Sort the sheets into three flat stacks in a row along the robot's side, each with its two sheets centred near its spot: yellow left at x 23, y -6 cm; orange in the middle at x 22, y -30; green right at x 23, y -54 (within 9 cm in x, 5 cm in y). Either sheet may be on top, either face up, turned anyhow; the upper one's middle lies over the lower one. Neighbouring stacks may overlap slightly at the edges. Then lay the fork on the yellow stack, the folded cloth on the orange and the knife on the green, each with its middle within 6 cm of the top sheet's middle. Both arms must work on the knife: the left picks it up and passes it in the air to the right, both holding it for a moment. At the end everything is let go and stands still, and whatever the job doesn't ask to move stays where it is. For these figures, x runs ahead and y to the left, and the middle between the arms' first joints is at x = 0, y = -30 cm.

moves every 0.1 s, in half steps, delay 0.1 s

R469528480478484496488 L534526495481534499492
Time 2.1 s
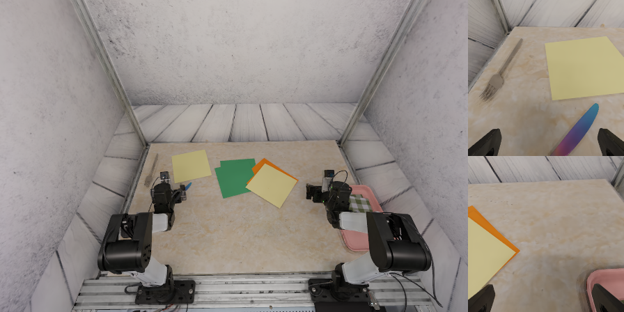C548 R598701386501546589600501499093 L430702382476547585597508523092

R439556461458466491488 L570552490463568500492
R393556451442444485466 L591548497454602499475
R355536452435424485472 L598532508451622495479
R340514462439418482461 L585520513453626495470
R346510463438418480475 L577518509453624497480
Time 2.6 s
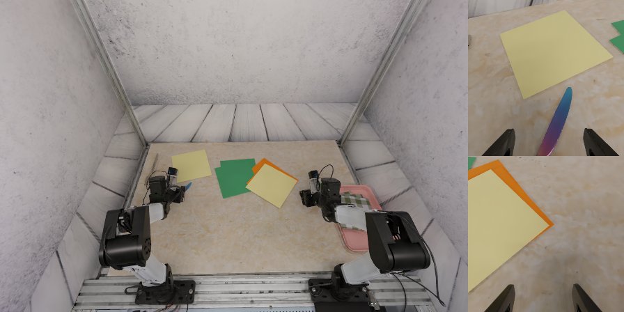C548 R579706382481569570595497530043 L439706388514565575596510473055

R357530459442428471487 L578530505453624509489
R368544454443438462500 L578540503452622522500
R368544452447436461500 L571544492451620526500
R368536459452434464500 L562542478450618529500
R386530480465444472500 L552538485461592524500
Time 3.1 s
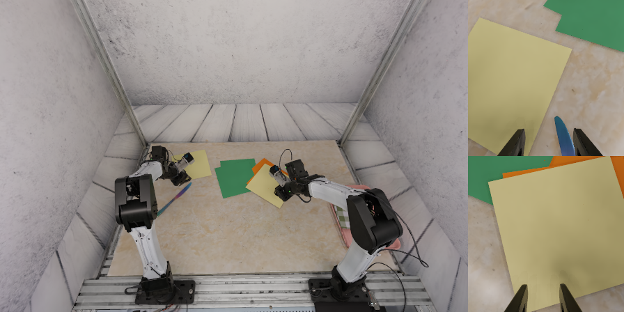C548 R546710382470588536572496570030 L448709403542583538554511416045

R406530491475456478500 L537536498472568518500
R442538502487476489500 L526542503486534508500
R462544513498494499500 L519550515496512499500
R485542504500498500500 L512548497495502495500
R492536500 L510542493495502495500
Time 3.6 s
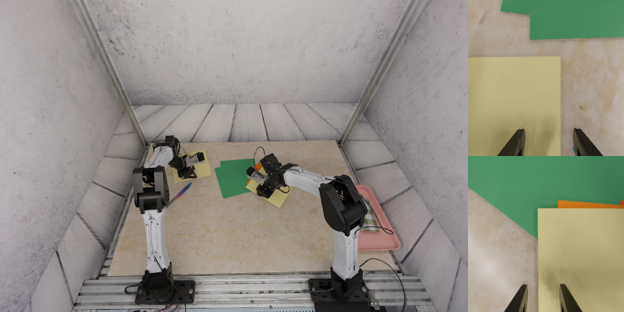C548 R532715385470592527559496581030 L451715410542587526531513406045

R498536486493498498500 L510540478488502495500
R504540478490498494500 L510540470484502494500
R504534478490498494500 L510534470484502494500
R503528480490498494500 L511528472484502494500
R501522483493498496500 L510522476486502496500
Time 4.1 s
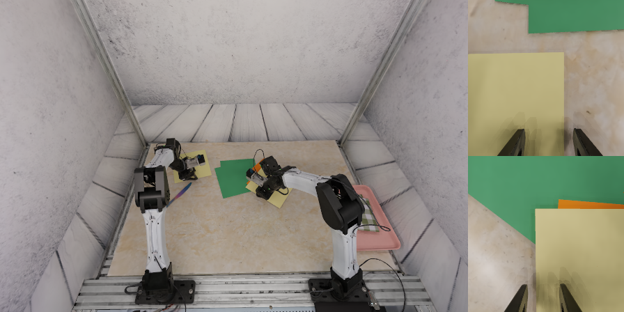C548 R532719384470592526559496581030 L451719409542587525531512406045

R500520485493498496500 L510518476488502495500
R500518485493498498500 L510516478488502495500
R500518485493498498500 L510516478488502495500
R500516485493498498500 L510514478488502495500
R501512487495498497500 L509510481490502494500
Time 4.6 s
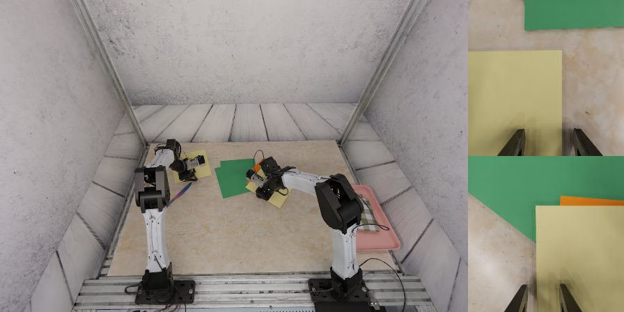C548 R532720384471592525559497581030 L452721408543588522531509405045

R501508487 L509504487495502495500
R501506489 L507504490495502497500
R502506491 L504506493
R502504493 L502504493
R503504495 L503504495
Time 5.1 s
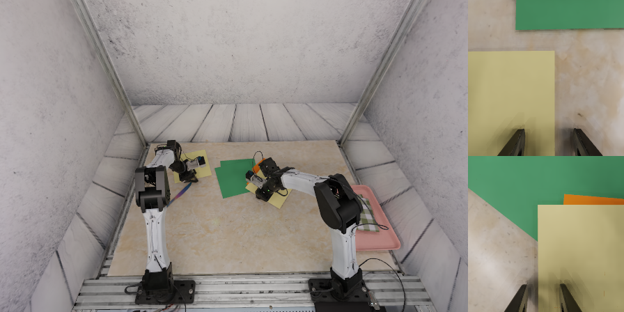C548 R532721383471593524558497581030 L453721407544587521530507405045

R503504495 L501504496
R503502497 L501504496
R503502497 L501504498
L501504498
L501504498
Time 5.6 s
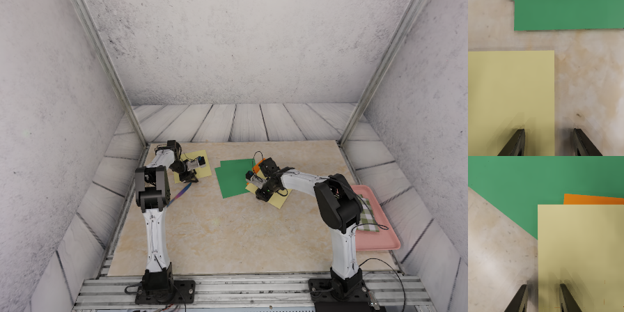C548 R532721383471593524558497581030 L453721406545587520530507405045

L501504498
L501504498
L501504498
L499504498
hold
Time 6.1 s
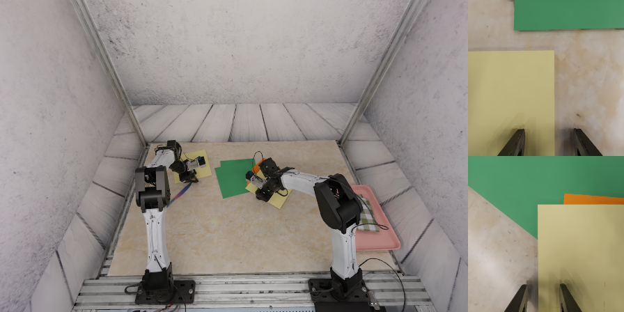C548 R532721383471593524558497581030 L453721406545587520530507405045

L499504498
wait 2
R500476500 L499504498498500501460
R500452500 L499504498498500501460
R504440493496502499506 L498506494498500501476
R507428488495502497506 L493504504501498504492
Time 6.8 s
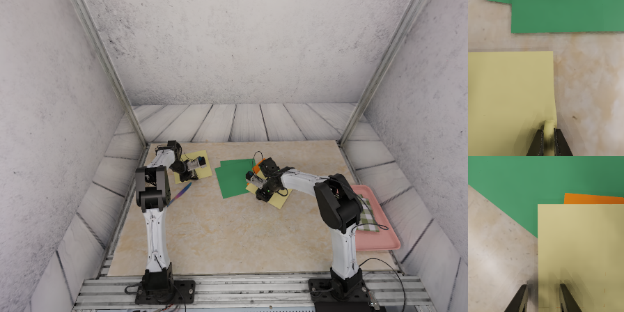C548 R533720381473594521558499581032 L454721406546587519530505405008

R499428502503502503500 L495504504501498504493
R488428522513502509500 L495504504501498504493
R476436532520504511494 L496488495
R468444534522506512494 L501470487
R471446529520504513500 L506450469497498503493
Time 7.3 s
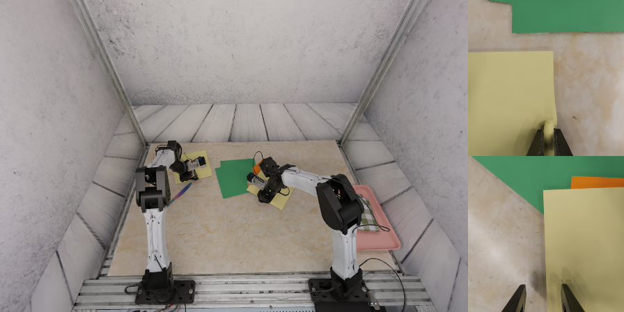C548 R535719377476596516558501581030 L454721406546587519530506405008

R475448522517500510500 L509428452490496503493
R477460529520500511500 L510420456494496502493
R475470538523502514500 L507412473
R477482536522502512500 L501412504516498499493
R478490533520502511500 L496416524525500499493
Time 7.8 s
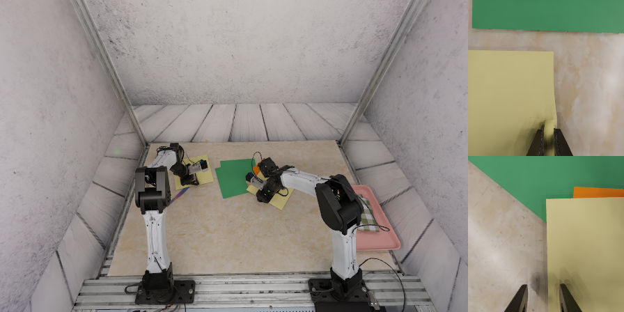C548 R533720378474595518558500582030 L456719396544589510530496405008

R481488528515502510500 L496422528524500497493
R482490526515502508500 L496426530524500497493
R487494520510502506500 L496428528524498497493
R489500513507502504500 L496428530524498497492
R489500513507502504500 L496428530524500497493
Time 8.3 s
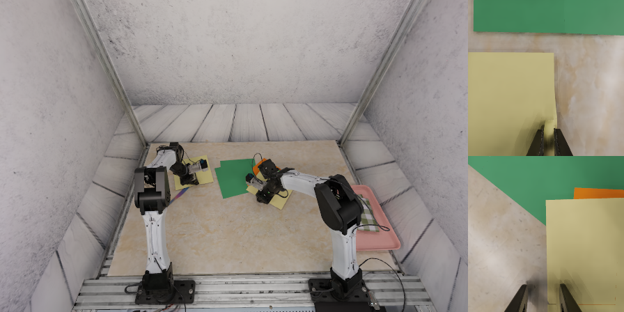C548 R533721379473594520558499582030 L456718396544589510530496405008

R489500513507502504500 L497426532524500497493
R489498513507502504500 L498430530524500497493
R489498513507502504500 L499440527520500498493
R489498513507502504500 L502460520514500498493
R489498513507502504500 L501482512507500496493
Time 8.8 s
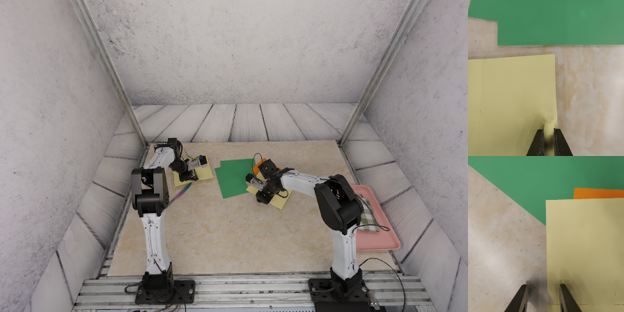C548 R533721379473594520558499582030 L456709400543588519530506405008

R489498513507502504500 L501502504
R489498513507502504500 L501506498
R489498513507502504500 L499508498
R489498513507502504500 L499508498
R489498513507502504500 L498508499
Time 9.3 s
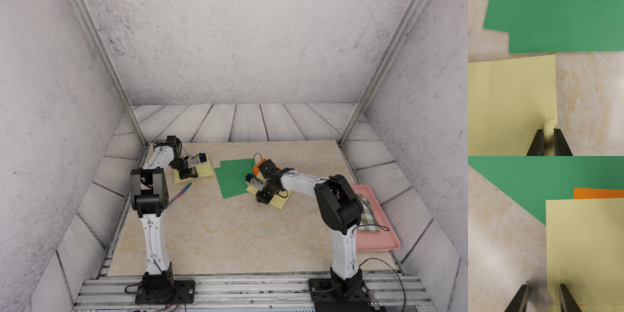C548 R533721379473594520558499582030 L456708400545587520530507405008

R489498513507502504500 L499508498
R489498513507502504500 L499508498
R489498513507502504500 L499508498
R489498513507502504500 L499508498
R489498513507502504500 L499508498
R489498513507502504470 L499504511509464502493
R489500513507502504470 L496498524519426501493
R487500504502500506489 L510488476520388498493
R488500501501500504493 L522456452529366500493
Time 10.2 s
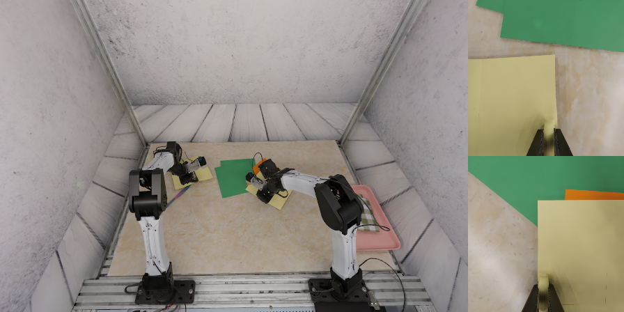C548 R533721380473594523558497581008 L456715394538588527552503415008

R484484496501500504493 L536448415527352501493
R478468490501500504493 L534458399524344497493
R478450475496504499493 L527480389517344493493
R481432462493506496493 L520500374510344493493
R481422468496506499493 L529506398512374490493
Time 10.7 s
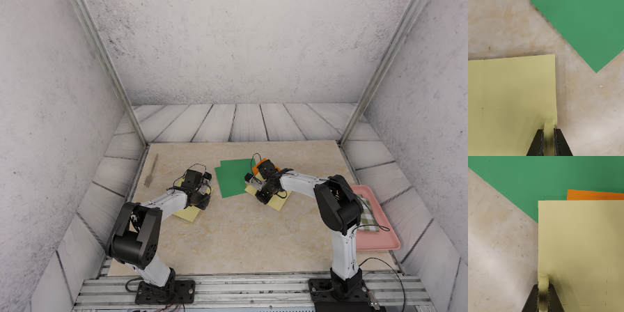C548 R530721377474595520558499581008 L471713364507589545596507472008

R484414488503504503493 L538506421515402487493
R487420514512504507493 L536512442516436489493
R484426532518500512493 L534516457517462493493
R484436532517500510493 L525516470516478498493
R486438531517500510493 L522518475513486501493
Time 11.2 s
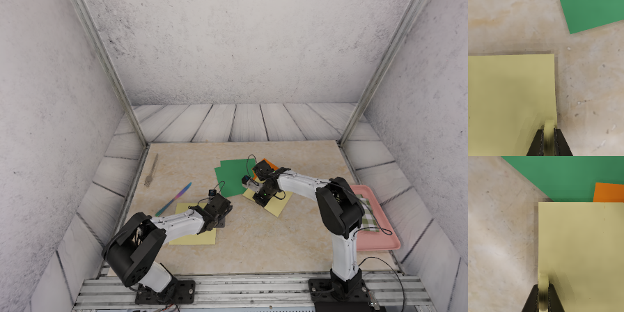C548 R529717372476596516558502581008 L484717349498588547600501502008

R486438531517500510493 L506516486508492506493
R486440531517500510493 L493512491505496509493
R486440531517500510493 L485504500507496509523
R486440531517502510493 L486500502507496509523
R489444526515500508493 L486500502507496509518
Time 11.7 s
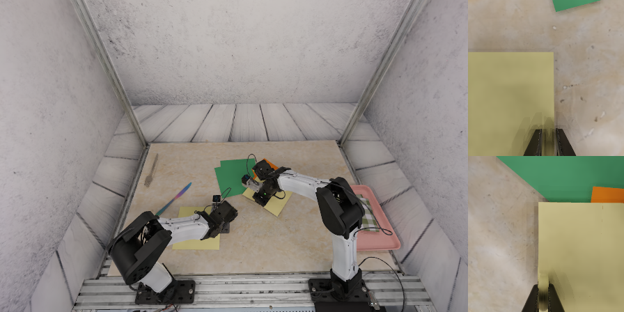C548 R528714373474595518558500581008 L487719346498589546600501502030

R493462519512500505493 L486500502507496509500
R499486511 L482480488499506513500
R505504503 L478462475493516519500
R504510501 L477424521507532510506
R504510501 L481392574522546496506
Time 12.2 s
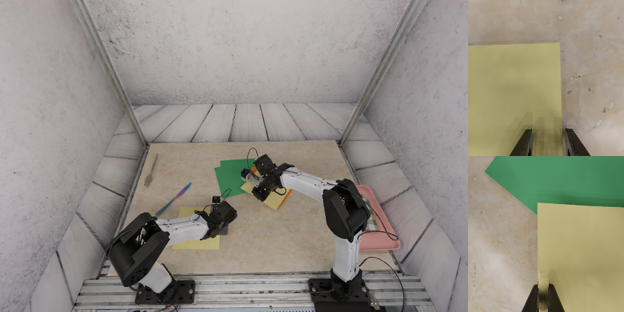C548 R526708376471593523558498581008 L484717344496590543600506495032

R504510501 L453402619533550491511
R504508499 L431426638536554494508
R504508499 L420454635533554499509
R502508499 L419464633531556499505
R502508499 L419470631529554500500
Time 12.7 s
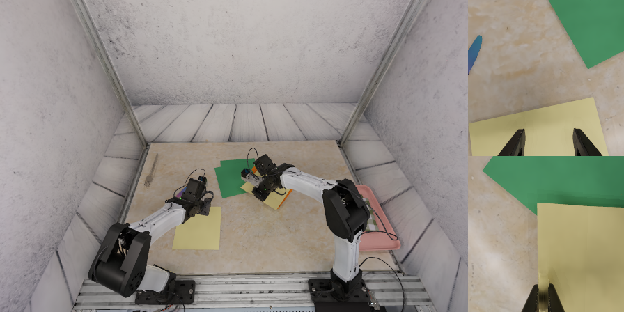C548 R527708376471593524558497581008 L465707367509584553597503478047

R501508498 L416470630530554498500
R501508498 L423476609524546497500
R501508498 L432482590518536497500
R501508498 L448480573514522498500
R501508498 L455482561513508501500
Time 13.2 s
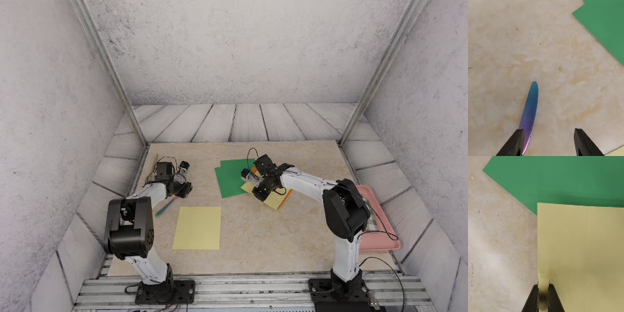C548 R527708376471593524558497581008 L445707387521580557592503462047

R501508498 L475484538511504501500
R501508498 L490486522506502500500
R501506498 L500486515506504500500
R501504498 L500486515506502500500
L499488513506502500500
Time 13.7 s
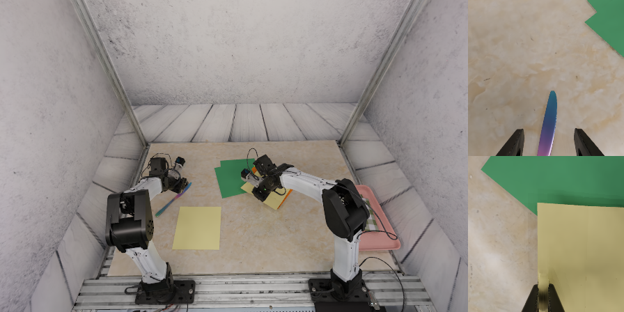C548 R527709376472593523558497581008 L442706390521579558592504461047

L499490513
L499490511
L499492511
L498492509
L498494507
L499498502
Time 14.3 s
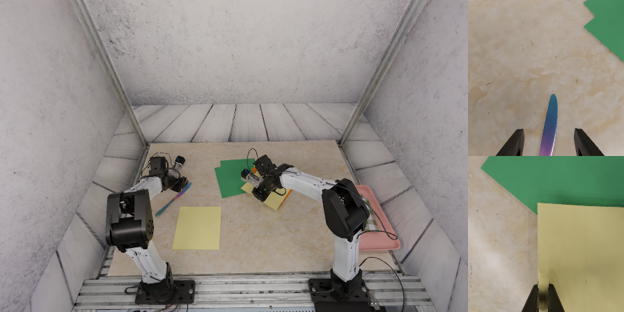C548 R527709376472593523558497581008 L442705391521578559592505460047

L498500501
hold
hold
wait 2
R479502485498494501493 L499510473500516500500
R458502470498488501493 L495518447502532501500
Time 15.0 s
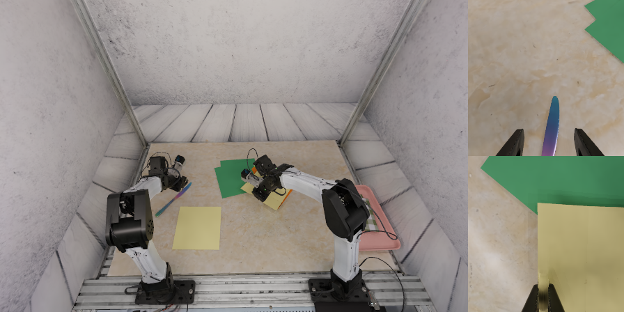C548 R527709376472593523558497581008 L442705392522577560591506459047

R422506437498478499493 L471536404502540501500
R391506410495470497493 L453546372504544501500
R373506397495462497493 L440538369506538500500
R367502398498458499493 L441530380506532500500
R367494407498458501493 L456528419509522504500
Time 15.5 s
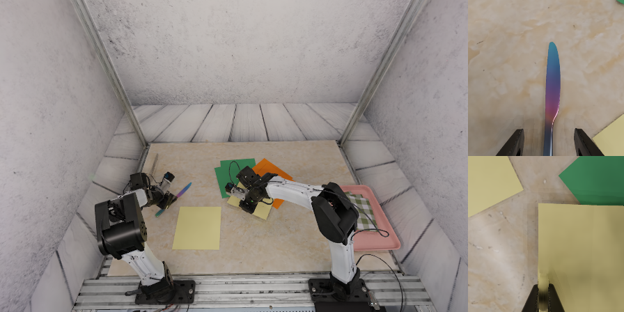C548 R506713358470595513537499593008 L427715372531577556584506446047

R369490406499458502493 L471528448509514504500
R369490404499458502493 L490528474505508503500
R372492399496458501493 L499528488500502500500
R376496406498462501493 L507532490
R382498415498466501493 L510534485495498495500
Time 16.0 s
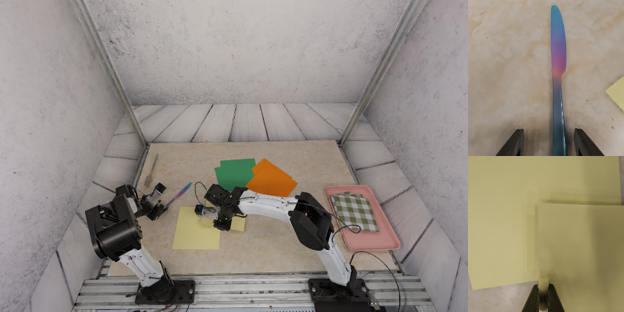C548 R479714339467594505510499599008 L421720367530576558582511443047

R400502433501480502493 L513528480491498492500
R414504447503492503493 L516522475488498493500
R431512453502500506493 L515522473486498494500
R434514456502506508493 L515522473486500494500
R445516460502504508493 L515522473486498494500
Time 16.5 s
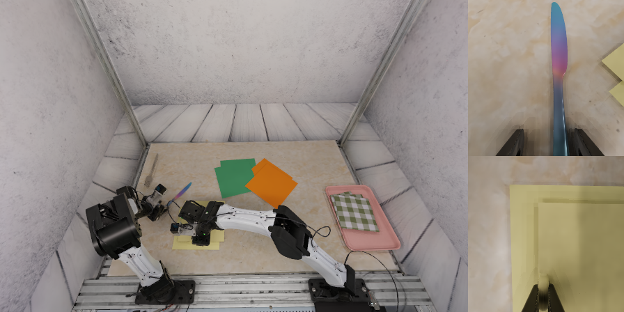C548 R462718327466594502499498600008 L421720367530575559581511443047

R452512464502504506493 L515522473486498494500
R468500476500500506493 L515522473486498494500
R479492485499498504493 L515522473486498494500
R489494491499498502523 L516520475488498493500
R490492493499500502523 L514520475488500493500
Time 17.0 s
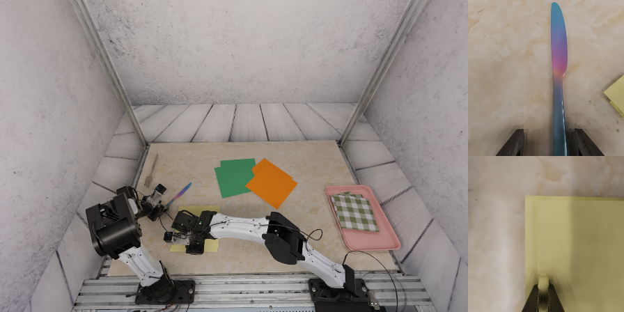C548 R458721322465594502499497600013 L421720367531575559582511443047

R490492493499500502517 L512520476488500495500
R490494493 L510520476487500498500
R498472486496494501500 L510520478487500498500
R507450479496488499500 L510520478489500497500
R535424498498478499508 L508518477489498497500
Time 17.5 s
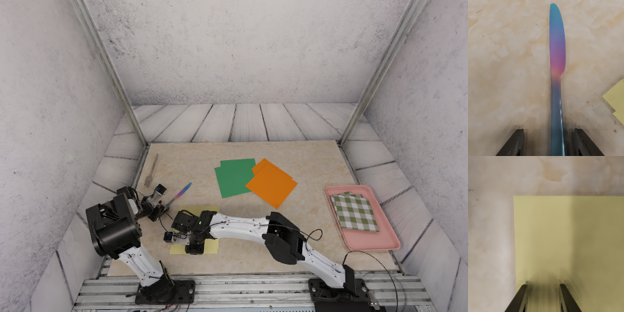C548 R458720322466594501498498600030 L422720367531575559582510443047

R560404520501470502508 L508518477489498497500
R597406549502466501516 L505516482489500499500
R624412577504464499512 L503516482490500501500
R638434590505464496517 L503516482490500501500
R642456584506462490512 L503516482490500501500
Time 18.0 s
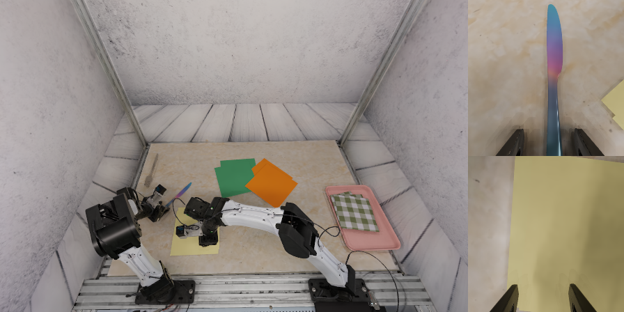C548 R476711332470595497482498598053 L422721366533574558582508444047

R650472576506460486518 L504516484490500501500
R651472578508458483512 L503516482490500501500
R649470576508458483516 L503516482490500501500
R647468579508458485511 L503516482490500501500
R650472580511458487506 L504516484490500501500
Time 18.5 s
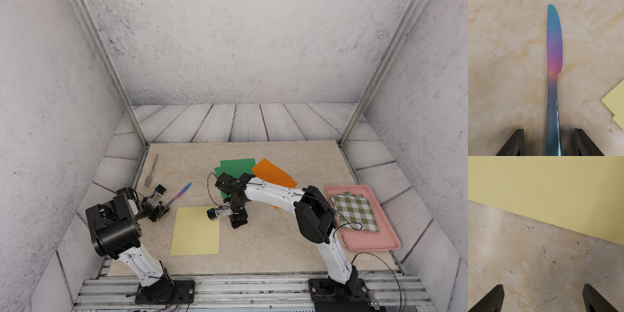C548 R505711351482598495465499593080 L422721366533574558582508444047

R651476578511458487500 L503516482490500501500
R648478574511458487500 L503516482490500501500
R647480572509458487500 L503516482490500501500
R647482572508458485500 L504516484490500501500
R647484572508460485500 L504516484490500501500
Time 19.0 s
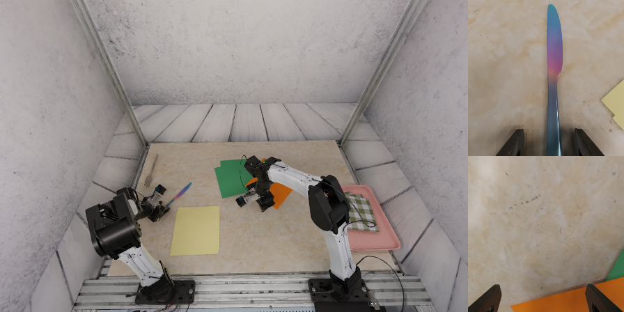C548 R533712370491600497448498586081 L422721366533574558582508444047

R640488577511462487500 L503516482490500501500
R632492583513464488500 L503516482490500501500
R609500577514472490500 L504516484490500501500
R587510573512478492500 L503516482490500501500
R549530546507488496500 L503516482490500501500
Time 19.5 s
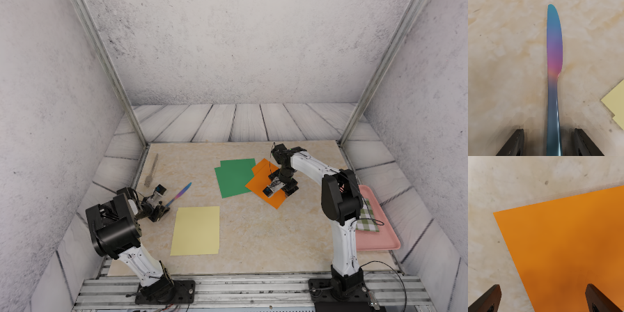C548 R560713386496600504438495578081 L422721366533574558582508444047

R519544524502494501500 L503516482490500501500
R502538506501498502500 L504516484490500501500
R500532494496500501500 L503516482490500501500
R503528482491500498500 L503516482490500501500
R506526476489500499500 L504516484490500501500
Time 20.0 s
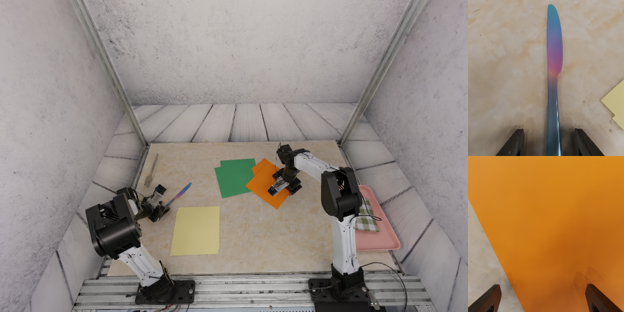C548 R562719390497600506437493577081 L422721366533574558582508444047

R506520476489500499500 L504516484490500501500
R504514478491500498500 L503516482490500501500
R504506484494500500500 L503516482490500501500
R504504484494500500500 L504516484490500501500
R504504484494500500500 L503516482490500501500
R504504484494500500500 L503516482490500501500
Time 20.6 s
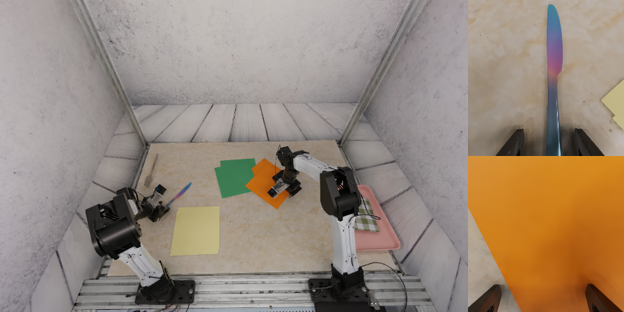C548 R562721389497600504437495577081 L422721366533574558582508444047

R502504485494500500500 L504516484490500501500
R502502487494500500500 L503516482490500501500
R502502487494500500500 L503516482490500501500
R502502487494500500500 L503516482490500501500
R501502489 L504516484490500501500
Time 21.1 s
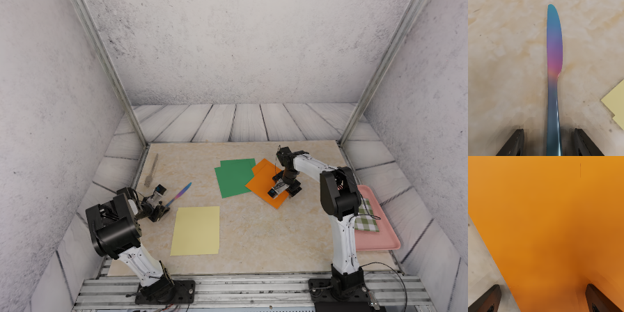C548 R562722388497600503437496577081 L422721366533574558582508444047

R502502491 L503516482490500501500
R502502493 L503516482490500501500
R503502495 L503516482490500501500
R501502496 L504516484490500501500
L503516482490500501500
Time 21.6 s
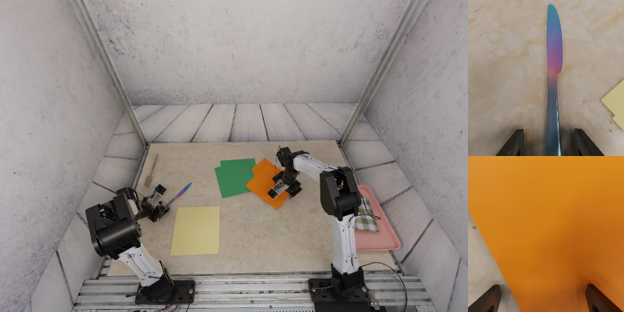C548 R562722387497600502437497577081 L422721366533574558582508444047

L503516482490500501500
L504516484490500501500
L503516482490500501500
L504516484490500501500
R502502499500500500460 L504516484490500501460
R500502500500500500460 L503518482490500501460
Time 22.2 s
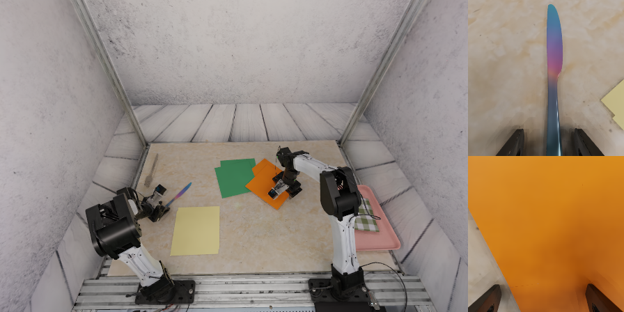C548 R562722387496600501437497577063 L423721366534574558582507443028

R503502497499500498460 L499516488490498503473
R502506501501500498460 L501516487490498501486
R504506501499500496467 L501516487490498501486
R506504500499500496488 L501516487490498501486
R504502501501500498492 L500490485490498501490
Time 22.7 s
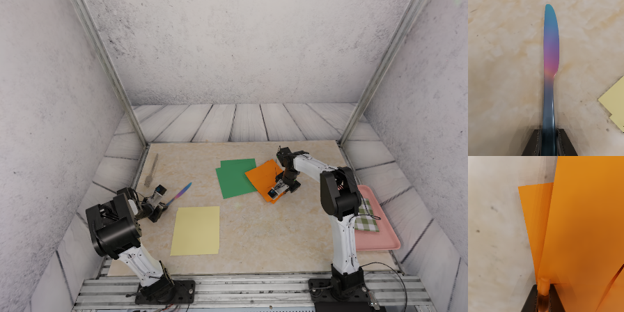C548 R562722387496600501437497577009 L423721366534574558582508443014

R502502501501500498492 L500464485490498501490
R502502501499500498492 L509434473482498497490
L514404469482498495490
R507484496 L499390498498500501490
R511468488 L488384530517500508490
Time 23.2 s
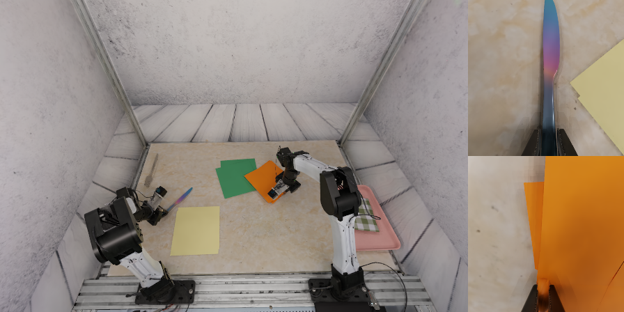C548 R562722386496600501436497577009 L426716356536583542583493444014

R520444469497498497492 L478400556532502510490
R528422451493496496492 L475414567539502512490
R523416464500498500492 L478424569541502511490
R512412497512500507492 L478426569541502511490
R501428516519502509492 L478426569541502511490
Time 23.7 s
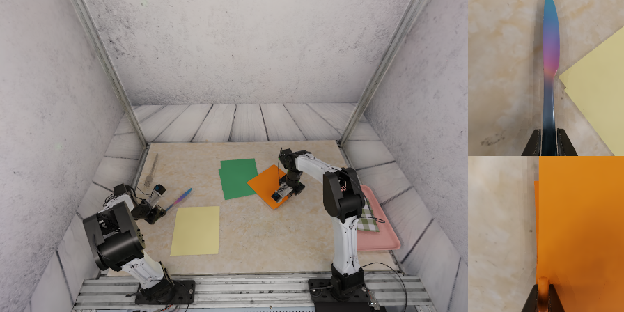C548 R567717379501600493436506577009 L426713355535584541583492445014

R495444518517500508492 L478426569541502511490
R493456519515500508492 L478426569541502511490
R491458519515500508493 L481432564538504510490
R489458520517500508493 L488448551531504506490
R490458522517500508493 L495472533519502501490
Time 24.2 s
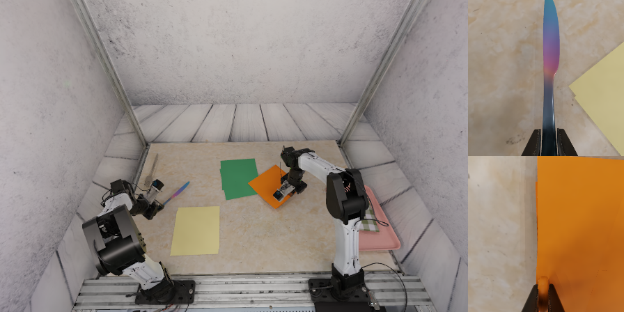C548 R567715379501600494436505577009 L423705361531580551583503444014

R491460519515500508493 L501490516510502499490
R490470517512500507493 L500496508
R492486515508500506493
R493496510505500505493
R494500510
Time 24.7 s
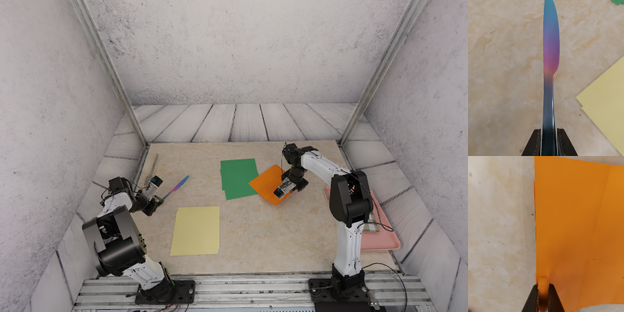C548 R567710381498600500436499577009 L423704364532577555582506443014

R497500505 L499504498
L499504498
L499504498
L499504498
L499504498
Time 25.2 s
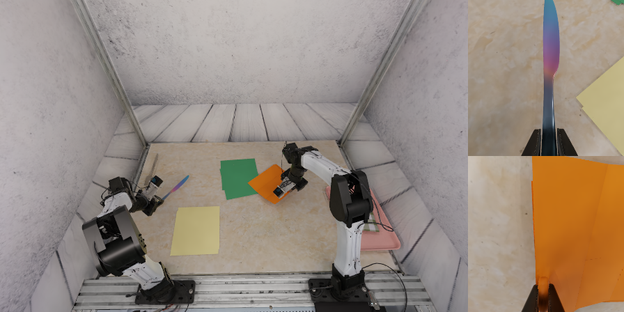C548 R566710382497600501436497577009 L423704364532577555582506443014

L499504498
L499504498
R511500488504512501493 L499504498
R521500479509526504493 L499504498
R509502431507546504493 L499504498
R488504393505564505493 L499504498
R442508375499570504493
R399510379499570504493
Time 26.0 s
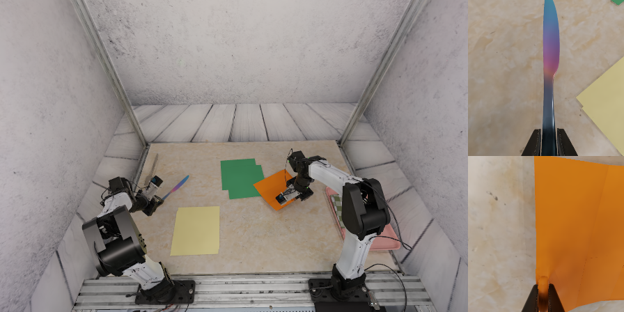C548 R567709365496600504456495589009 L423704364532577555582506443014

R372514395499566504493
R370518395497566503493
R374518399495568504493
R374514401497568503493
R380516405497560503493
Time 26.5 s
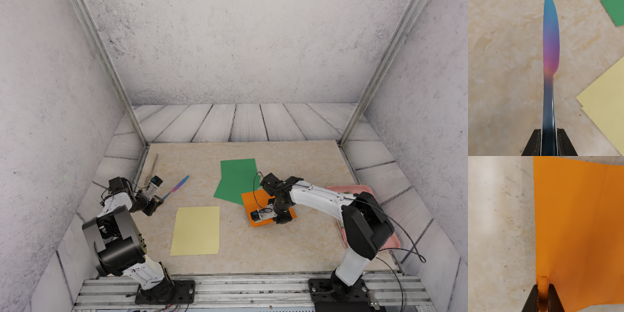C548 R540711343495600504482496598009 L423704364532577555582506443014

R383518411497554503493
R401528428499540502493
R413534444499530502493
R429542449498520501493
R436546452500512500493
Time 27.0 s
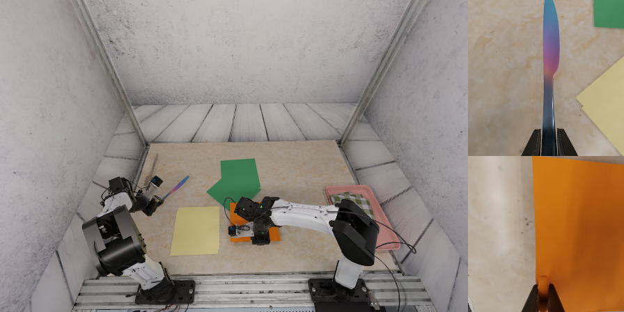C548 R522714326494600503498497600009 L423704364532577554582506443014

R446544457500508500493
R457540464500504500493
R478530479499502496493
R493524490498500494493
R498518494498500494523
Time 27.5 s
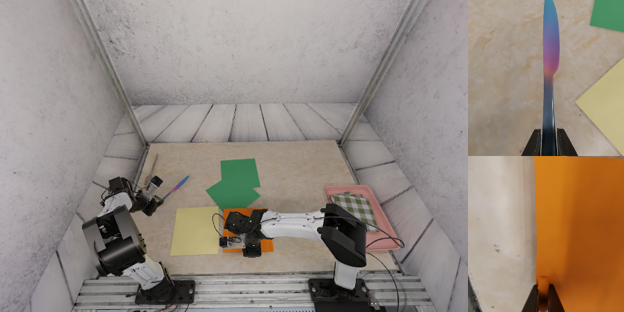C548 R516718319494600503497497600009 L423704364532577554582506443014

R499516496498500494523
R499516496498500494517
R499516496498502494500
R499516496498502494500
R499516496498502494500
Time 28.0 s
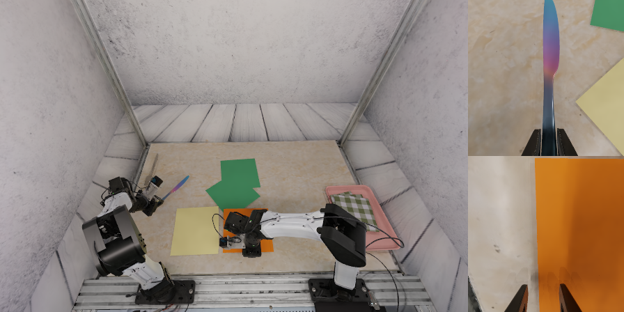C548 R517718319494600502497497600030 L423704364532577554582506443014

R497514497
R497508497
R496502499
hold
hold
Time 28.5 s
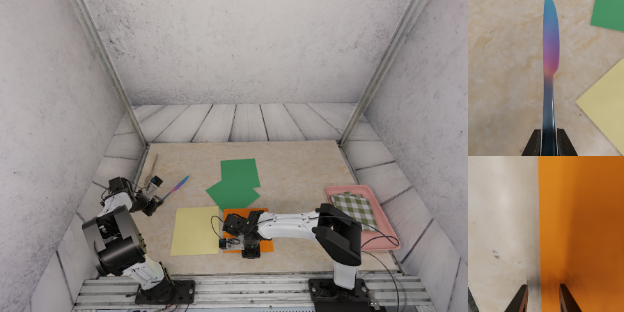C548 R516720318496600502498498600030 L423704364532577554582506443014

hold
hold
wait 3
R517476493498502492500
R531450485494504487500
R527426521495518495500
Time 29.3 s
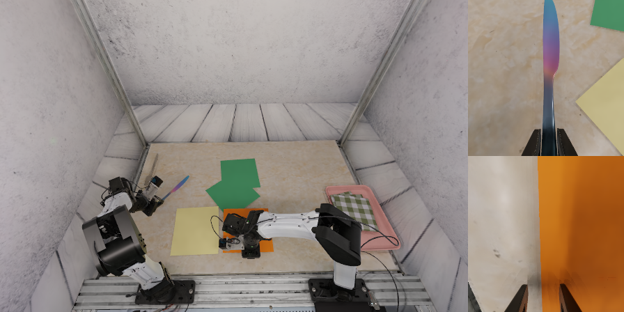C548 R517719317499600500499500600030 L423704364532578554582506443014

R519410561497532505500
R507422621504550520500
R502442660508562527500
R511468670509566524506
R514486667506566521506
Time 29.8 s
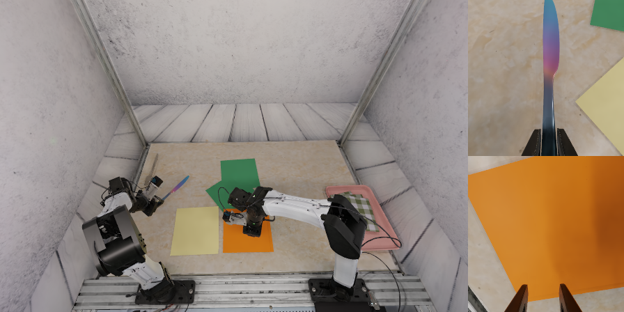C548 R520706341492600505530498595032 L423704364532578554582506443014

R520508665506566515500
R524516666510566512500
R523518662512564511500
R523516660512562513500
R515520641512552513500
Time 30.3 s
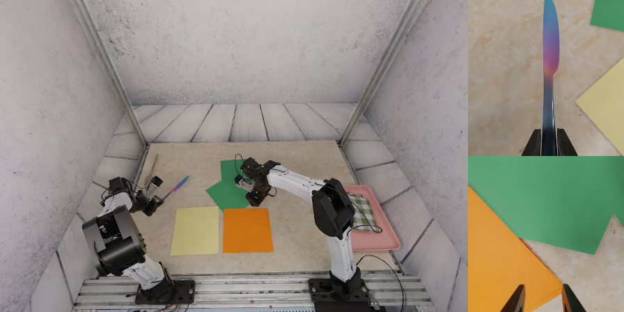C548 R526710373490599512567498574035 L423704364532578554582506443014

R510526624512544513500
R503538578509522510500
R497546547508506506500
R496540522505498505500
R498536513505500503500
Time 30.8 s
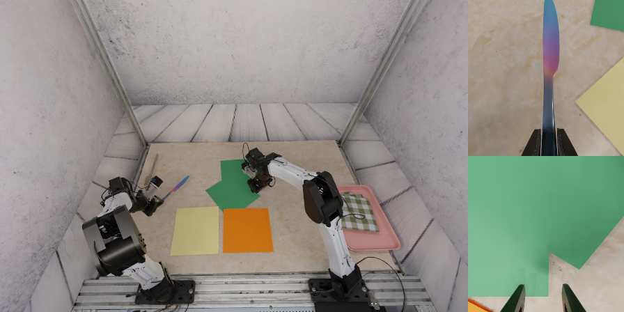C548 R528716388488598518578498562035 L423704364532578554582506443014

R507536502500500500500
R511536495497500497500
R511530495
R510524497
R508518500
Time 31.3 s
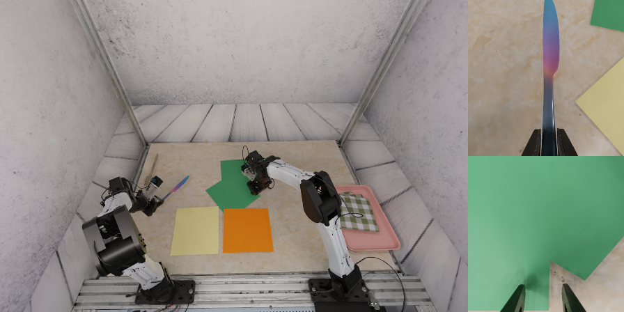C548 R528720387489598516578499562035 L423704364532578554582506443014

R507514502
R507514502
R505514503
R505512503
R503508503
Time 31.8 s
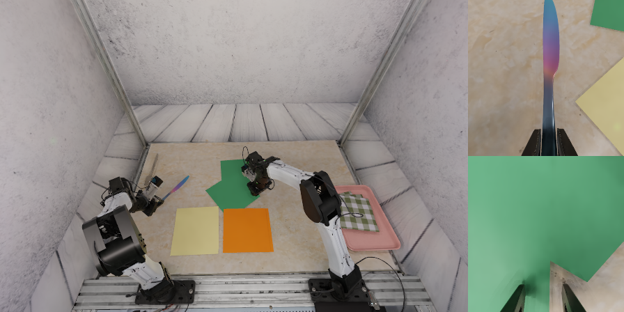C548 R528721387489598516578499562035 L423704364532578554582505443014

R502504501
hold
hold
hold
hold
R500502500500500500465
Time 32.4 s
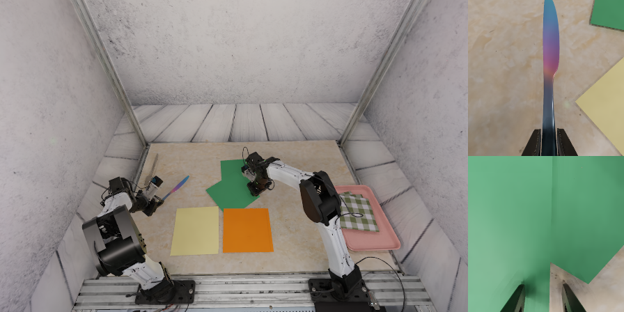C548 R528722387489598517578498562035 L423704364532578554582505443014

R500504500500500500465
R504504499499500498485
R503504495498500499493
R503504495498500499493
R503504495498500499493
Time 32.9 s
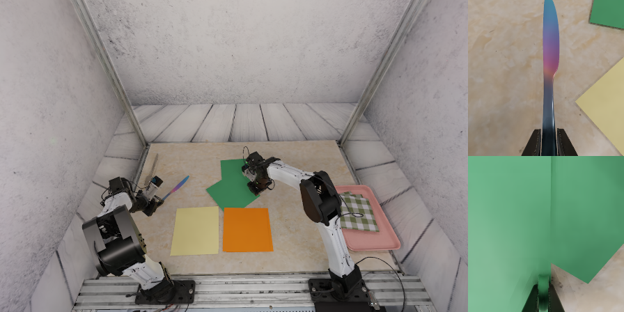C548 R529722388489598518578498562008 L423704364532578554582505443014

R510486499
R519470501
R530448496493496498493
R542426488488494495493
R538418502496498499493
R520412519507502504493
R502424520512502507493
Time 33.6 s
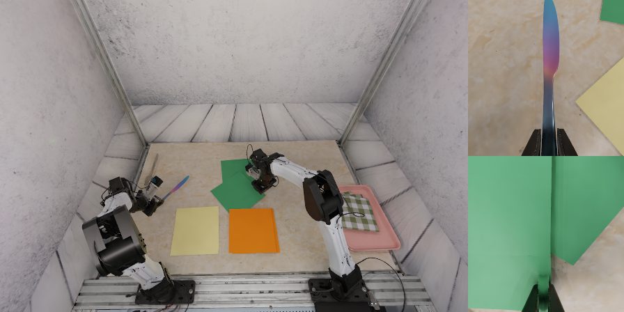C548 R536719387493599511578499563008 L423704364532578554582505443014

R491428519513500509493
R489430520513500509493
R489430520513500509493
R488434518513500509493
R490436515513500509493
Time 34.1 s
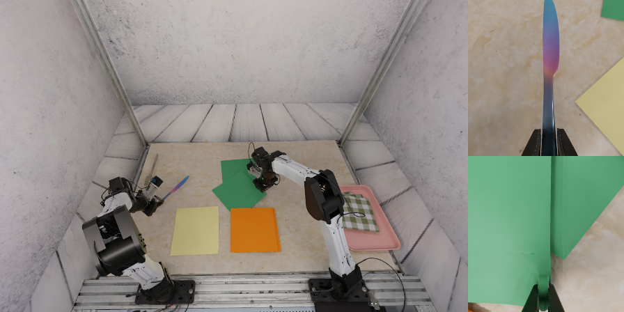C548 R536717388492599512578499562008 L423704364532578554582505443014

R489444513513500509493
R493456510510500507493
R493478506505500505493
R497500503
R498510501
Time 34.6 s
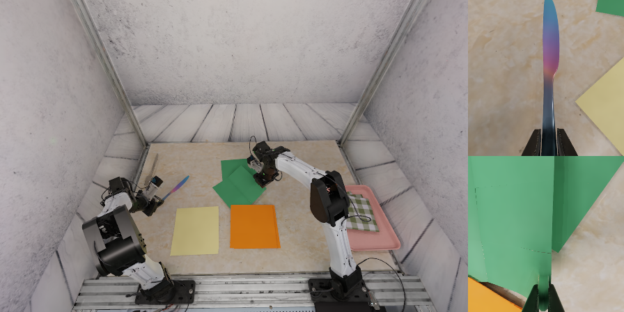C548 R534708390489598518578498562008 L423704364532578554582505443014

R499512498
R501512498
R501512498
R501512498
R501512498
R501510498
R501510498
R501510498
R501510498 L527498492499506498490
R501510498 L554496485501512498490
R501510498 L598496472502524499490
R501510498 L626488466507530502490
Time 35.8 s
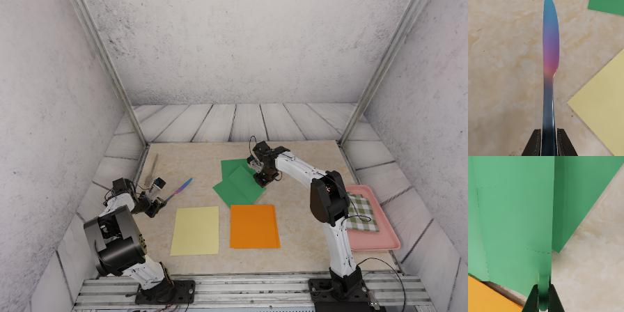C548 R534708390488598518578498562008 L430706360537579550579502438014

R501508498 L643480468509534504490
R501504498 L644482474511532503490
L644484486513526502490
L645488496513520501490
L650486509514508498490
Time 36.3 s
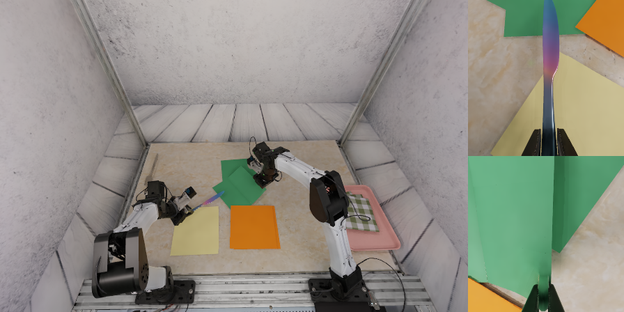C548 R535709389489598517578498562008 L463706351550578538557503418014

L655484518515496494490
L659486519516492491490
L662488522516492489490
L660496523514494490490
L658498524512496490490
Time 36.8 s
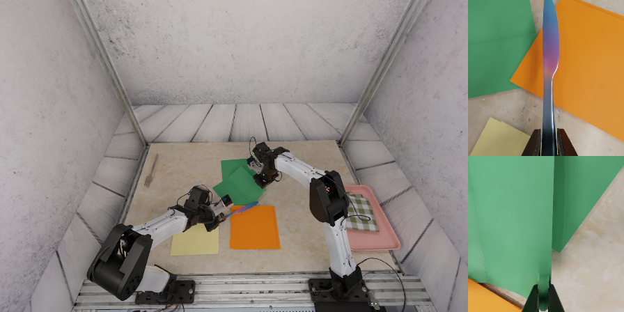C548 R535710389489598517578498562008 L497711344554578531546503411014

L636490534518498489490
L622486542521498486490
L579496538519500486490
L549506532517502487490
L527500528515500487490
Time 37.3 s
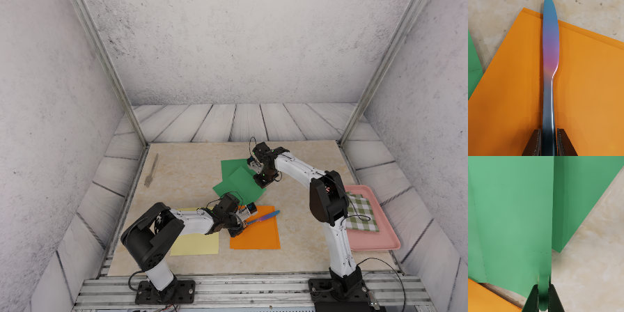C548 R535710389489598517578498562008 L515719343555579527541503409014

L522496525514500490490
L516496520512498490490
L514500519510498493490
L508510512507498496490
L501520504502500499490
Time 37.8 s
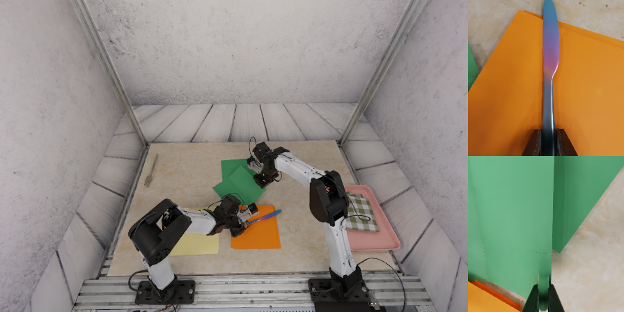C548 R535710389489598517578498562008 L517720345558576530542505409014

L499520502
L496520501
L496520499
L495520497
L495520495
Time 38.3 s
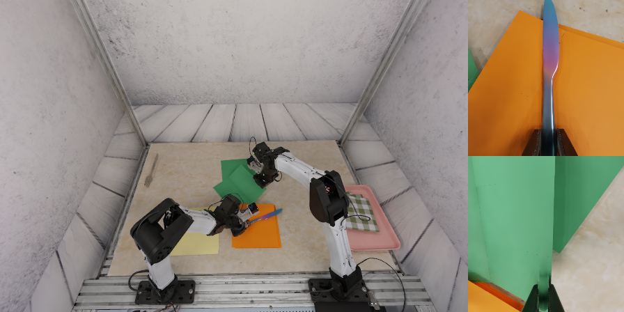C548 R535710389489598517578498562008 L518720346559575531541505409014

L495520495
L493520496
L491520496497498505490
L490520494497498505490
L490520494498498507490
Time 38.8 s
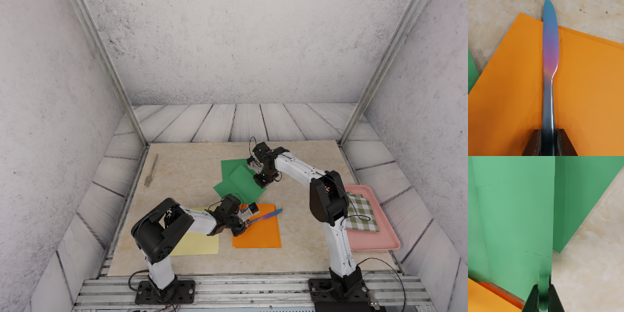C548 R535710389489598517578498562008 L518720346560574531541505409014

L490520494498498507490
L490520494498498507490
L489518497498498507490
L489518497498498507490
L489518497498498507490
R517500510500508500493 L490518494498498507490
R537500519500516500493 L490518494498498507490
R555500526499522498493 L489518497498498507490
R569500530498526499493 L489518497498498507490
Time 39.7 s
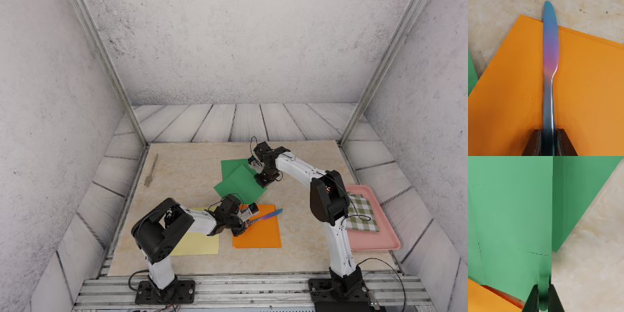C548 R538710391490598517581498559008 L518720346560574531541505409014

R571498532497526497493 L488518495498498507490
R569498530497526497493 L490518494498498507490
R565498531499524498493 L488518495498498507490
R562498536501524498493 L489518497498498507490
R551498542504518499493 L489518497498498507490
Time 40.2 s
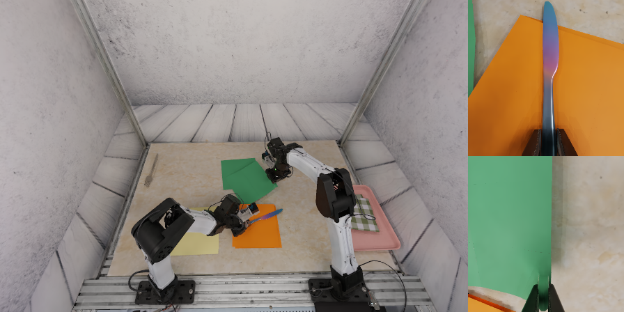C548 R552710396493598517589499545008 L518720346560574531541505409014

R541496542506514500493 L489518497498498507490
R522500533504508501493 L490518494498498507490
R508502523 L490518494498498507490
R501502516 L489518497498498507490
R499502513 L489518497498498507490
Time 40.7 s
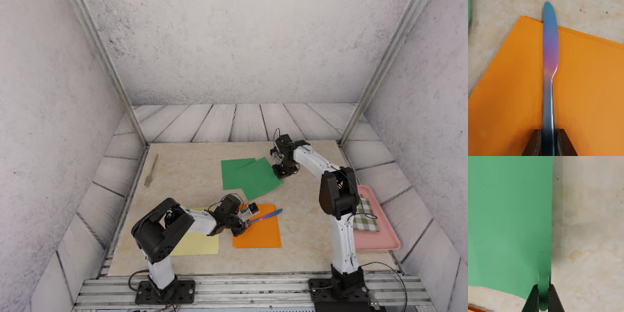C548 R558709400493598518592499540008 L518720346560574531541505409014

R499502511 L488518495498498507490
R499502511 L490518494498498507490
R498502509 L488518495498498507490
R500500506 L488518495496498507490
L489518497496498507490
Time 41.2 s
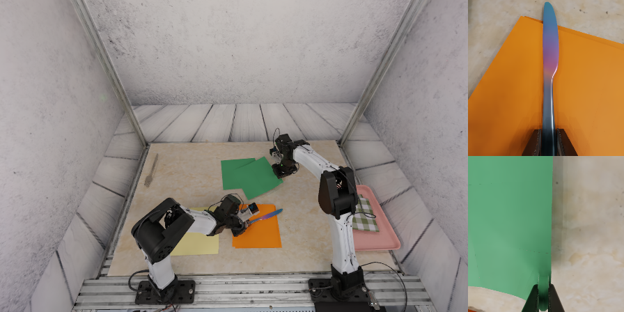C548 R558710401493598519592499540008 L518720346560574531541505409014

L488518495496498507490
L490518494496498507490
L490518494496498507490
L488518495496498507490
R522500504504506501493 L481518491498498507490
R544498508509514502493 L475516486498498507490
R574498498506518500493 L467516480496498507490
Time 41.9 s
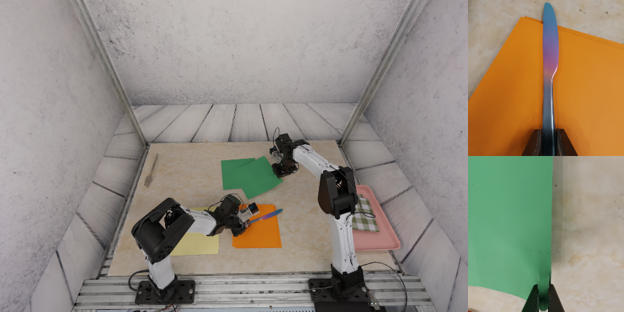C548 R559711402493598519592499538008 L518720346560573532541506409014

R598488493506522500493 L462516475496498507490
R606466493511522501493 L454516469493498510490
R602456494515520502493 L449516467493498510490
R599460491513522501493 L449518469491498511490
R598470487513526501493 L452516470491498511490
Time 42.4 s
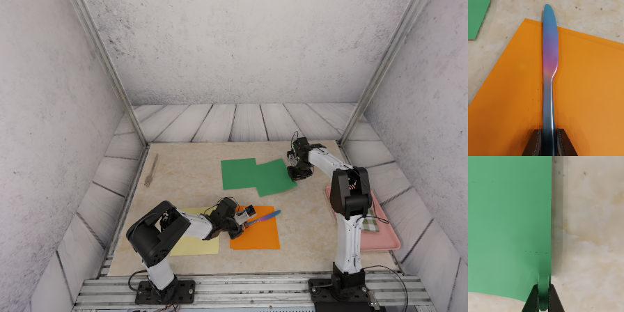C548 R580712398497598518598499522008 L514720343561572533541507409014

R596476479511526501493 L462492475490498509490
R594478471510524499493 L469468480490498509490
R582474454513518501493 L453452457483506515490
R572474438515512500493 L439440440480514516490
R549478395512504499493 L405430437484518511490
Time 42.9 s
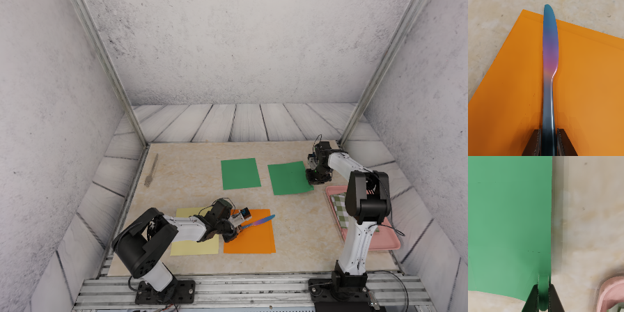C548 R600713389500598519600499504008 L506717337555579527540503409014

R529482369512498499493 L382426442490518501490
R506488346510494497493 L365424451498512494490
R496492341508494498493 L362432448502512491490
R489498343506494498493 L380438457504510491490
R488506341502494499493 L398442471507508490490
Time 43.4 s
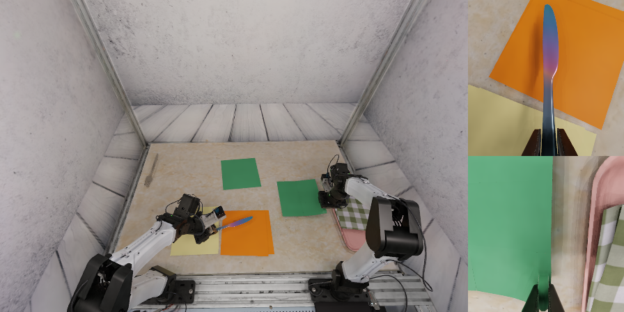C548 R602713357501598519600499502008 L477706332552581527544501410014

R491512374506494498493 L432446486510506491490
R495518402508494500493 L456442506516504491490
R497528422508494500493 L481446520521502492490
R496536428506494500493 L493452527521500494490
R496536441504494501493 L501456527519500495490
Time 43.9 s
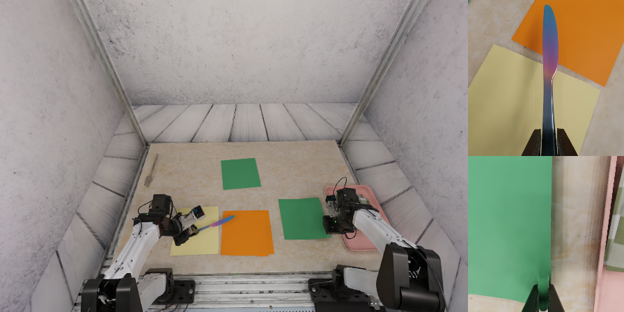C548 R602717335502598520600498502008 L465703330551581528548500412014

R495530452504494501493 L505458524517500495490
R496520470502496501493 L505458524517500495490
R496512478502498501493 L507458523517500495490
R495506489502498501523 L507458523517500495490
R495504489502498501523 L507458523517502495490
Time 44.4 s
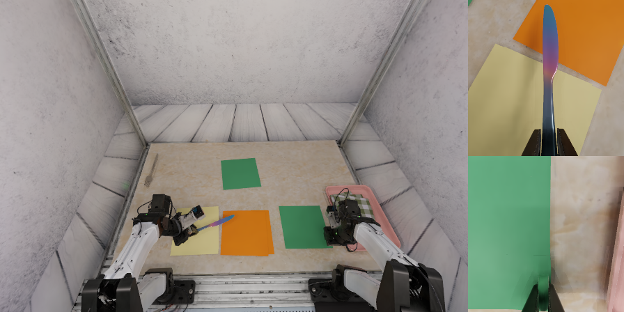C548 R602720329502598520600498501013 L465703331551581529548501412014

R495504491501498502517 L505464519515500494490
R495506491 L505478509509502495490
R495506491 L505492503
R495506491 L502496501
R495506491
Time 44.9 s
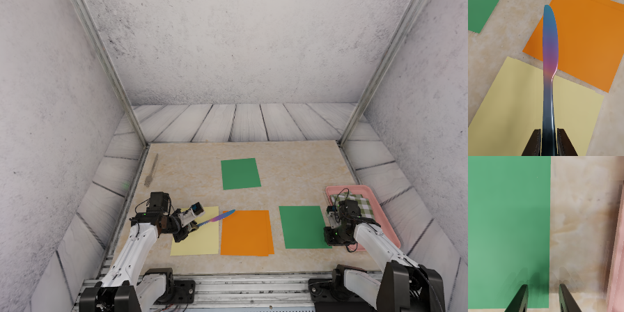C548 R601720328502598520600498501030 L465698333553578533547505412014

R496504493
hold
hold
hold
hold
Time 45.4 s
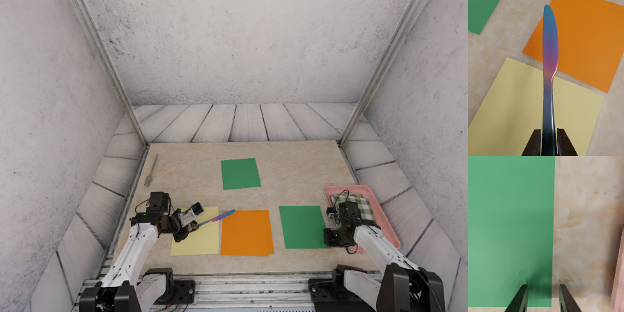C548 R601720327501598520600498502030 L465698333553578533547505412014

R494478485494500502500
R487456470487504506500
R461426517504484507500
R438402574523464508500
R397420614536442509507
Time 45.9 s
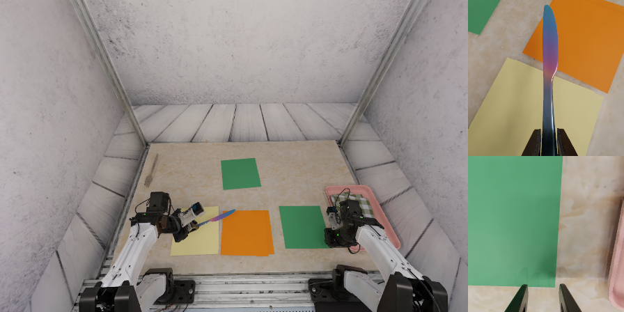C548 R597712329498598522599500510030 L465698333553578533547505412014

R372444628539430512507
R358470621534422511507
R357474620534422511500
R354468623537420512506
R350468622537418514505
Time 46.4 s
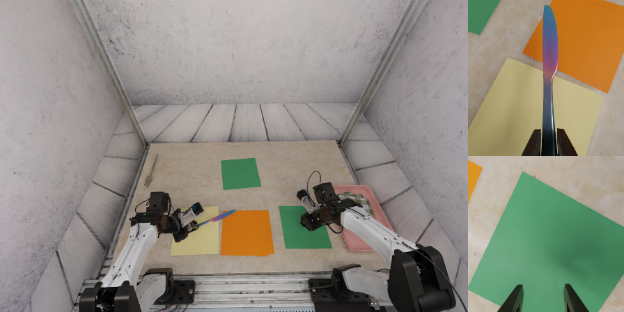C548 R571708348478593529582502557041 L465698333553578533547505412014

R347474614533418520500
R347480606529416523500
R352488592518416526500
R356494578510416526500
R359500573506416527500
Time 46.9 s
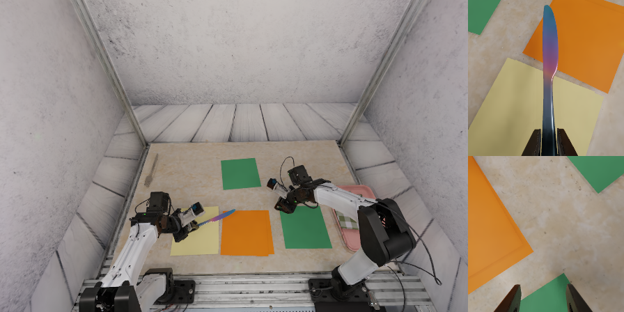C548 R544708368455586521545502589043 L465698333553578534547506412014

R361504567504416528500
R364508564503420526500
R369508560501424527500
R387514557503436524500
R403520553504448520500
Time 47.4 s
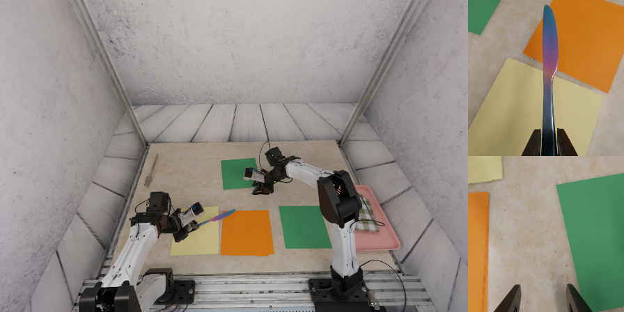C548 R518709387437578501500498600043 L465698333553578534547506412014

R436538539506472513500
R456552529506490507500
R477550507
R480544504
R487544491494498500500
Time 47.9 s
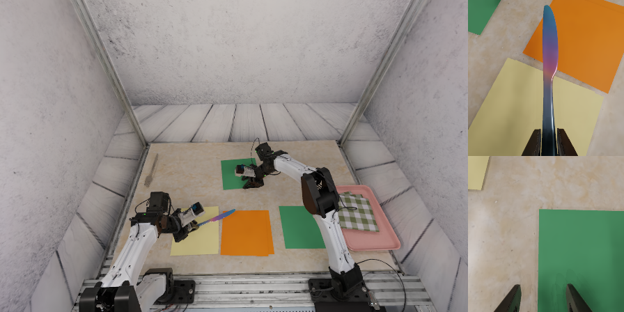C548 R511714394434575499490493599043 L465698333553578534547506412014

R491548484489498497500
R491544484489498497500
R491536484491498498500
R490526486491500498500
R490524486492498500500
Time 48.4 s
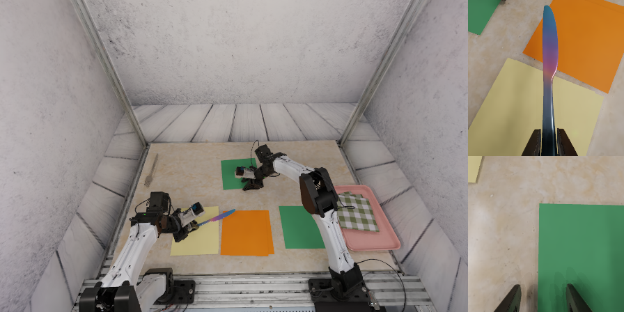C548 R511718394434575498490494599043 L465698333553578534547506412014

R490522486494498500500
R490522488494498500500
R490520488494500500500
R493518491
R497508497
hold
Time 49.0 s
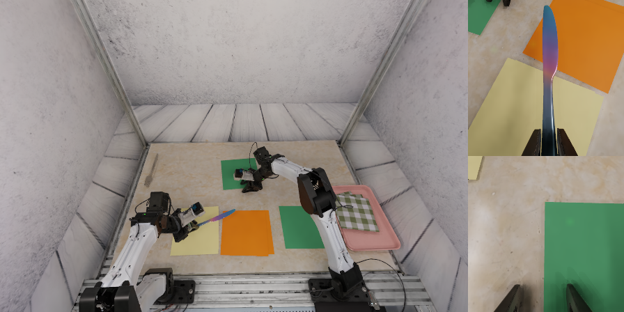C548 R510720392435576496489496599043 L465698333553578534547506412014

hold
hold
R499504498498500501460
R500504500498500501460
R501504498498500499479
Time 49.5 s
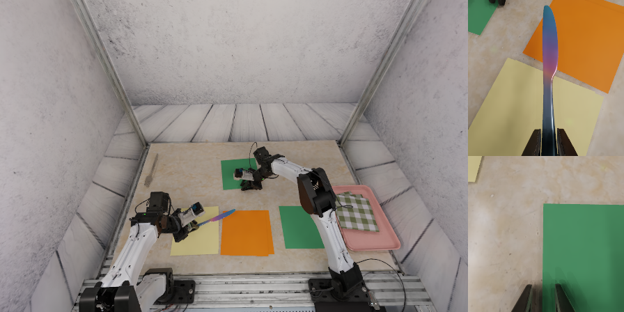C548 R510720393434575496490496599009 L465698333553578534547506412014

R501504498499500498493
R502502499499500498493
R502502499499500498493
R508486491
R513470486
R522448469497498497493
R533428455495498495493
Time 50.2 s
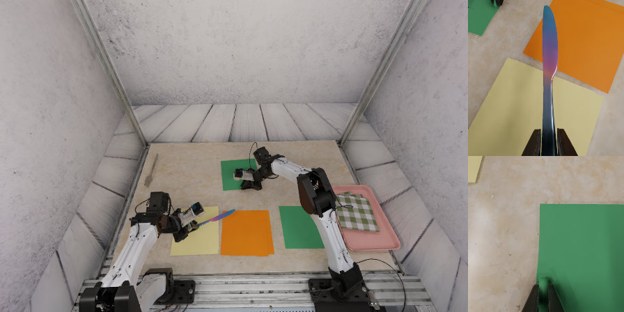C548 R510720392434575495489497599009 L465698333553578534547506412014

R529420465499498498493
R518410491509500502493
R508418506516500506493
R505434511514500506493
R505446509514500504493
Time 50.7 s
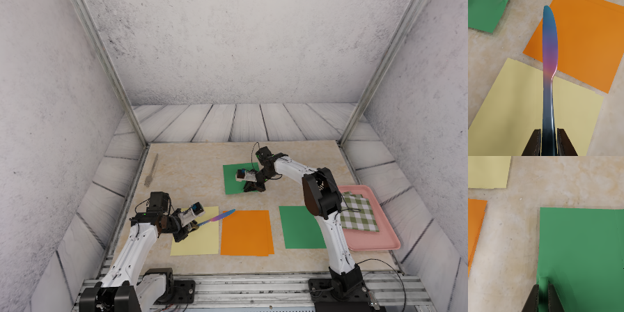C548 R513715386436576491489503599009 L465698333553578534547506412014

R503450512514500504493
R503450512512500505493
R501448512514500504493
R501452512514500504493
R501464510511500503493
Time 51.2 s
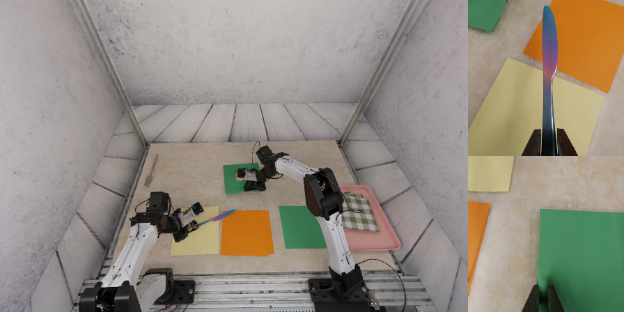C548 R513710386435575493489500599009 L465698333553578534547506412014

R502484508
R503504503
R504512501
R502512499
R502512499
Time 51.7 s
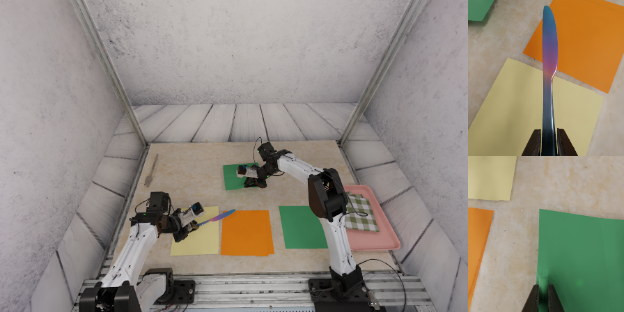C548 R513707387434575496489496599009 L465698333553578534547506412014

R502512499
R500510500
R500510500
R500510500
R499508498
R499508498
R515504494503496503493
R530500487510494507493
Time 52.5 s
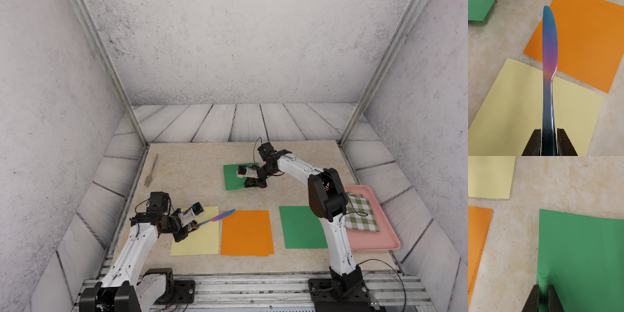C548 R514708387434575496489496599009 L465698333553578534547506412014

R572496461510496507493
R603470446513498511493
R622446430513500511493
R626442423512500511493
R623454415509498510493
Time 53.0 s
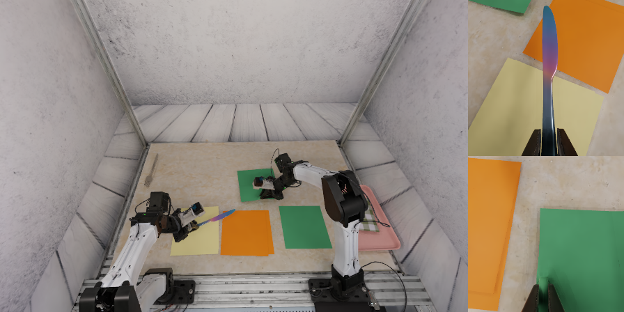C548 R537712373436577496492498600009 L465698333553578534547506412014

R624470409507498509493
R625478404504496505493
R625480404505496503493
R615482399507498502493
R608488388506500500493
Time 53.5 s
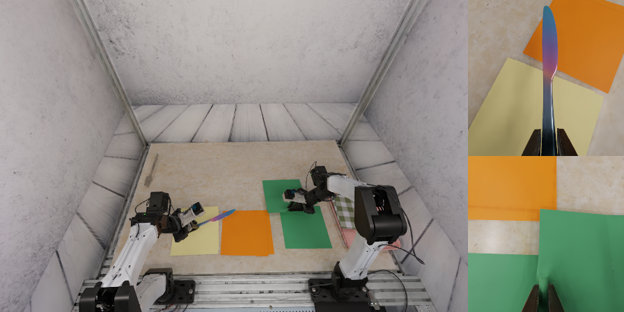C548 R566711356436577501498497600009 L465698333553578534547506412014

R570500387508502500493
R538510392512502499493
R509518402510498499493
R500520419510496499493
R500524435508498500493
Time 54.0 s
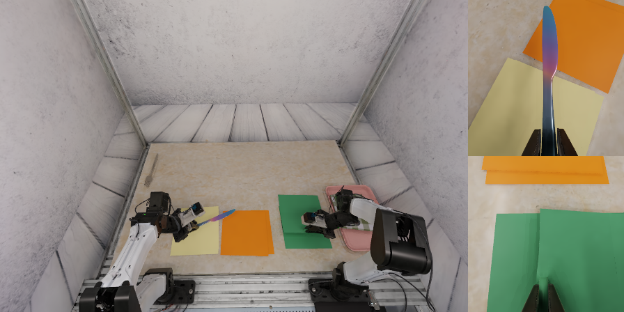C548 R575715334436577505502495600009 L465698333553578534547506412014

R499528438506498498493
R497524447
R496518455502500501493
R497506474501502502493
R496500480495504504493
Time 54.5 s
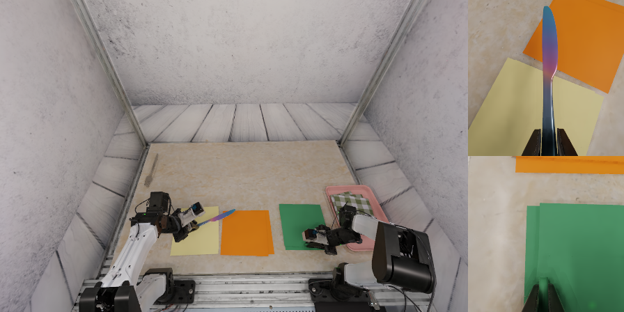C548 R575720324435576508503493600009 L465698333553578534547506412014

R495496481492502502523
R495496483492500502523
R495496483492500500517
R496498480492500500500
R494472464475510501500
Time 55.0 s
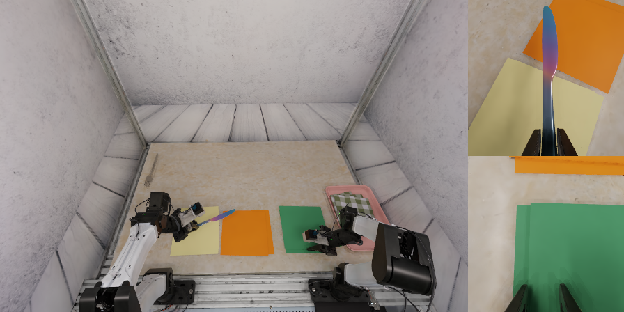C548 R575720324435576508503492600030 L465698333553578534547506412014

R494446450458520499500
R497420490466544489505
R503406541481566478505
R497410576487598470510
R490420588487626470508
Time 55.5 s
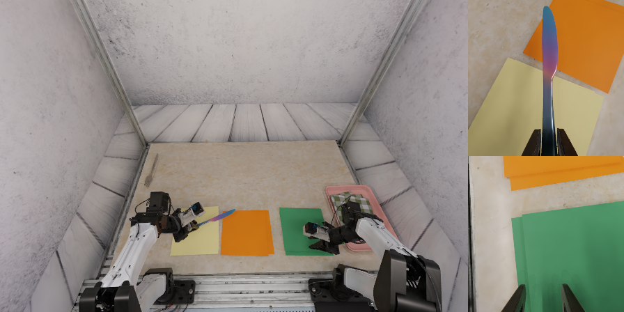C548 R575707326445582516525498597037 L465698333553578534547506412014

R486436575477646471512
R485436573472662468508
R473426580475670470512 L515494529502484499490
R462416586479678471508 L529488558504470499490
R445422586476676482508 L580480575507468496490
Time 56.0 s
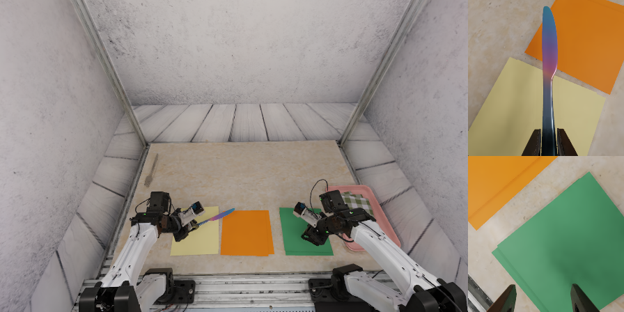C548 R570700333474594523573503568056 L467698335552578536550506414014

R434430581471672494500 L619476583510470493490
R424440578469666509500 L644476582513476494490
R419448575467658522500 L645474586517476495490
R428460570467648530500 L642472584525476501490
R439470563470636533500 L643474578533480505490
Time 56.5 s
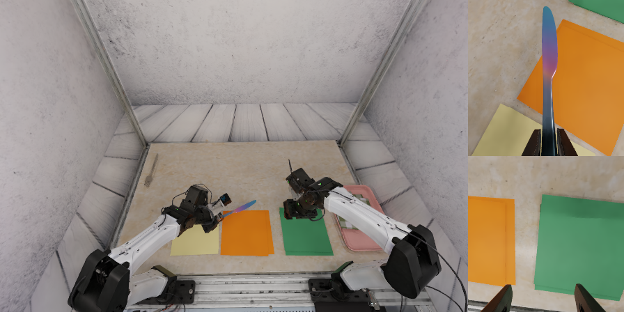C548 R557693347491598516599510490059 L495697344549578539552510415014

R445476561475622538500 L629478565533486507490
R442476568480614539500 L613484555529490506490
R444478574484604538500 L580488542522492504490
R443480577485596535500 L561490531518494503490
R447488571490580532500 L535494515511498501490
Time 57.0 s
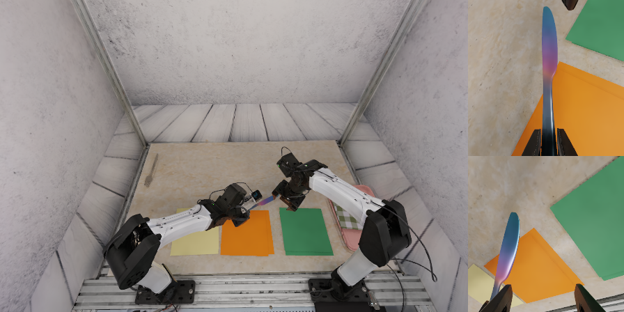C548 R548692356482598508568519430059 L517697350545575548550524416014

R453492568496564528500 L522498504504502501490
R461516561505540517500 L514498504
R467536559511520509500 L510500506
R475546538509508502500 L508502506
R485550513501500498500 L507502504
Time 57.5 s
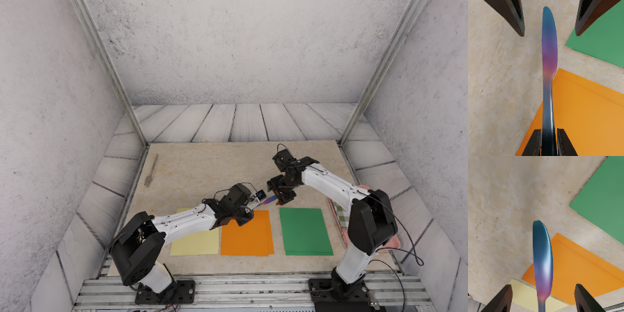C548 R543698364476596511548521415059 L518696350545575548549525416014

R493532504 L507502504
R491514507 L507502504
R490500509 L507502504
R491498511 L507498504
R490500509 L505494505
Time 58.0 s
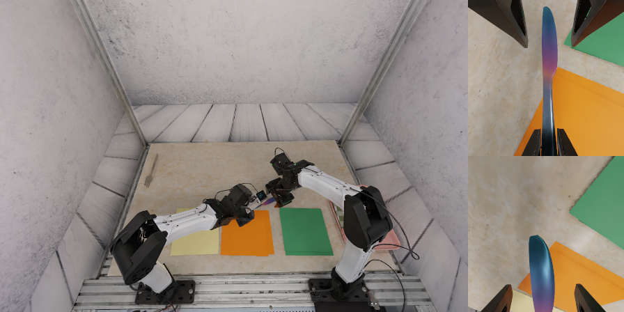C548 R543702363477597508548518414059 L519697350544576548548524416014

R492500509 L504492505
R494500508 L504494505
R498500507
R499500504
hold
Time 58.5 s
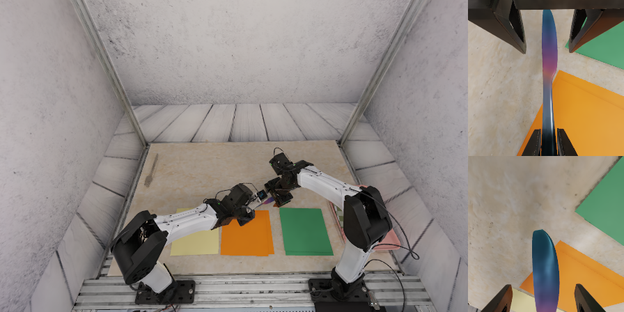C548 R542702364477597510549520415059 L520696351545575549549525417014

hold
hold
hold
R500500500501500502460
R500500500501500502460
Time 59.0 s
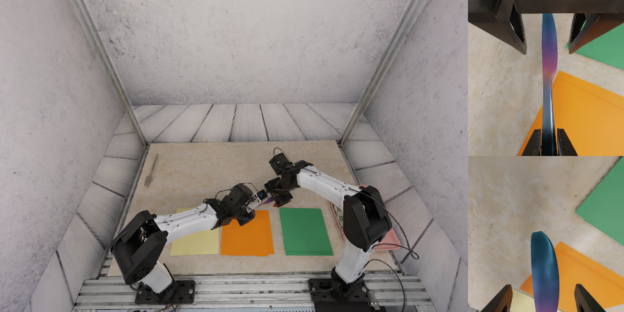C548 R542702364477597510548520415041 L520696351545575549549525417014

R500500500500500500460
R500500500500500500480
R500500500500500500483 L501502496
R500500500500500500483 L501502496
R500500500500500500483 L499502496
L501502496
L501502496
hold
L499502496
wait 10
R524504481496486499490 L499502498500500500526
R547510462491472496490 L499500498500500500526
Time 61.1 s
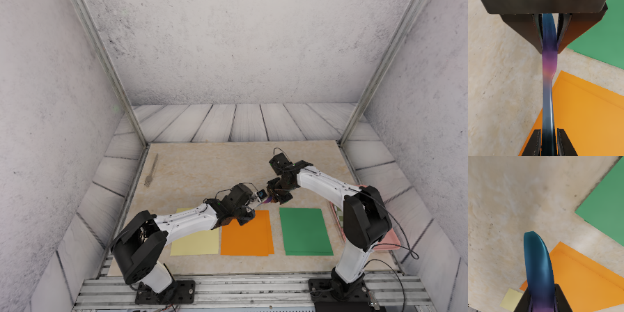C548 R542702364477597510549520415018 L519696351545574550549526417018

R596516444487460489490 L499500498500500500521
R638510436485454485490 L497500503
R657502430487454485490 L476492480496500507500
R660498427488452487490 L456484456489504513500
R646504442492456488490 L425456461488500508500
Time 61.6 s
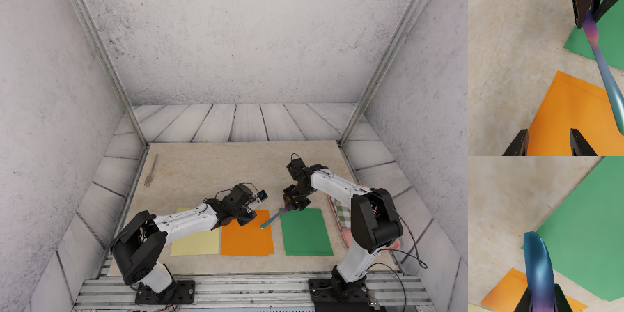C548 R567708355486599497564507424018 L518695349545575548548524416039

R636510459497460488490 L402438476490494501500
R603526475500470492490 L386462532494482493500
R577538484503480495490 L381498578497474488500
R535544492504490501490 L376544598490470493506
R508546498504498505490 L378562597486470496506
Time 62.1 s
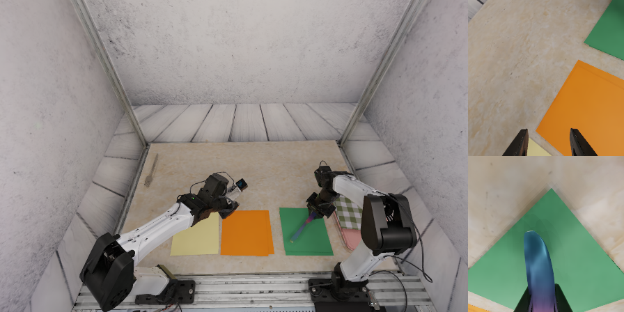C548 R589715349492599493572501431018 L497687357542573553562519424041

R497542497499498504490 L380558597486470494505
R495538491 L377556595486470494500
R498520484495498504490 L373556588482468495500
R498508478491500505490 L373552586480468495500
R498502478490500503523 L370536591484466496500
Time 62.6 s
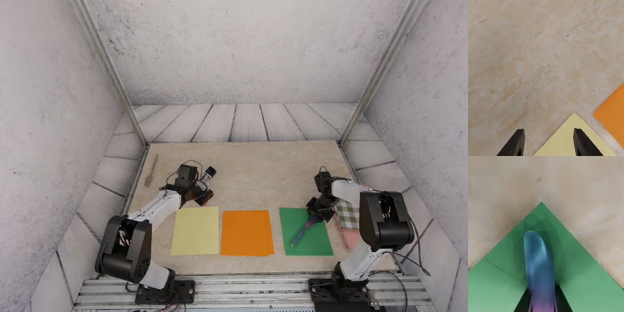C548 R589721349492599494572502431018 L469700375530580552581508441046

R496500480490498503523 L364532593486462496500
R498500478490498503519 L356534587485458500500
R504502472488500501500 L349536582484454502500
R503480472488500501500 L347536577484454502500
R503456472488498501500 L346534571484454502500
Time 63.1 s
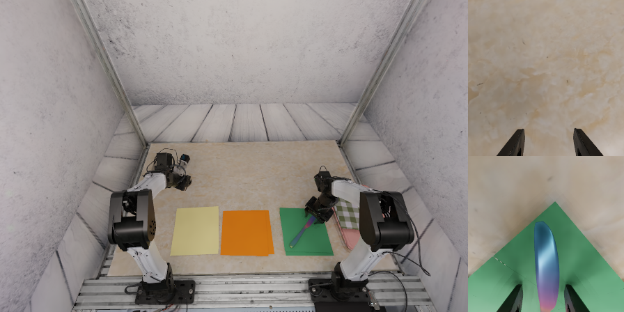C548 R588721350490599494572503431040 L440705395516583554594505466046

R540422464492520486505 L344536567482456503500
R578392467498542471505 L345536563482456501500
R630392490521570457512 L347536562482456501500
R663412510538588450510 L348536558482456501500
R679448501536598444508 L364536557488460501500
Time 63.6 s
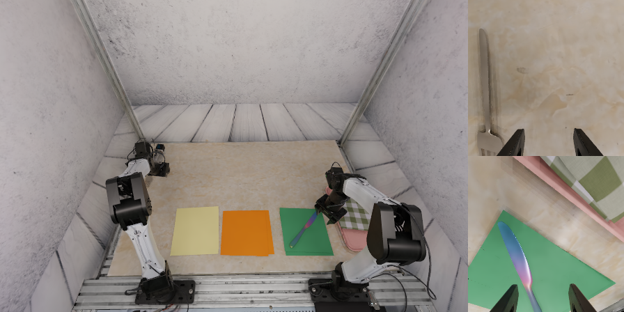C548 R603707346503600499550498413053 L410708412500584554600505492046

R680474488531600441500 L382536554492466502500
R660498479522592446500 L422550539497482503500
R645508482521584448500 L452560530501496502500
R610518492518560460500 L476562511498498501500
R582530497513540471500 L483554505
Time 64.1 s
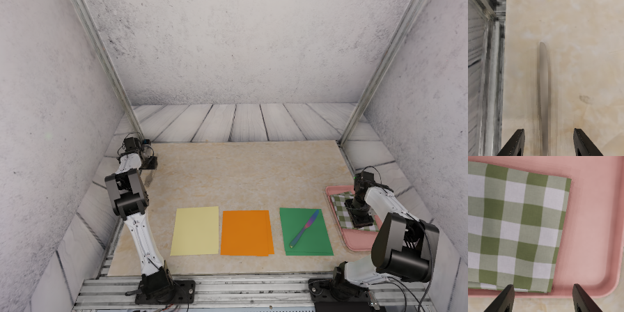C548 R632707341533594500496501400056 L396714422494584554600506502046

R546544501506518486500 L486542502
R523550506505506495500 L487542498498496501500
R510538506 L490546488493496498500
R508528506503500497500 L493546483489496497500
R506518500501500498500 L493544483489498497500
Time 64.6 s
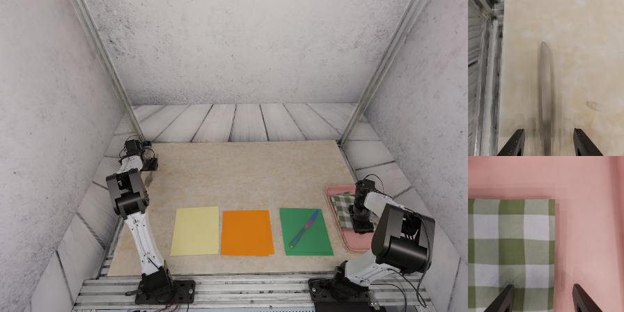C548 R635717339536593497490501401056 L396716423493583556600507503046

R505518495498500501500 L493542483489498497500
R502512491 L493542483489498497500
R502510491 L493540483489496497500
R502508491 L493540483489496497500
R502508491 L493540483489496497500
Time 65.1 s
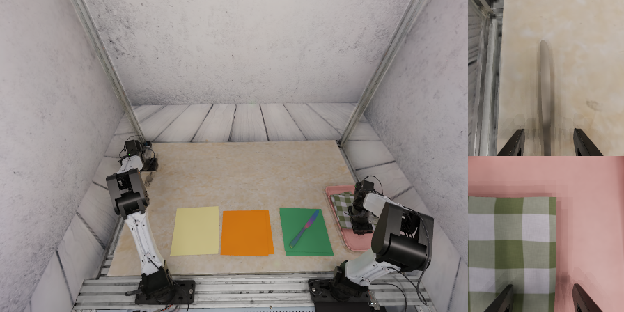C548 R636718340536593497490501401056 L396717423493583555600507503046

R502508491 L492536486491498496500
R502508491 L492522488493498498500
R502508491 L493504496
R502508491 L497504497
R500508492 L497504497
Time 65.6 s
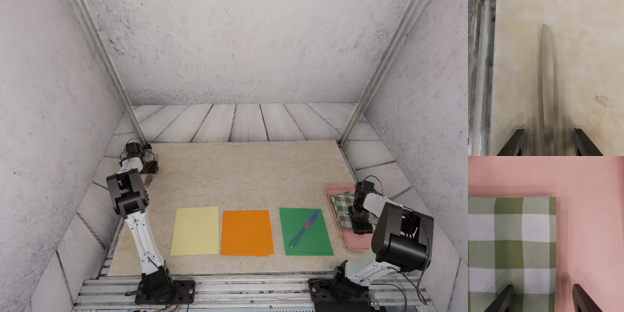C548 R636718340536593498489502401056 L395721421494585552600505503046

R499508490 L498504499
R497506490 L498504499
R497506490
R497506490 L499504498
R497506490
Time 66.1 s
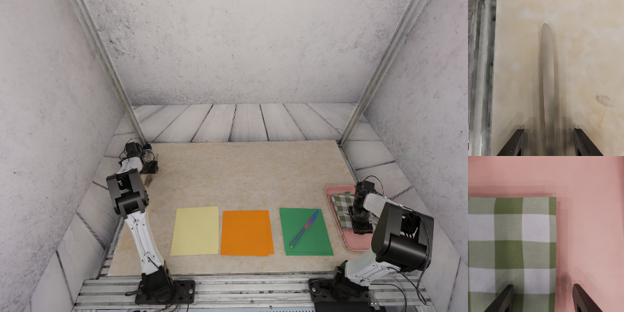C548 R636718340536593498489502401056 L395721421494585552600505503046

R497506490 L499504498
R497506490
R497506490
R497506490
R497508490496500501460 L499504498500500500460
R497508490494500502460 L499504498500500500460
R495508483492500502463 L504504499500500500474
R492508488493500504483 L510504499499502498493
R492508494497500503492 L510504499499502498494
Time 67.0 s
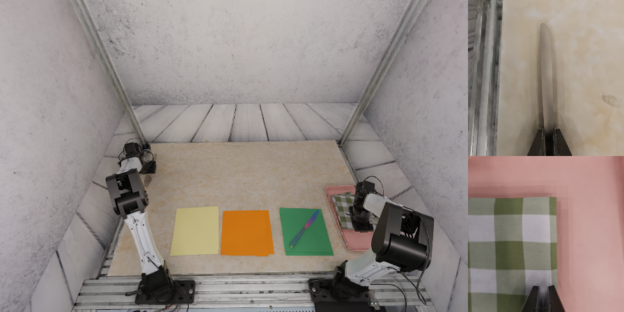C548 R637718340538593497489502401009 L394721421493585552600506504007

R492508494497500503492 L508504500499502498494
R492506494497500503492 L508504500
R492506494 L506504498
R486486479488500508492 L512484490
R479466464480502512492 L518464482
R480434472482502509492 L527442463495498497494
R487408489491502507492 L535418448491496496494
R503400526508500498492 L533404464498498499494
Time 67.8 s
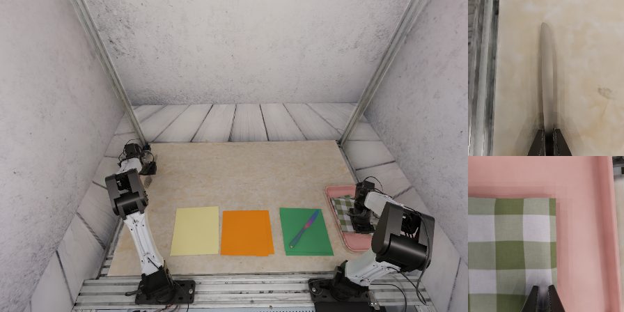C548 R634715334532594487489490401009 L396720416494587549600504504007

R516404548523500492492 L523392487507500504494
R514430542521500492492 L507402509514500506494
R509450531517500493492 L496412516517500508494
R507460525515500494492 L492420517517500508494
R507460525515500494492 L493422519517500508494
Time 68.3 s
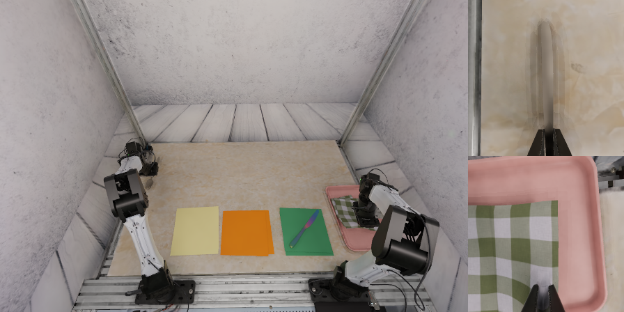C548 R635707337533594489489492401009 L400716412497589545600502503007

R508460527517500493492 L493422519517500508494
R508460527517500493492 L491422519517498508494
R507464525515500494492 L491426519517500508494
R505476517511500495492 L492440517514500506494
R503492510 L494462514510500506494
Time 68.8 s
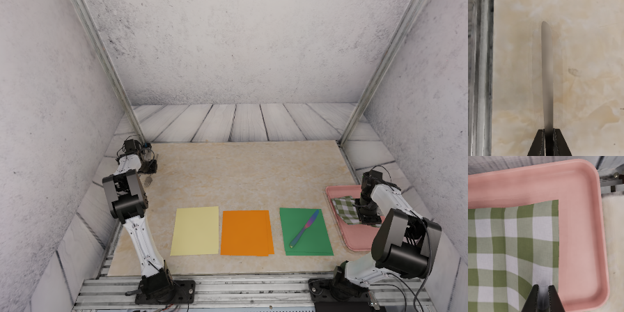C548 R636703340535593495489499401009 L400709413495587549600504503007

L497486511505500503494
L498498507
L500502506
L499504504
L499504504
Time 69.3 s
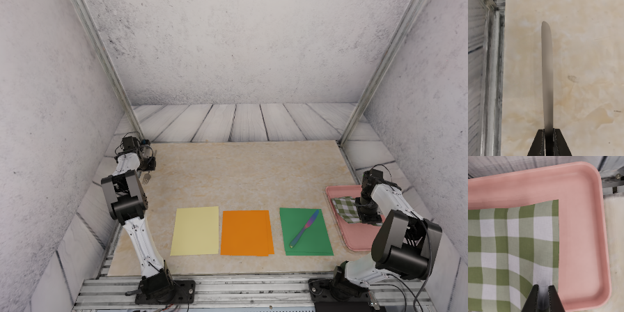C548 R636702340536593496489499401009 L399706414494586551600505504007

L501506502
L501506502
L501506502
L500506500
L500508500
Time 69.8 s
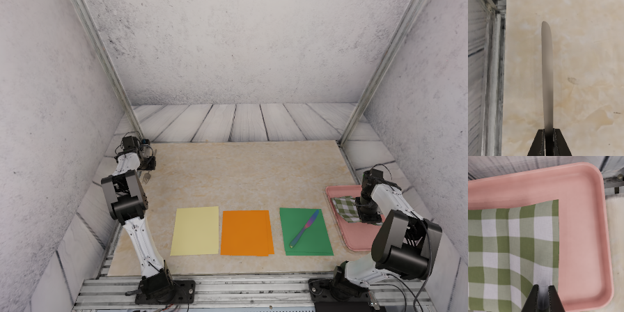C548 R637702341536593496489500401009 L399706415493585552600505504007

L499508498
L499508498
L508502491505498503494
L518494484509496504494
L550494442507498504494
L575476414509500504494
L591460395511502503494
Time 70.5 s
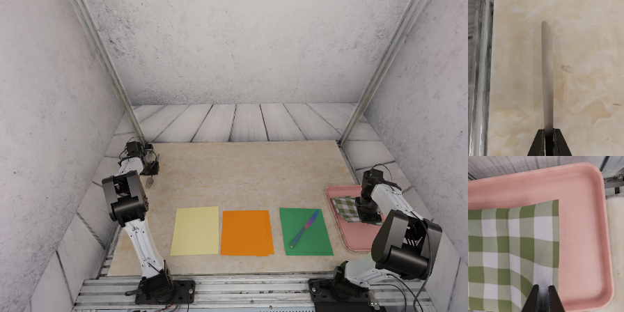C548 R637702341536593496489500401009 L406711405494586550600506503007

L593458395511502503494
L592470391509502502494
L593488382504502501494
R491478482488504503492 L594502369498500499494
R484454467479506508492 L595508359491498498494
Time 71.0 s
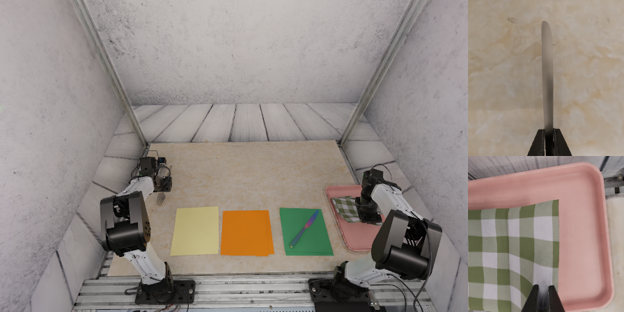C548 R636702340536593496489500401009 L428706381496585552600507497007

R487402489479506506492 L591508360491496498494
R492362515484502502492 L587510359491494498494
R490348546493488496492 L582512362493494498494
R487354556496476493492 L578514366494494500494
R454374557500464494492 L572514396501494498494
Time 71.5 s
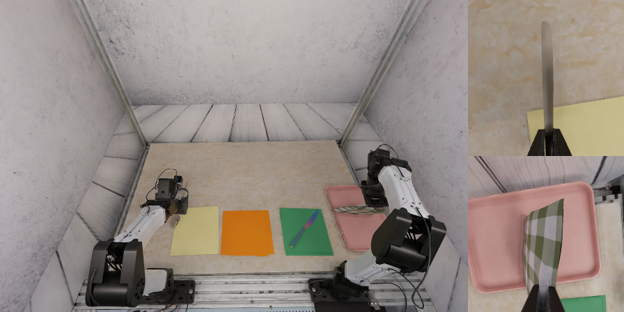C548 R635677350537593498492501400009 L450704357500585553599505491007

R430388561505454495492 L564516426507494496494
R386430532499436498492 L545540448507492496494
R359464507494420502492 L533558462507492496494
R345494473486416502492 L517566472504492499494
R342498456488418501492 L510560483504494499494
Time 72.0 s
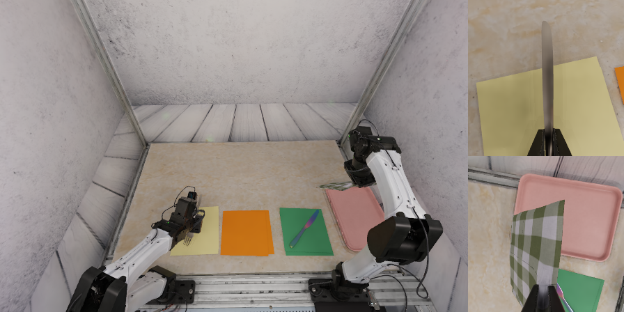C548 R612664360535592516533504406009 L463711344504583555599504487007

R345500451490422503492 L504550491502498499494
R347504452490424503492 L499546490500500500494
R346506465497434503492 L494534485496500501494
R343506476503442503492 L492528479493500504494
R342506478505452505492 L493518481493500504529
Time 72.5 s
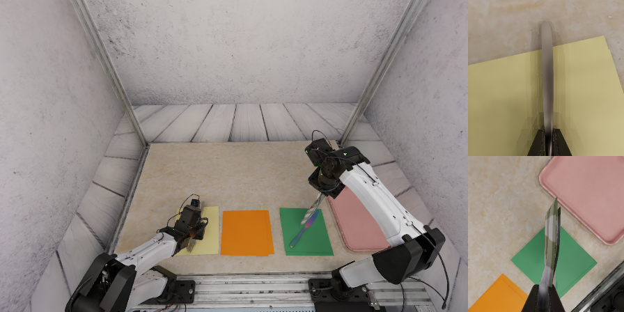C548 R578665352524593528576500435009 L464718343504584555599504487007

R343506482507460504492 L493518481495500504529
R339510483505462503492 L491516482495500504521
R336508486505460505492 L489516482495500504500
R334504485507456504492 L489492482495500504500
R333502483505450503492 L489468482495500504500
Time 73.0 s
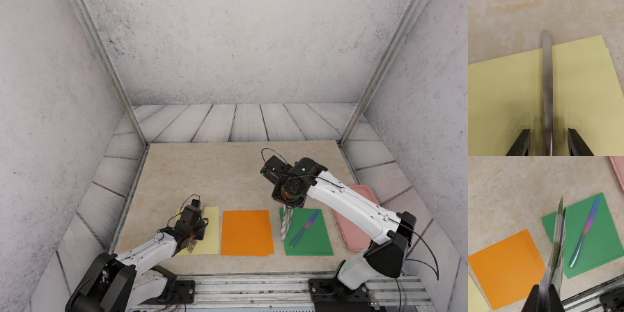C548 R544669345512593534594500465009 L464718342504584554599504486035

R325502483506450507492 L473442456483516505500
R318502483507448509492 L459422435471534508500
R332520485508448512492 L422424445479536506511
R347538487508448514492 L401442458486536502511
R437570499508464512492 L382464465490526501514
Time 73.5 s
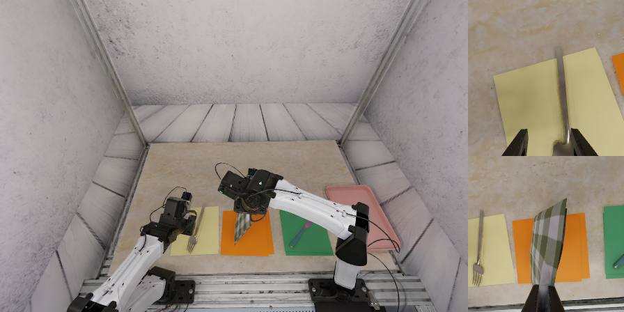C548 R511673340497592538600505497009 L450700341505584554598506482045

R514592513505480511492 L385462476494524500508
R571608515504490507492 L402460486498520499509
R580588525506494515492 L415462493499514496505
R563584526509494518492 L444474493501512496505
R552594523509492516492 L461480494501506496500
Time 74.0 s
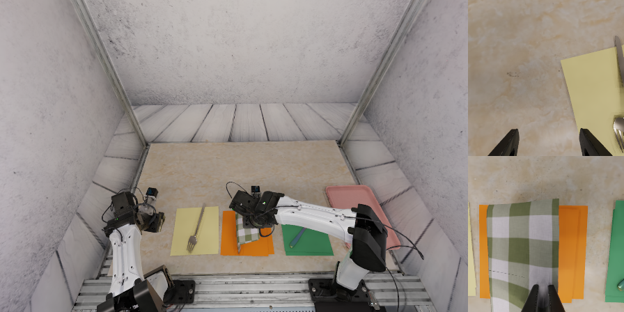C548 R527698339499593536600500503009 L423693340501586551599507486058

R537588519508494512492 L482486497503504495500
R528574517507496510492 L492492500501498496500
R509546516507498510492 L502494499
R502534514507500509492 L504496501
R498516509504500505492 L504496499
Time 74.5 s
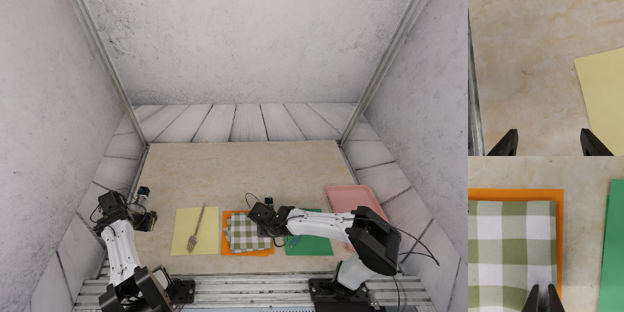C548 R538716339500593536600499502009 L420692340500586552599508486059

R504508505500500500492 L504496499
R504502505498500499532 L506494498
R504502505498500499532 L506494498
R504502505499500498523 L506496498
R501502504 L506498498
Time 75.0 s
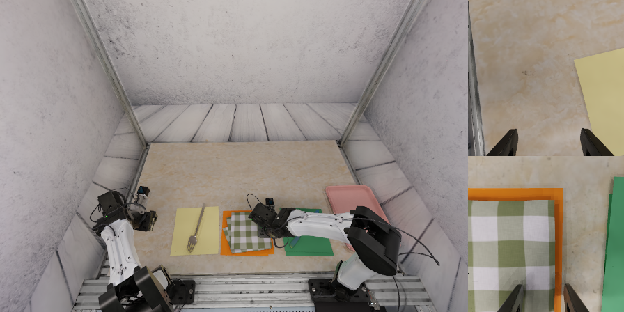C548 R538717339500593537600499502039 L420692340501586552599507486059

R516480489491494492500 L506500498
R532460474483490484500
R548418484486484487505
R557380503491480496505
R582384526497482503511
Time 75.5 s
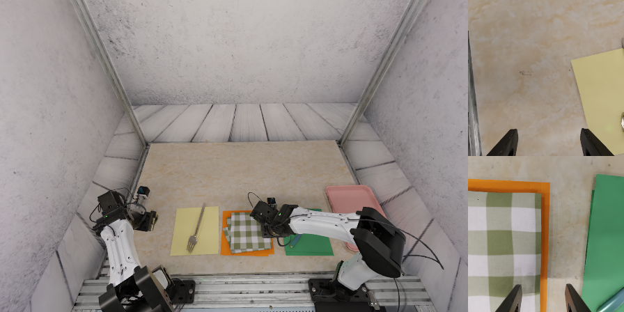C548 R544708338503594533600495505044 L421692340502586552599505486059

R603408539499482504509
R608442536497486503511
R597460528496488501506
R569470522501494502506
R548474524505502505500
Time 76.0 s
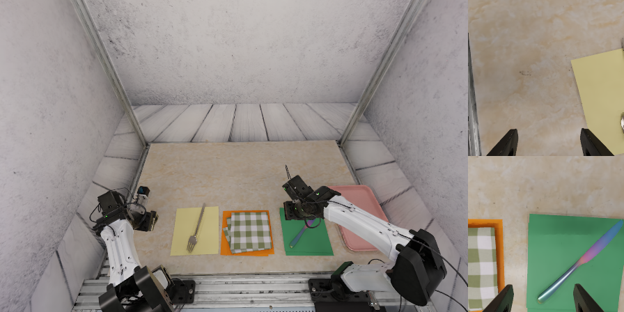C548 R566694348503594535600497501059 L421692340502586552599505486059

R519482515505500505500
R502486508504496505500
R493490504504494505500
R493490504504494505500
R493490504504496505500
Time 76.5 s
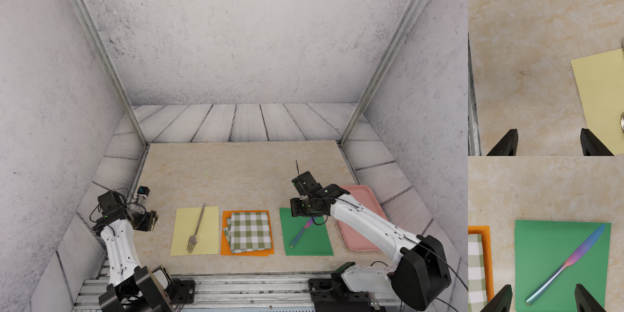C548 R569693349503593535600497500060 L421692340502586552599505486059

R493490504504496505500
R493490504504496505500
R495492504
R495494505
R497496505
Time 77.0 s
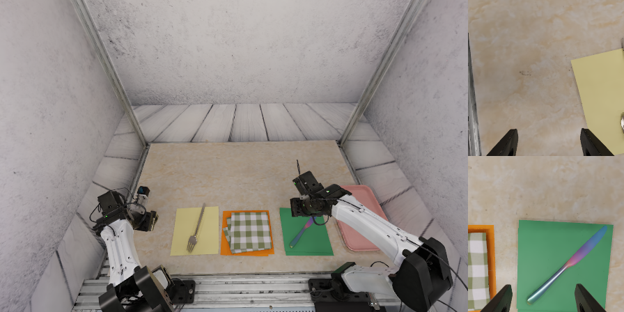C548 R568692349500593536600499503060 L421692340502586552599505486059

R499498502
hold
hold
hold
hold
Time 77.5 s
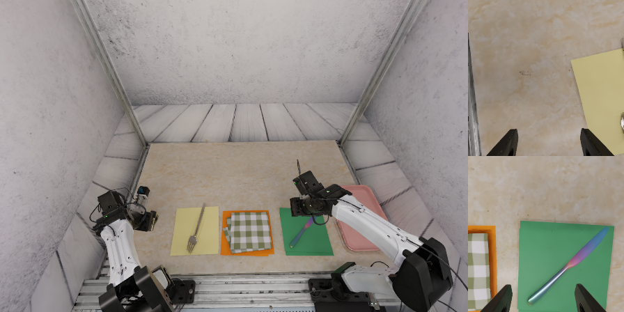C548 R568692349500593537600499503060 L421692340502586552599505486059

hold
hold
hold
hold
hold
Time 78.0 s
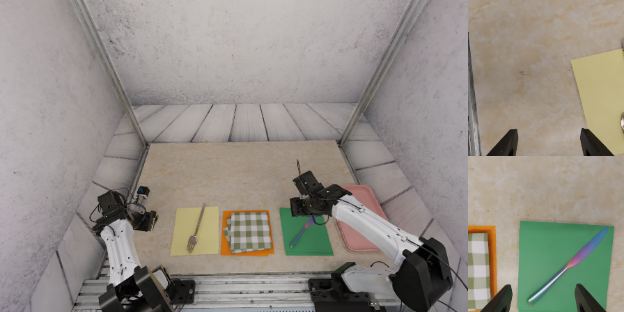C548 R568692349500593537600499503060 L421692340502586552599505486059

hold
hold
hold
hold
hold
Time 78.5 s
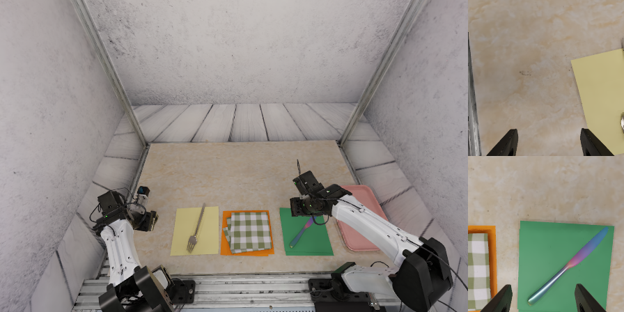C548 R568692349500593537600499503060 L421692340502586552599505486059

done
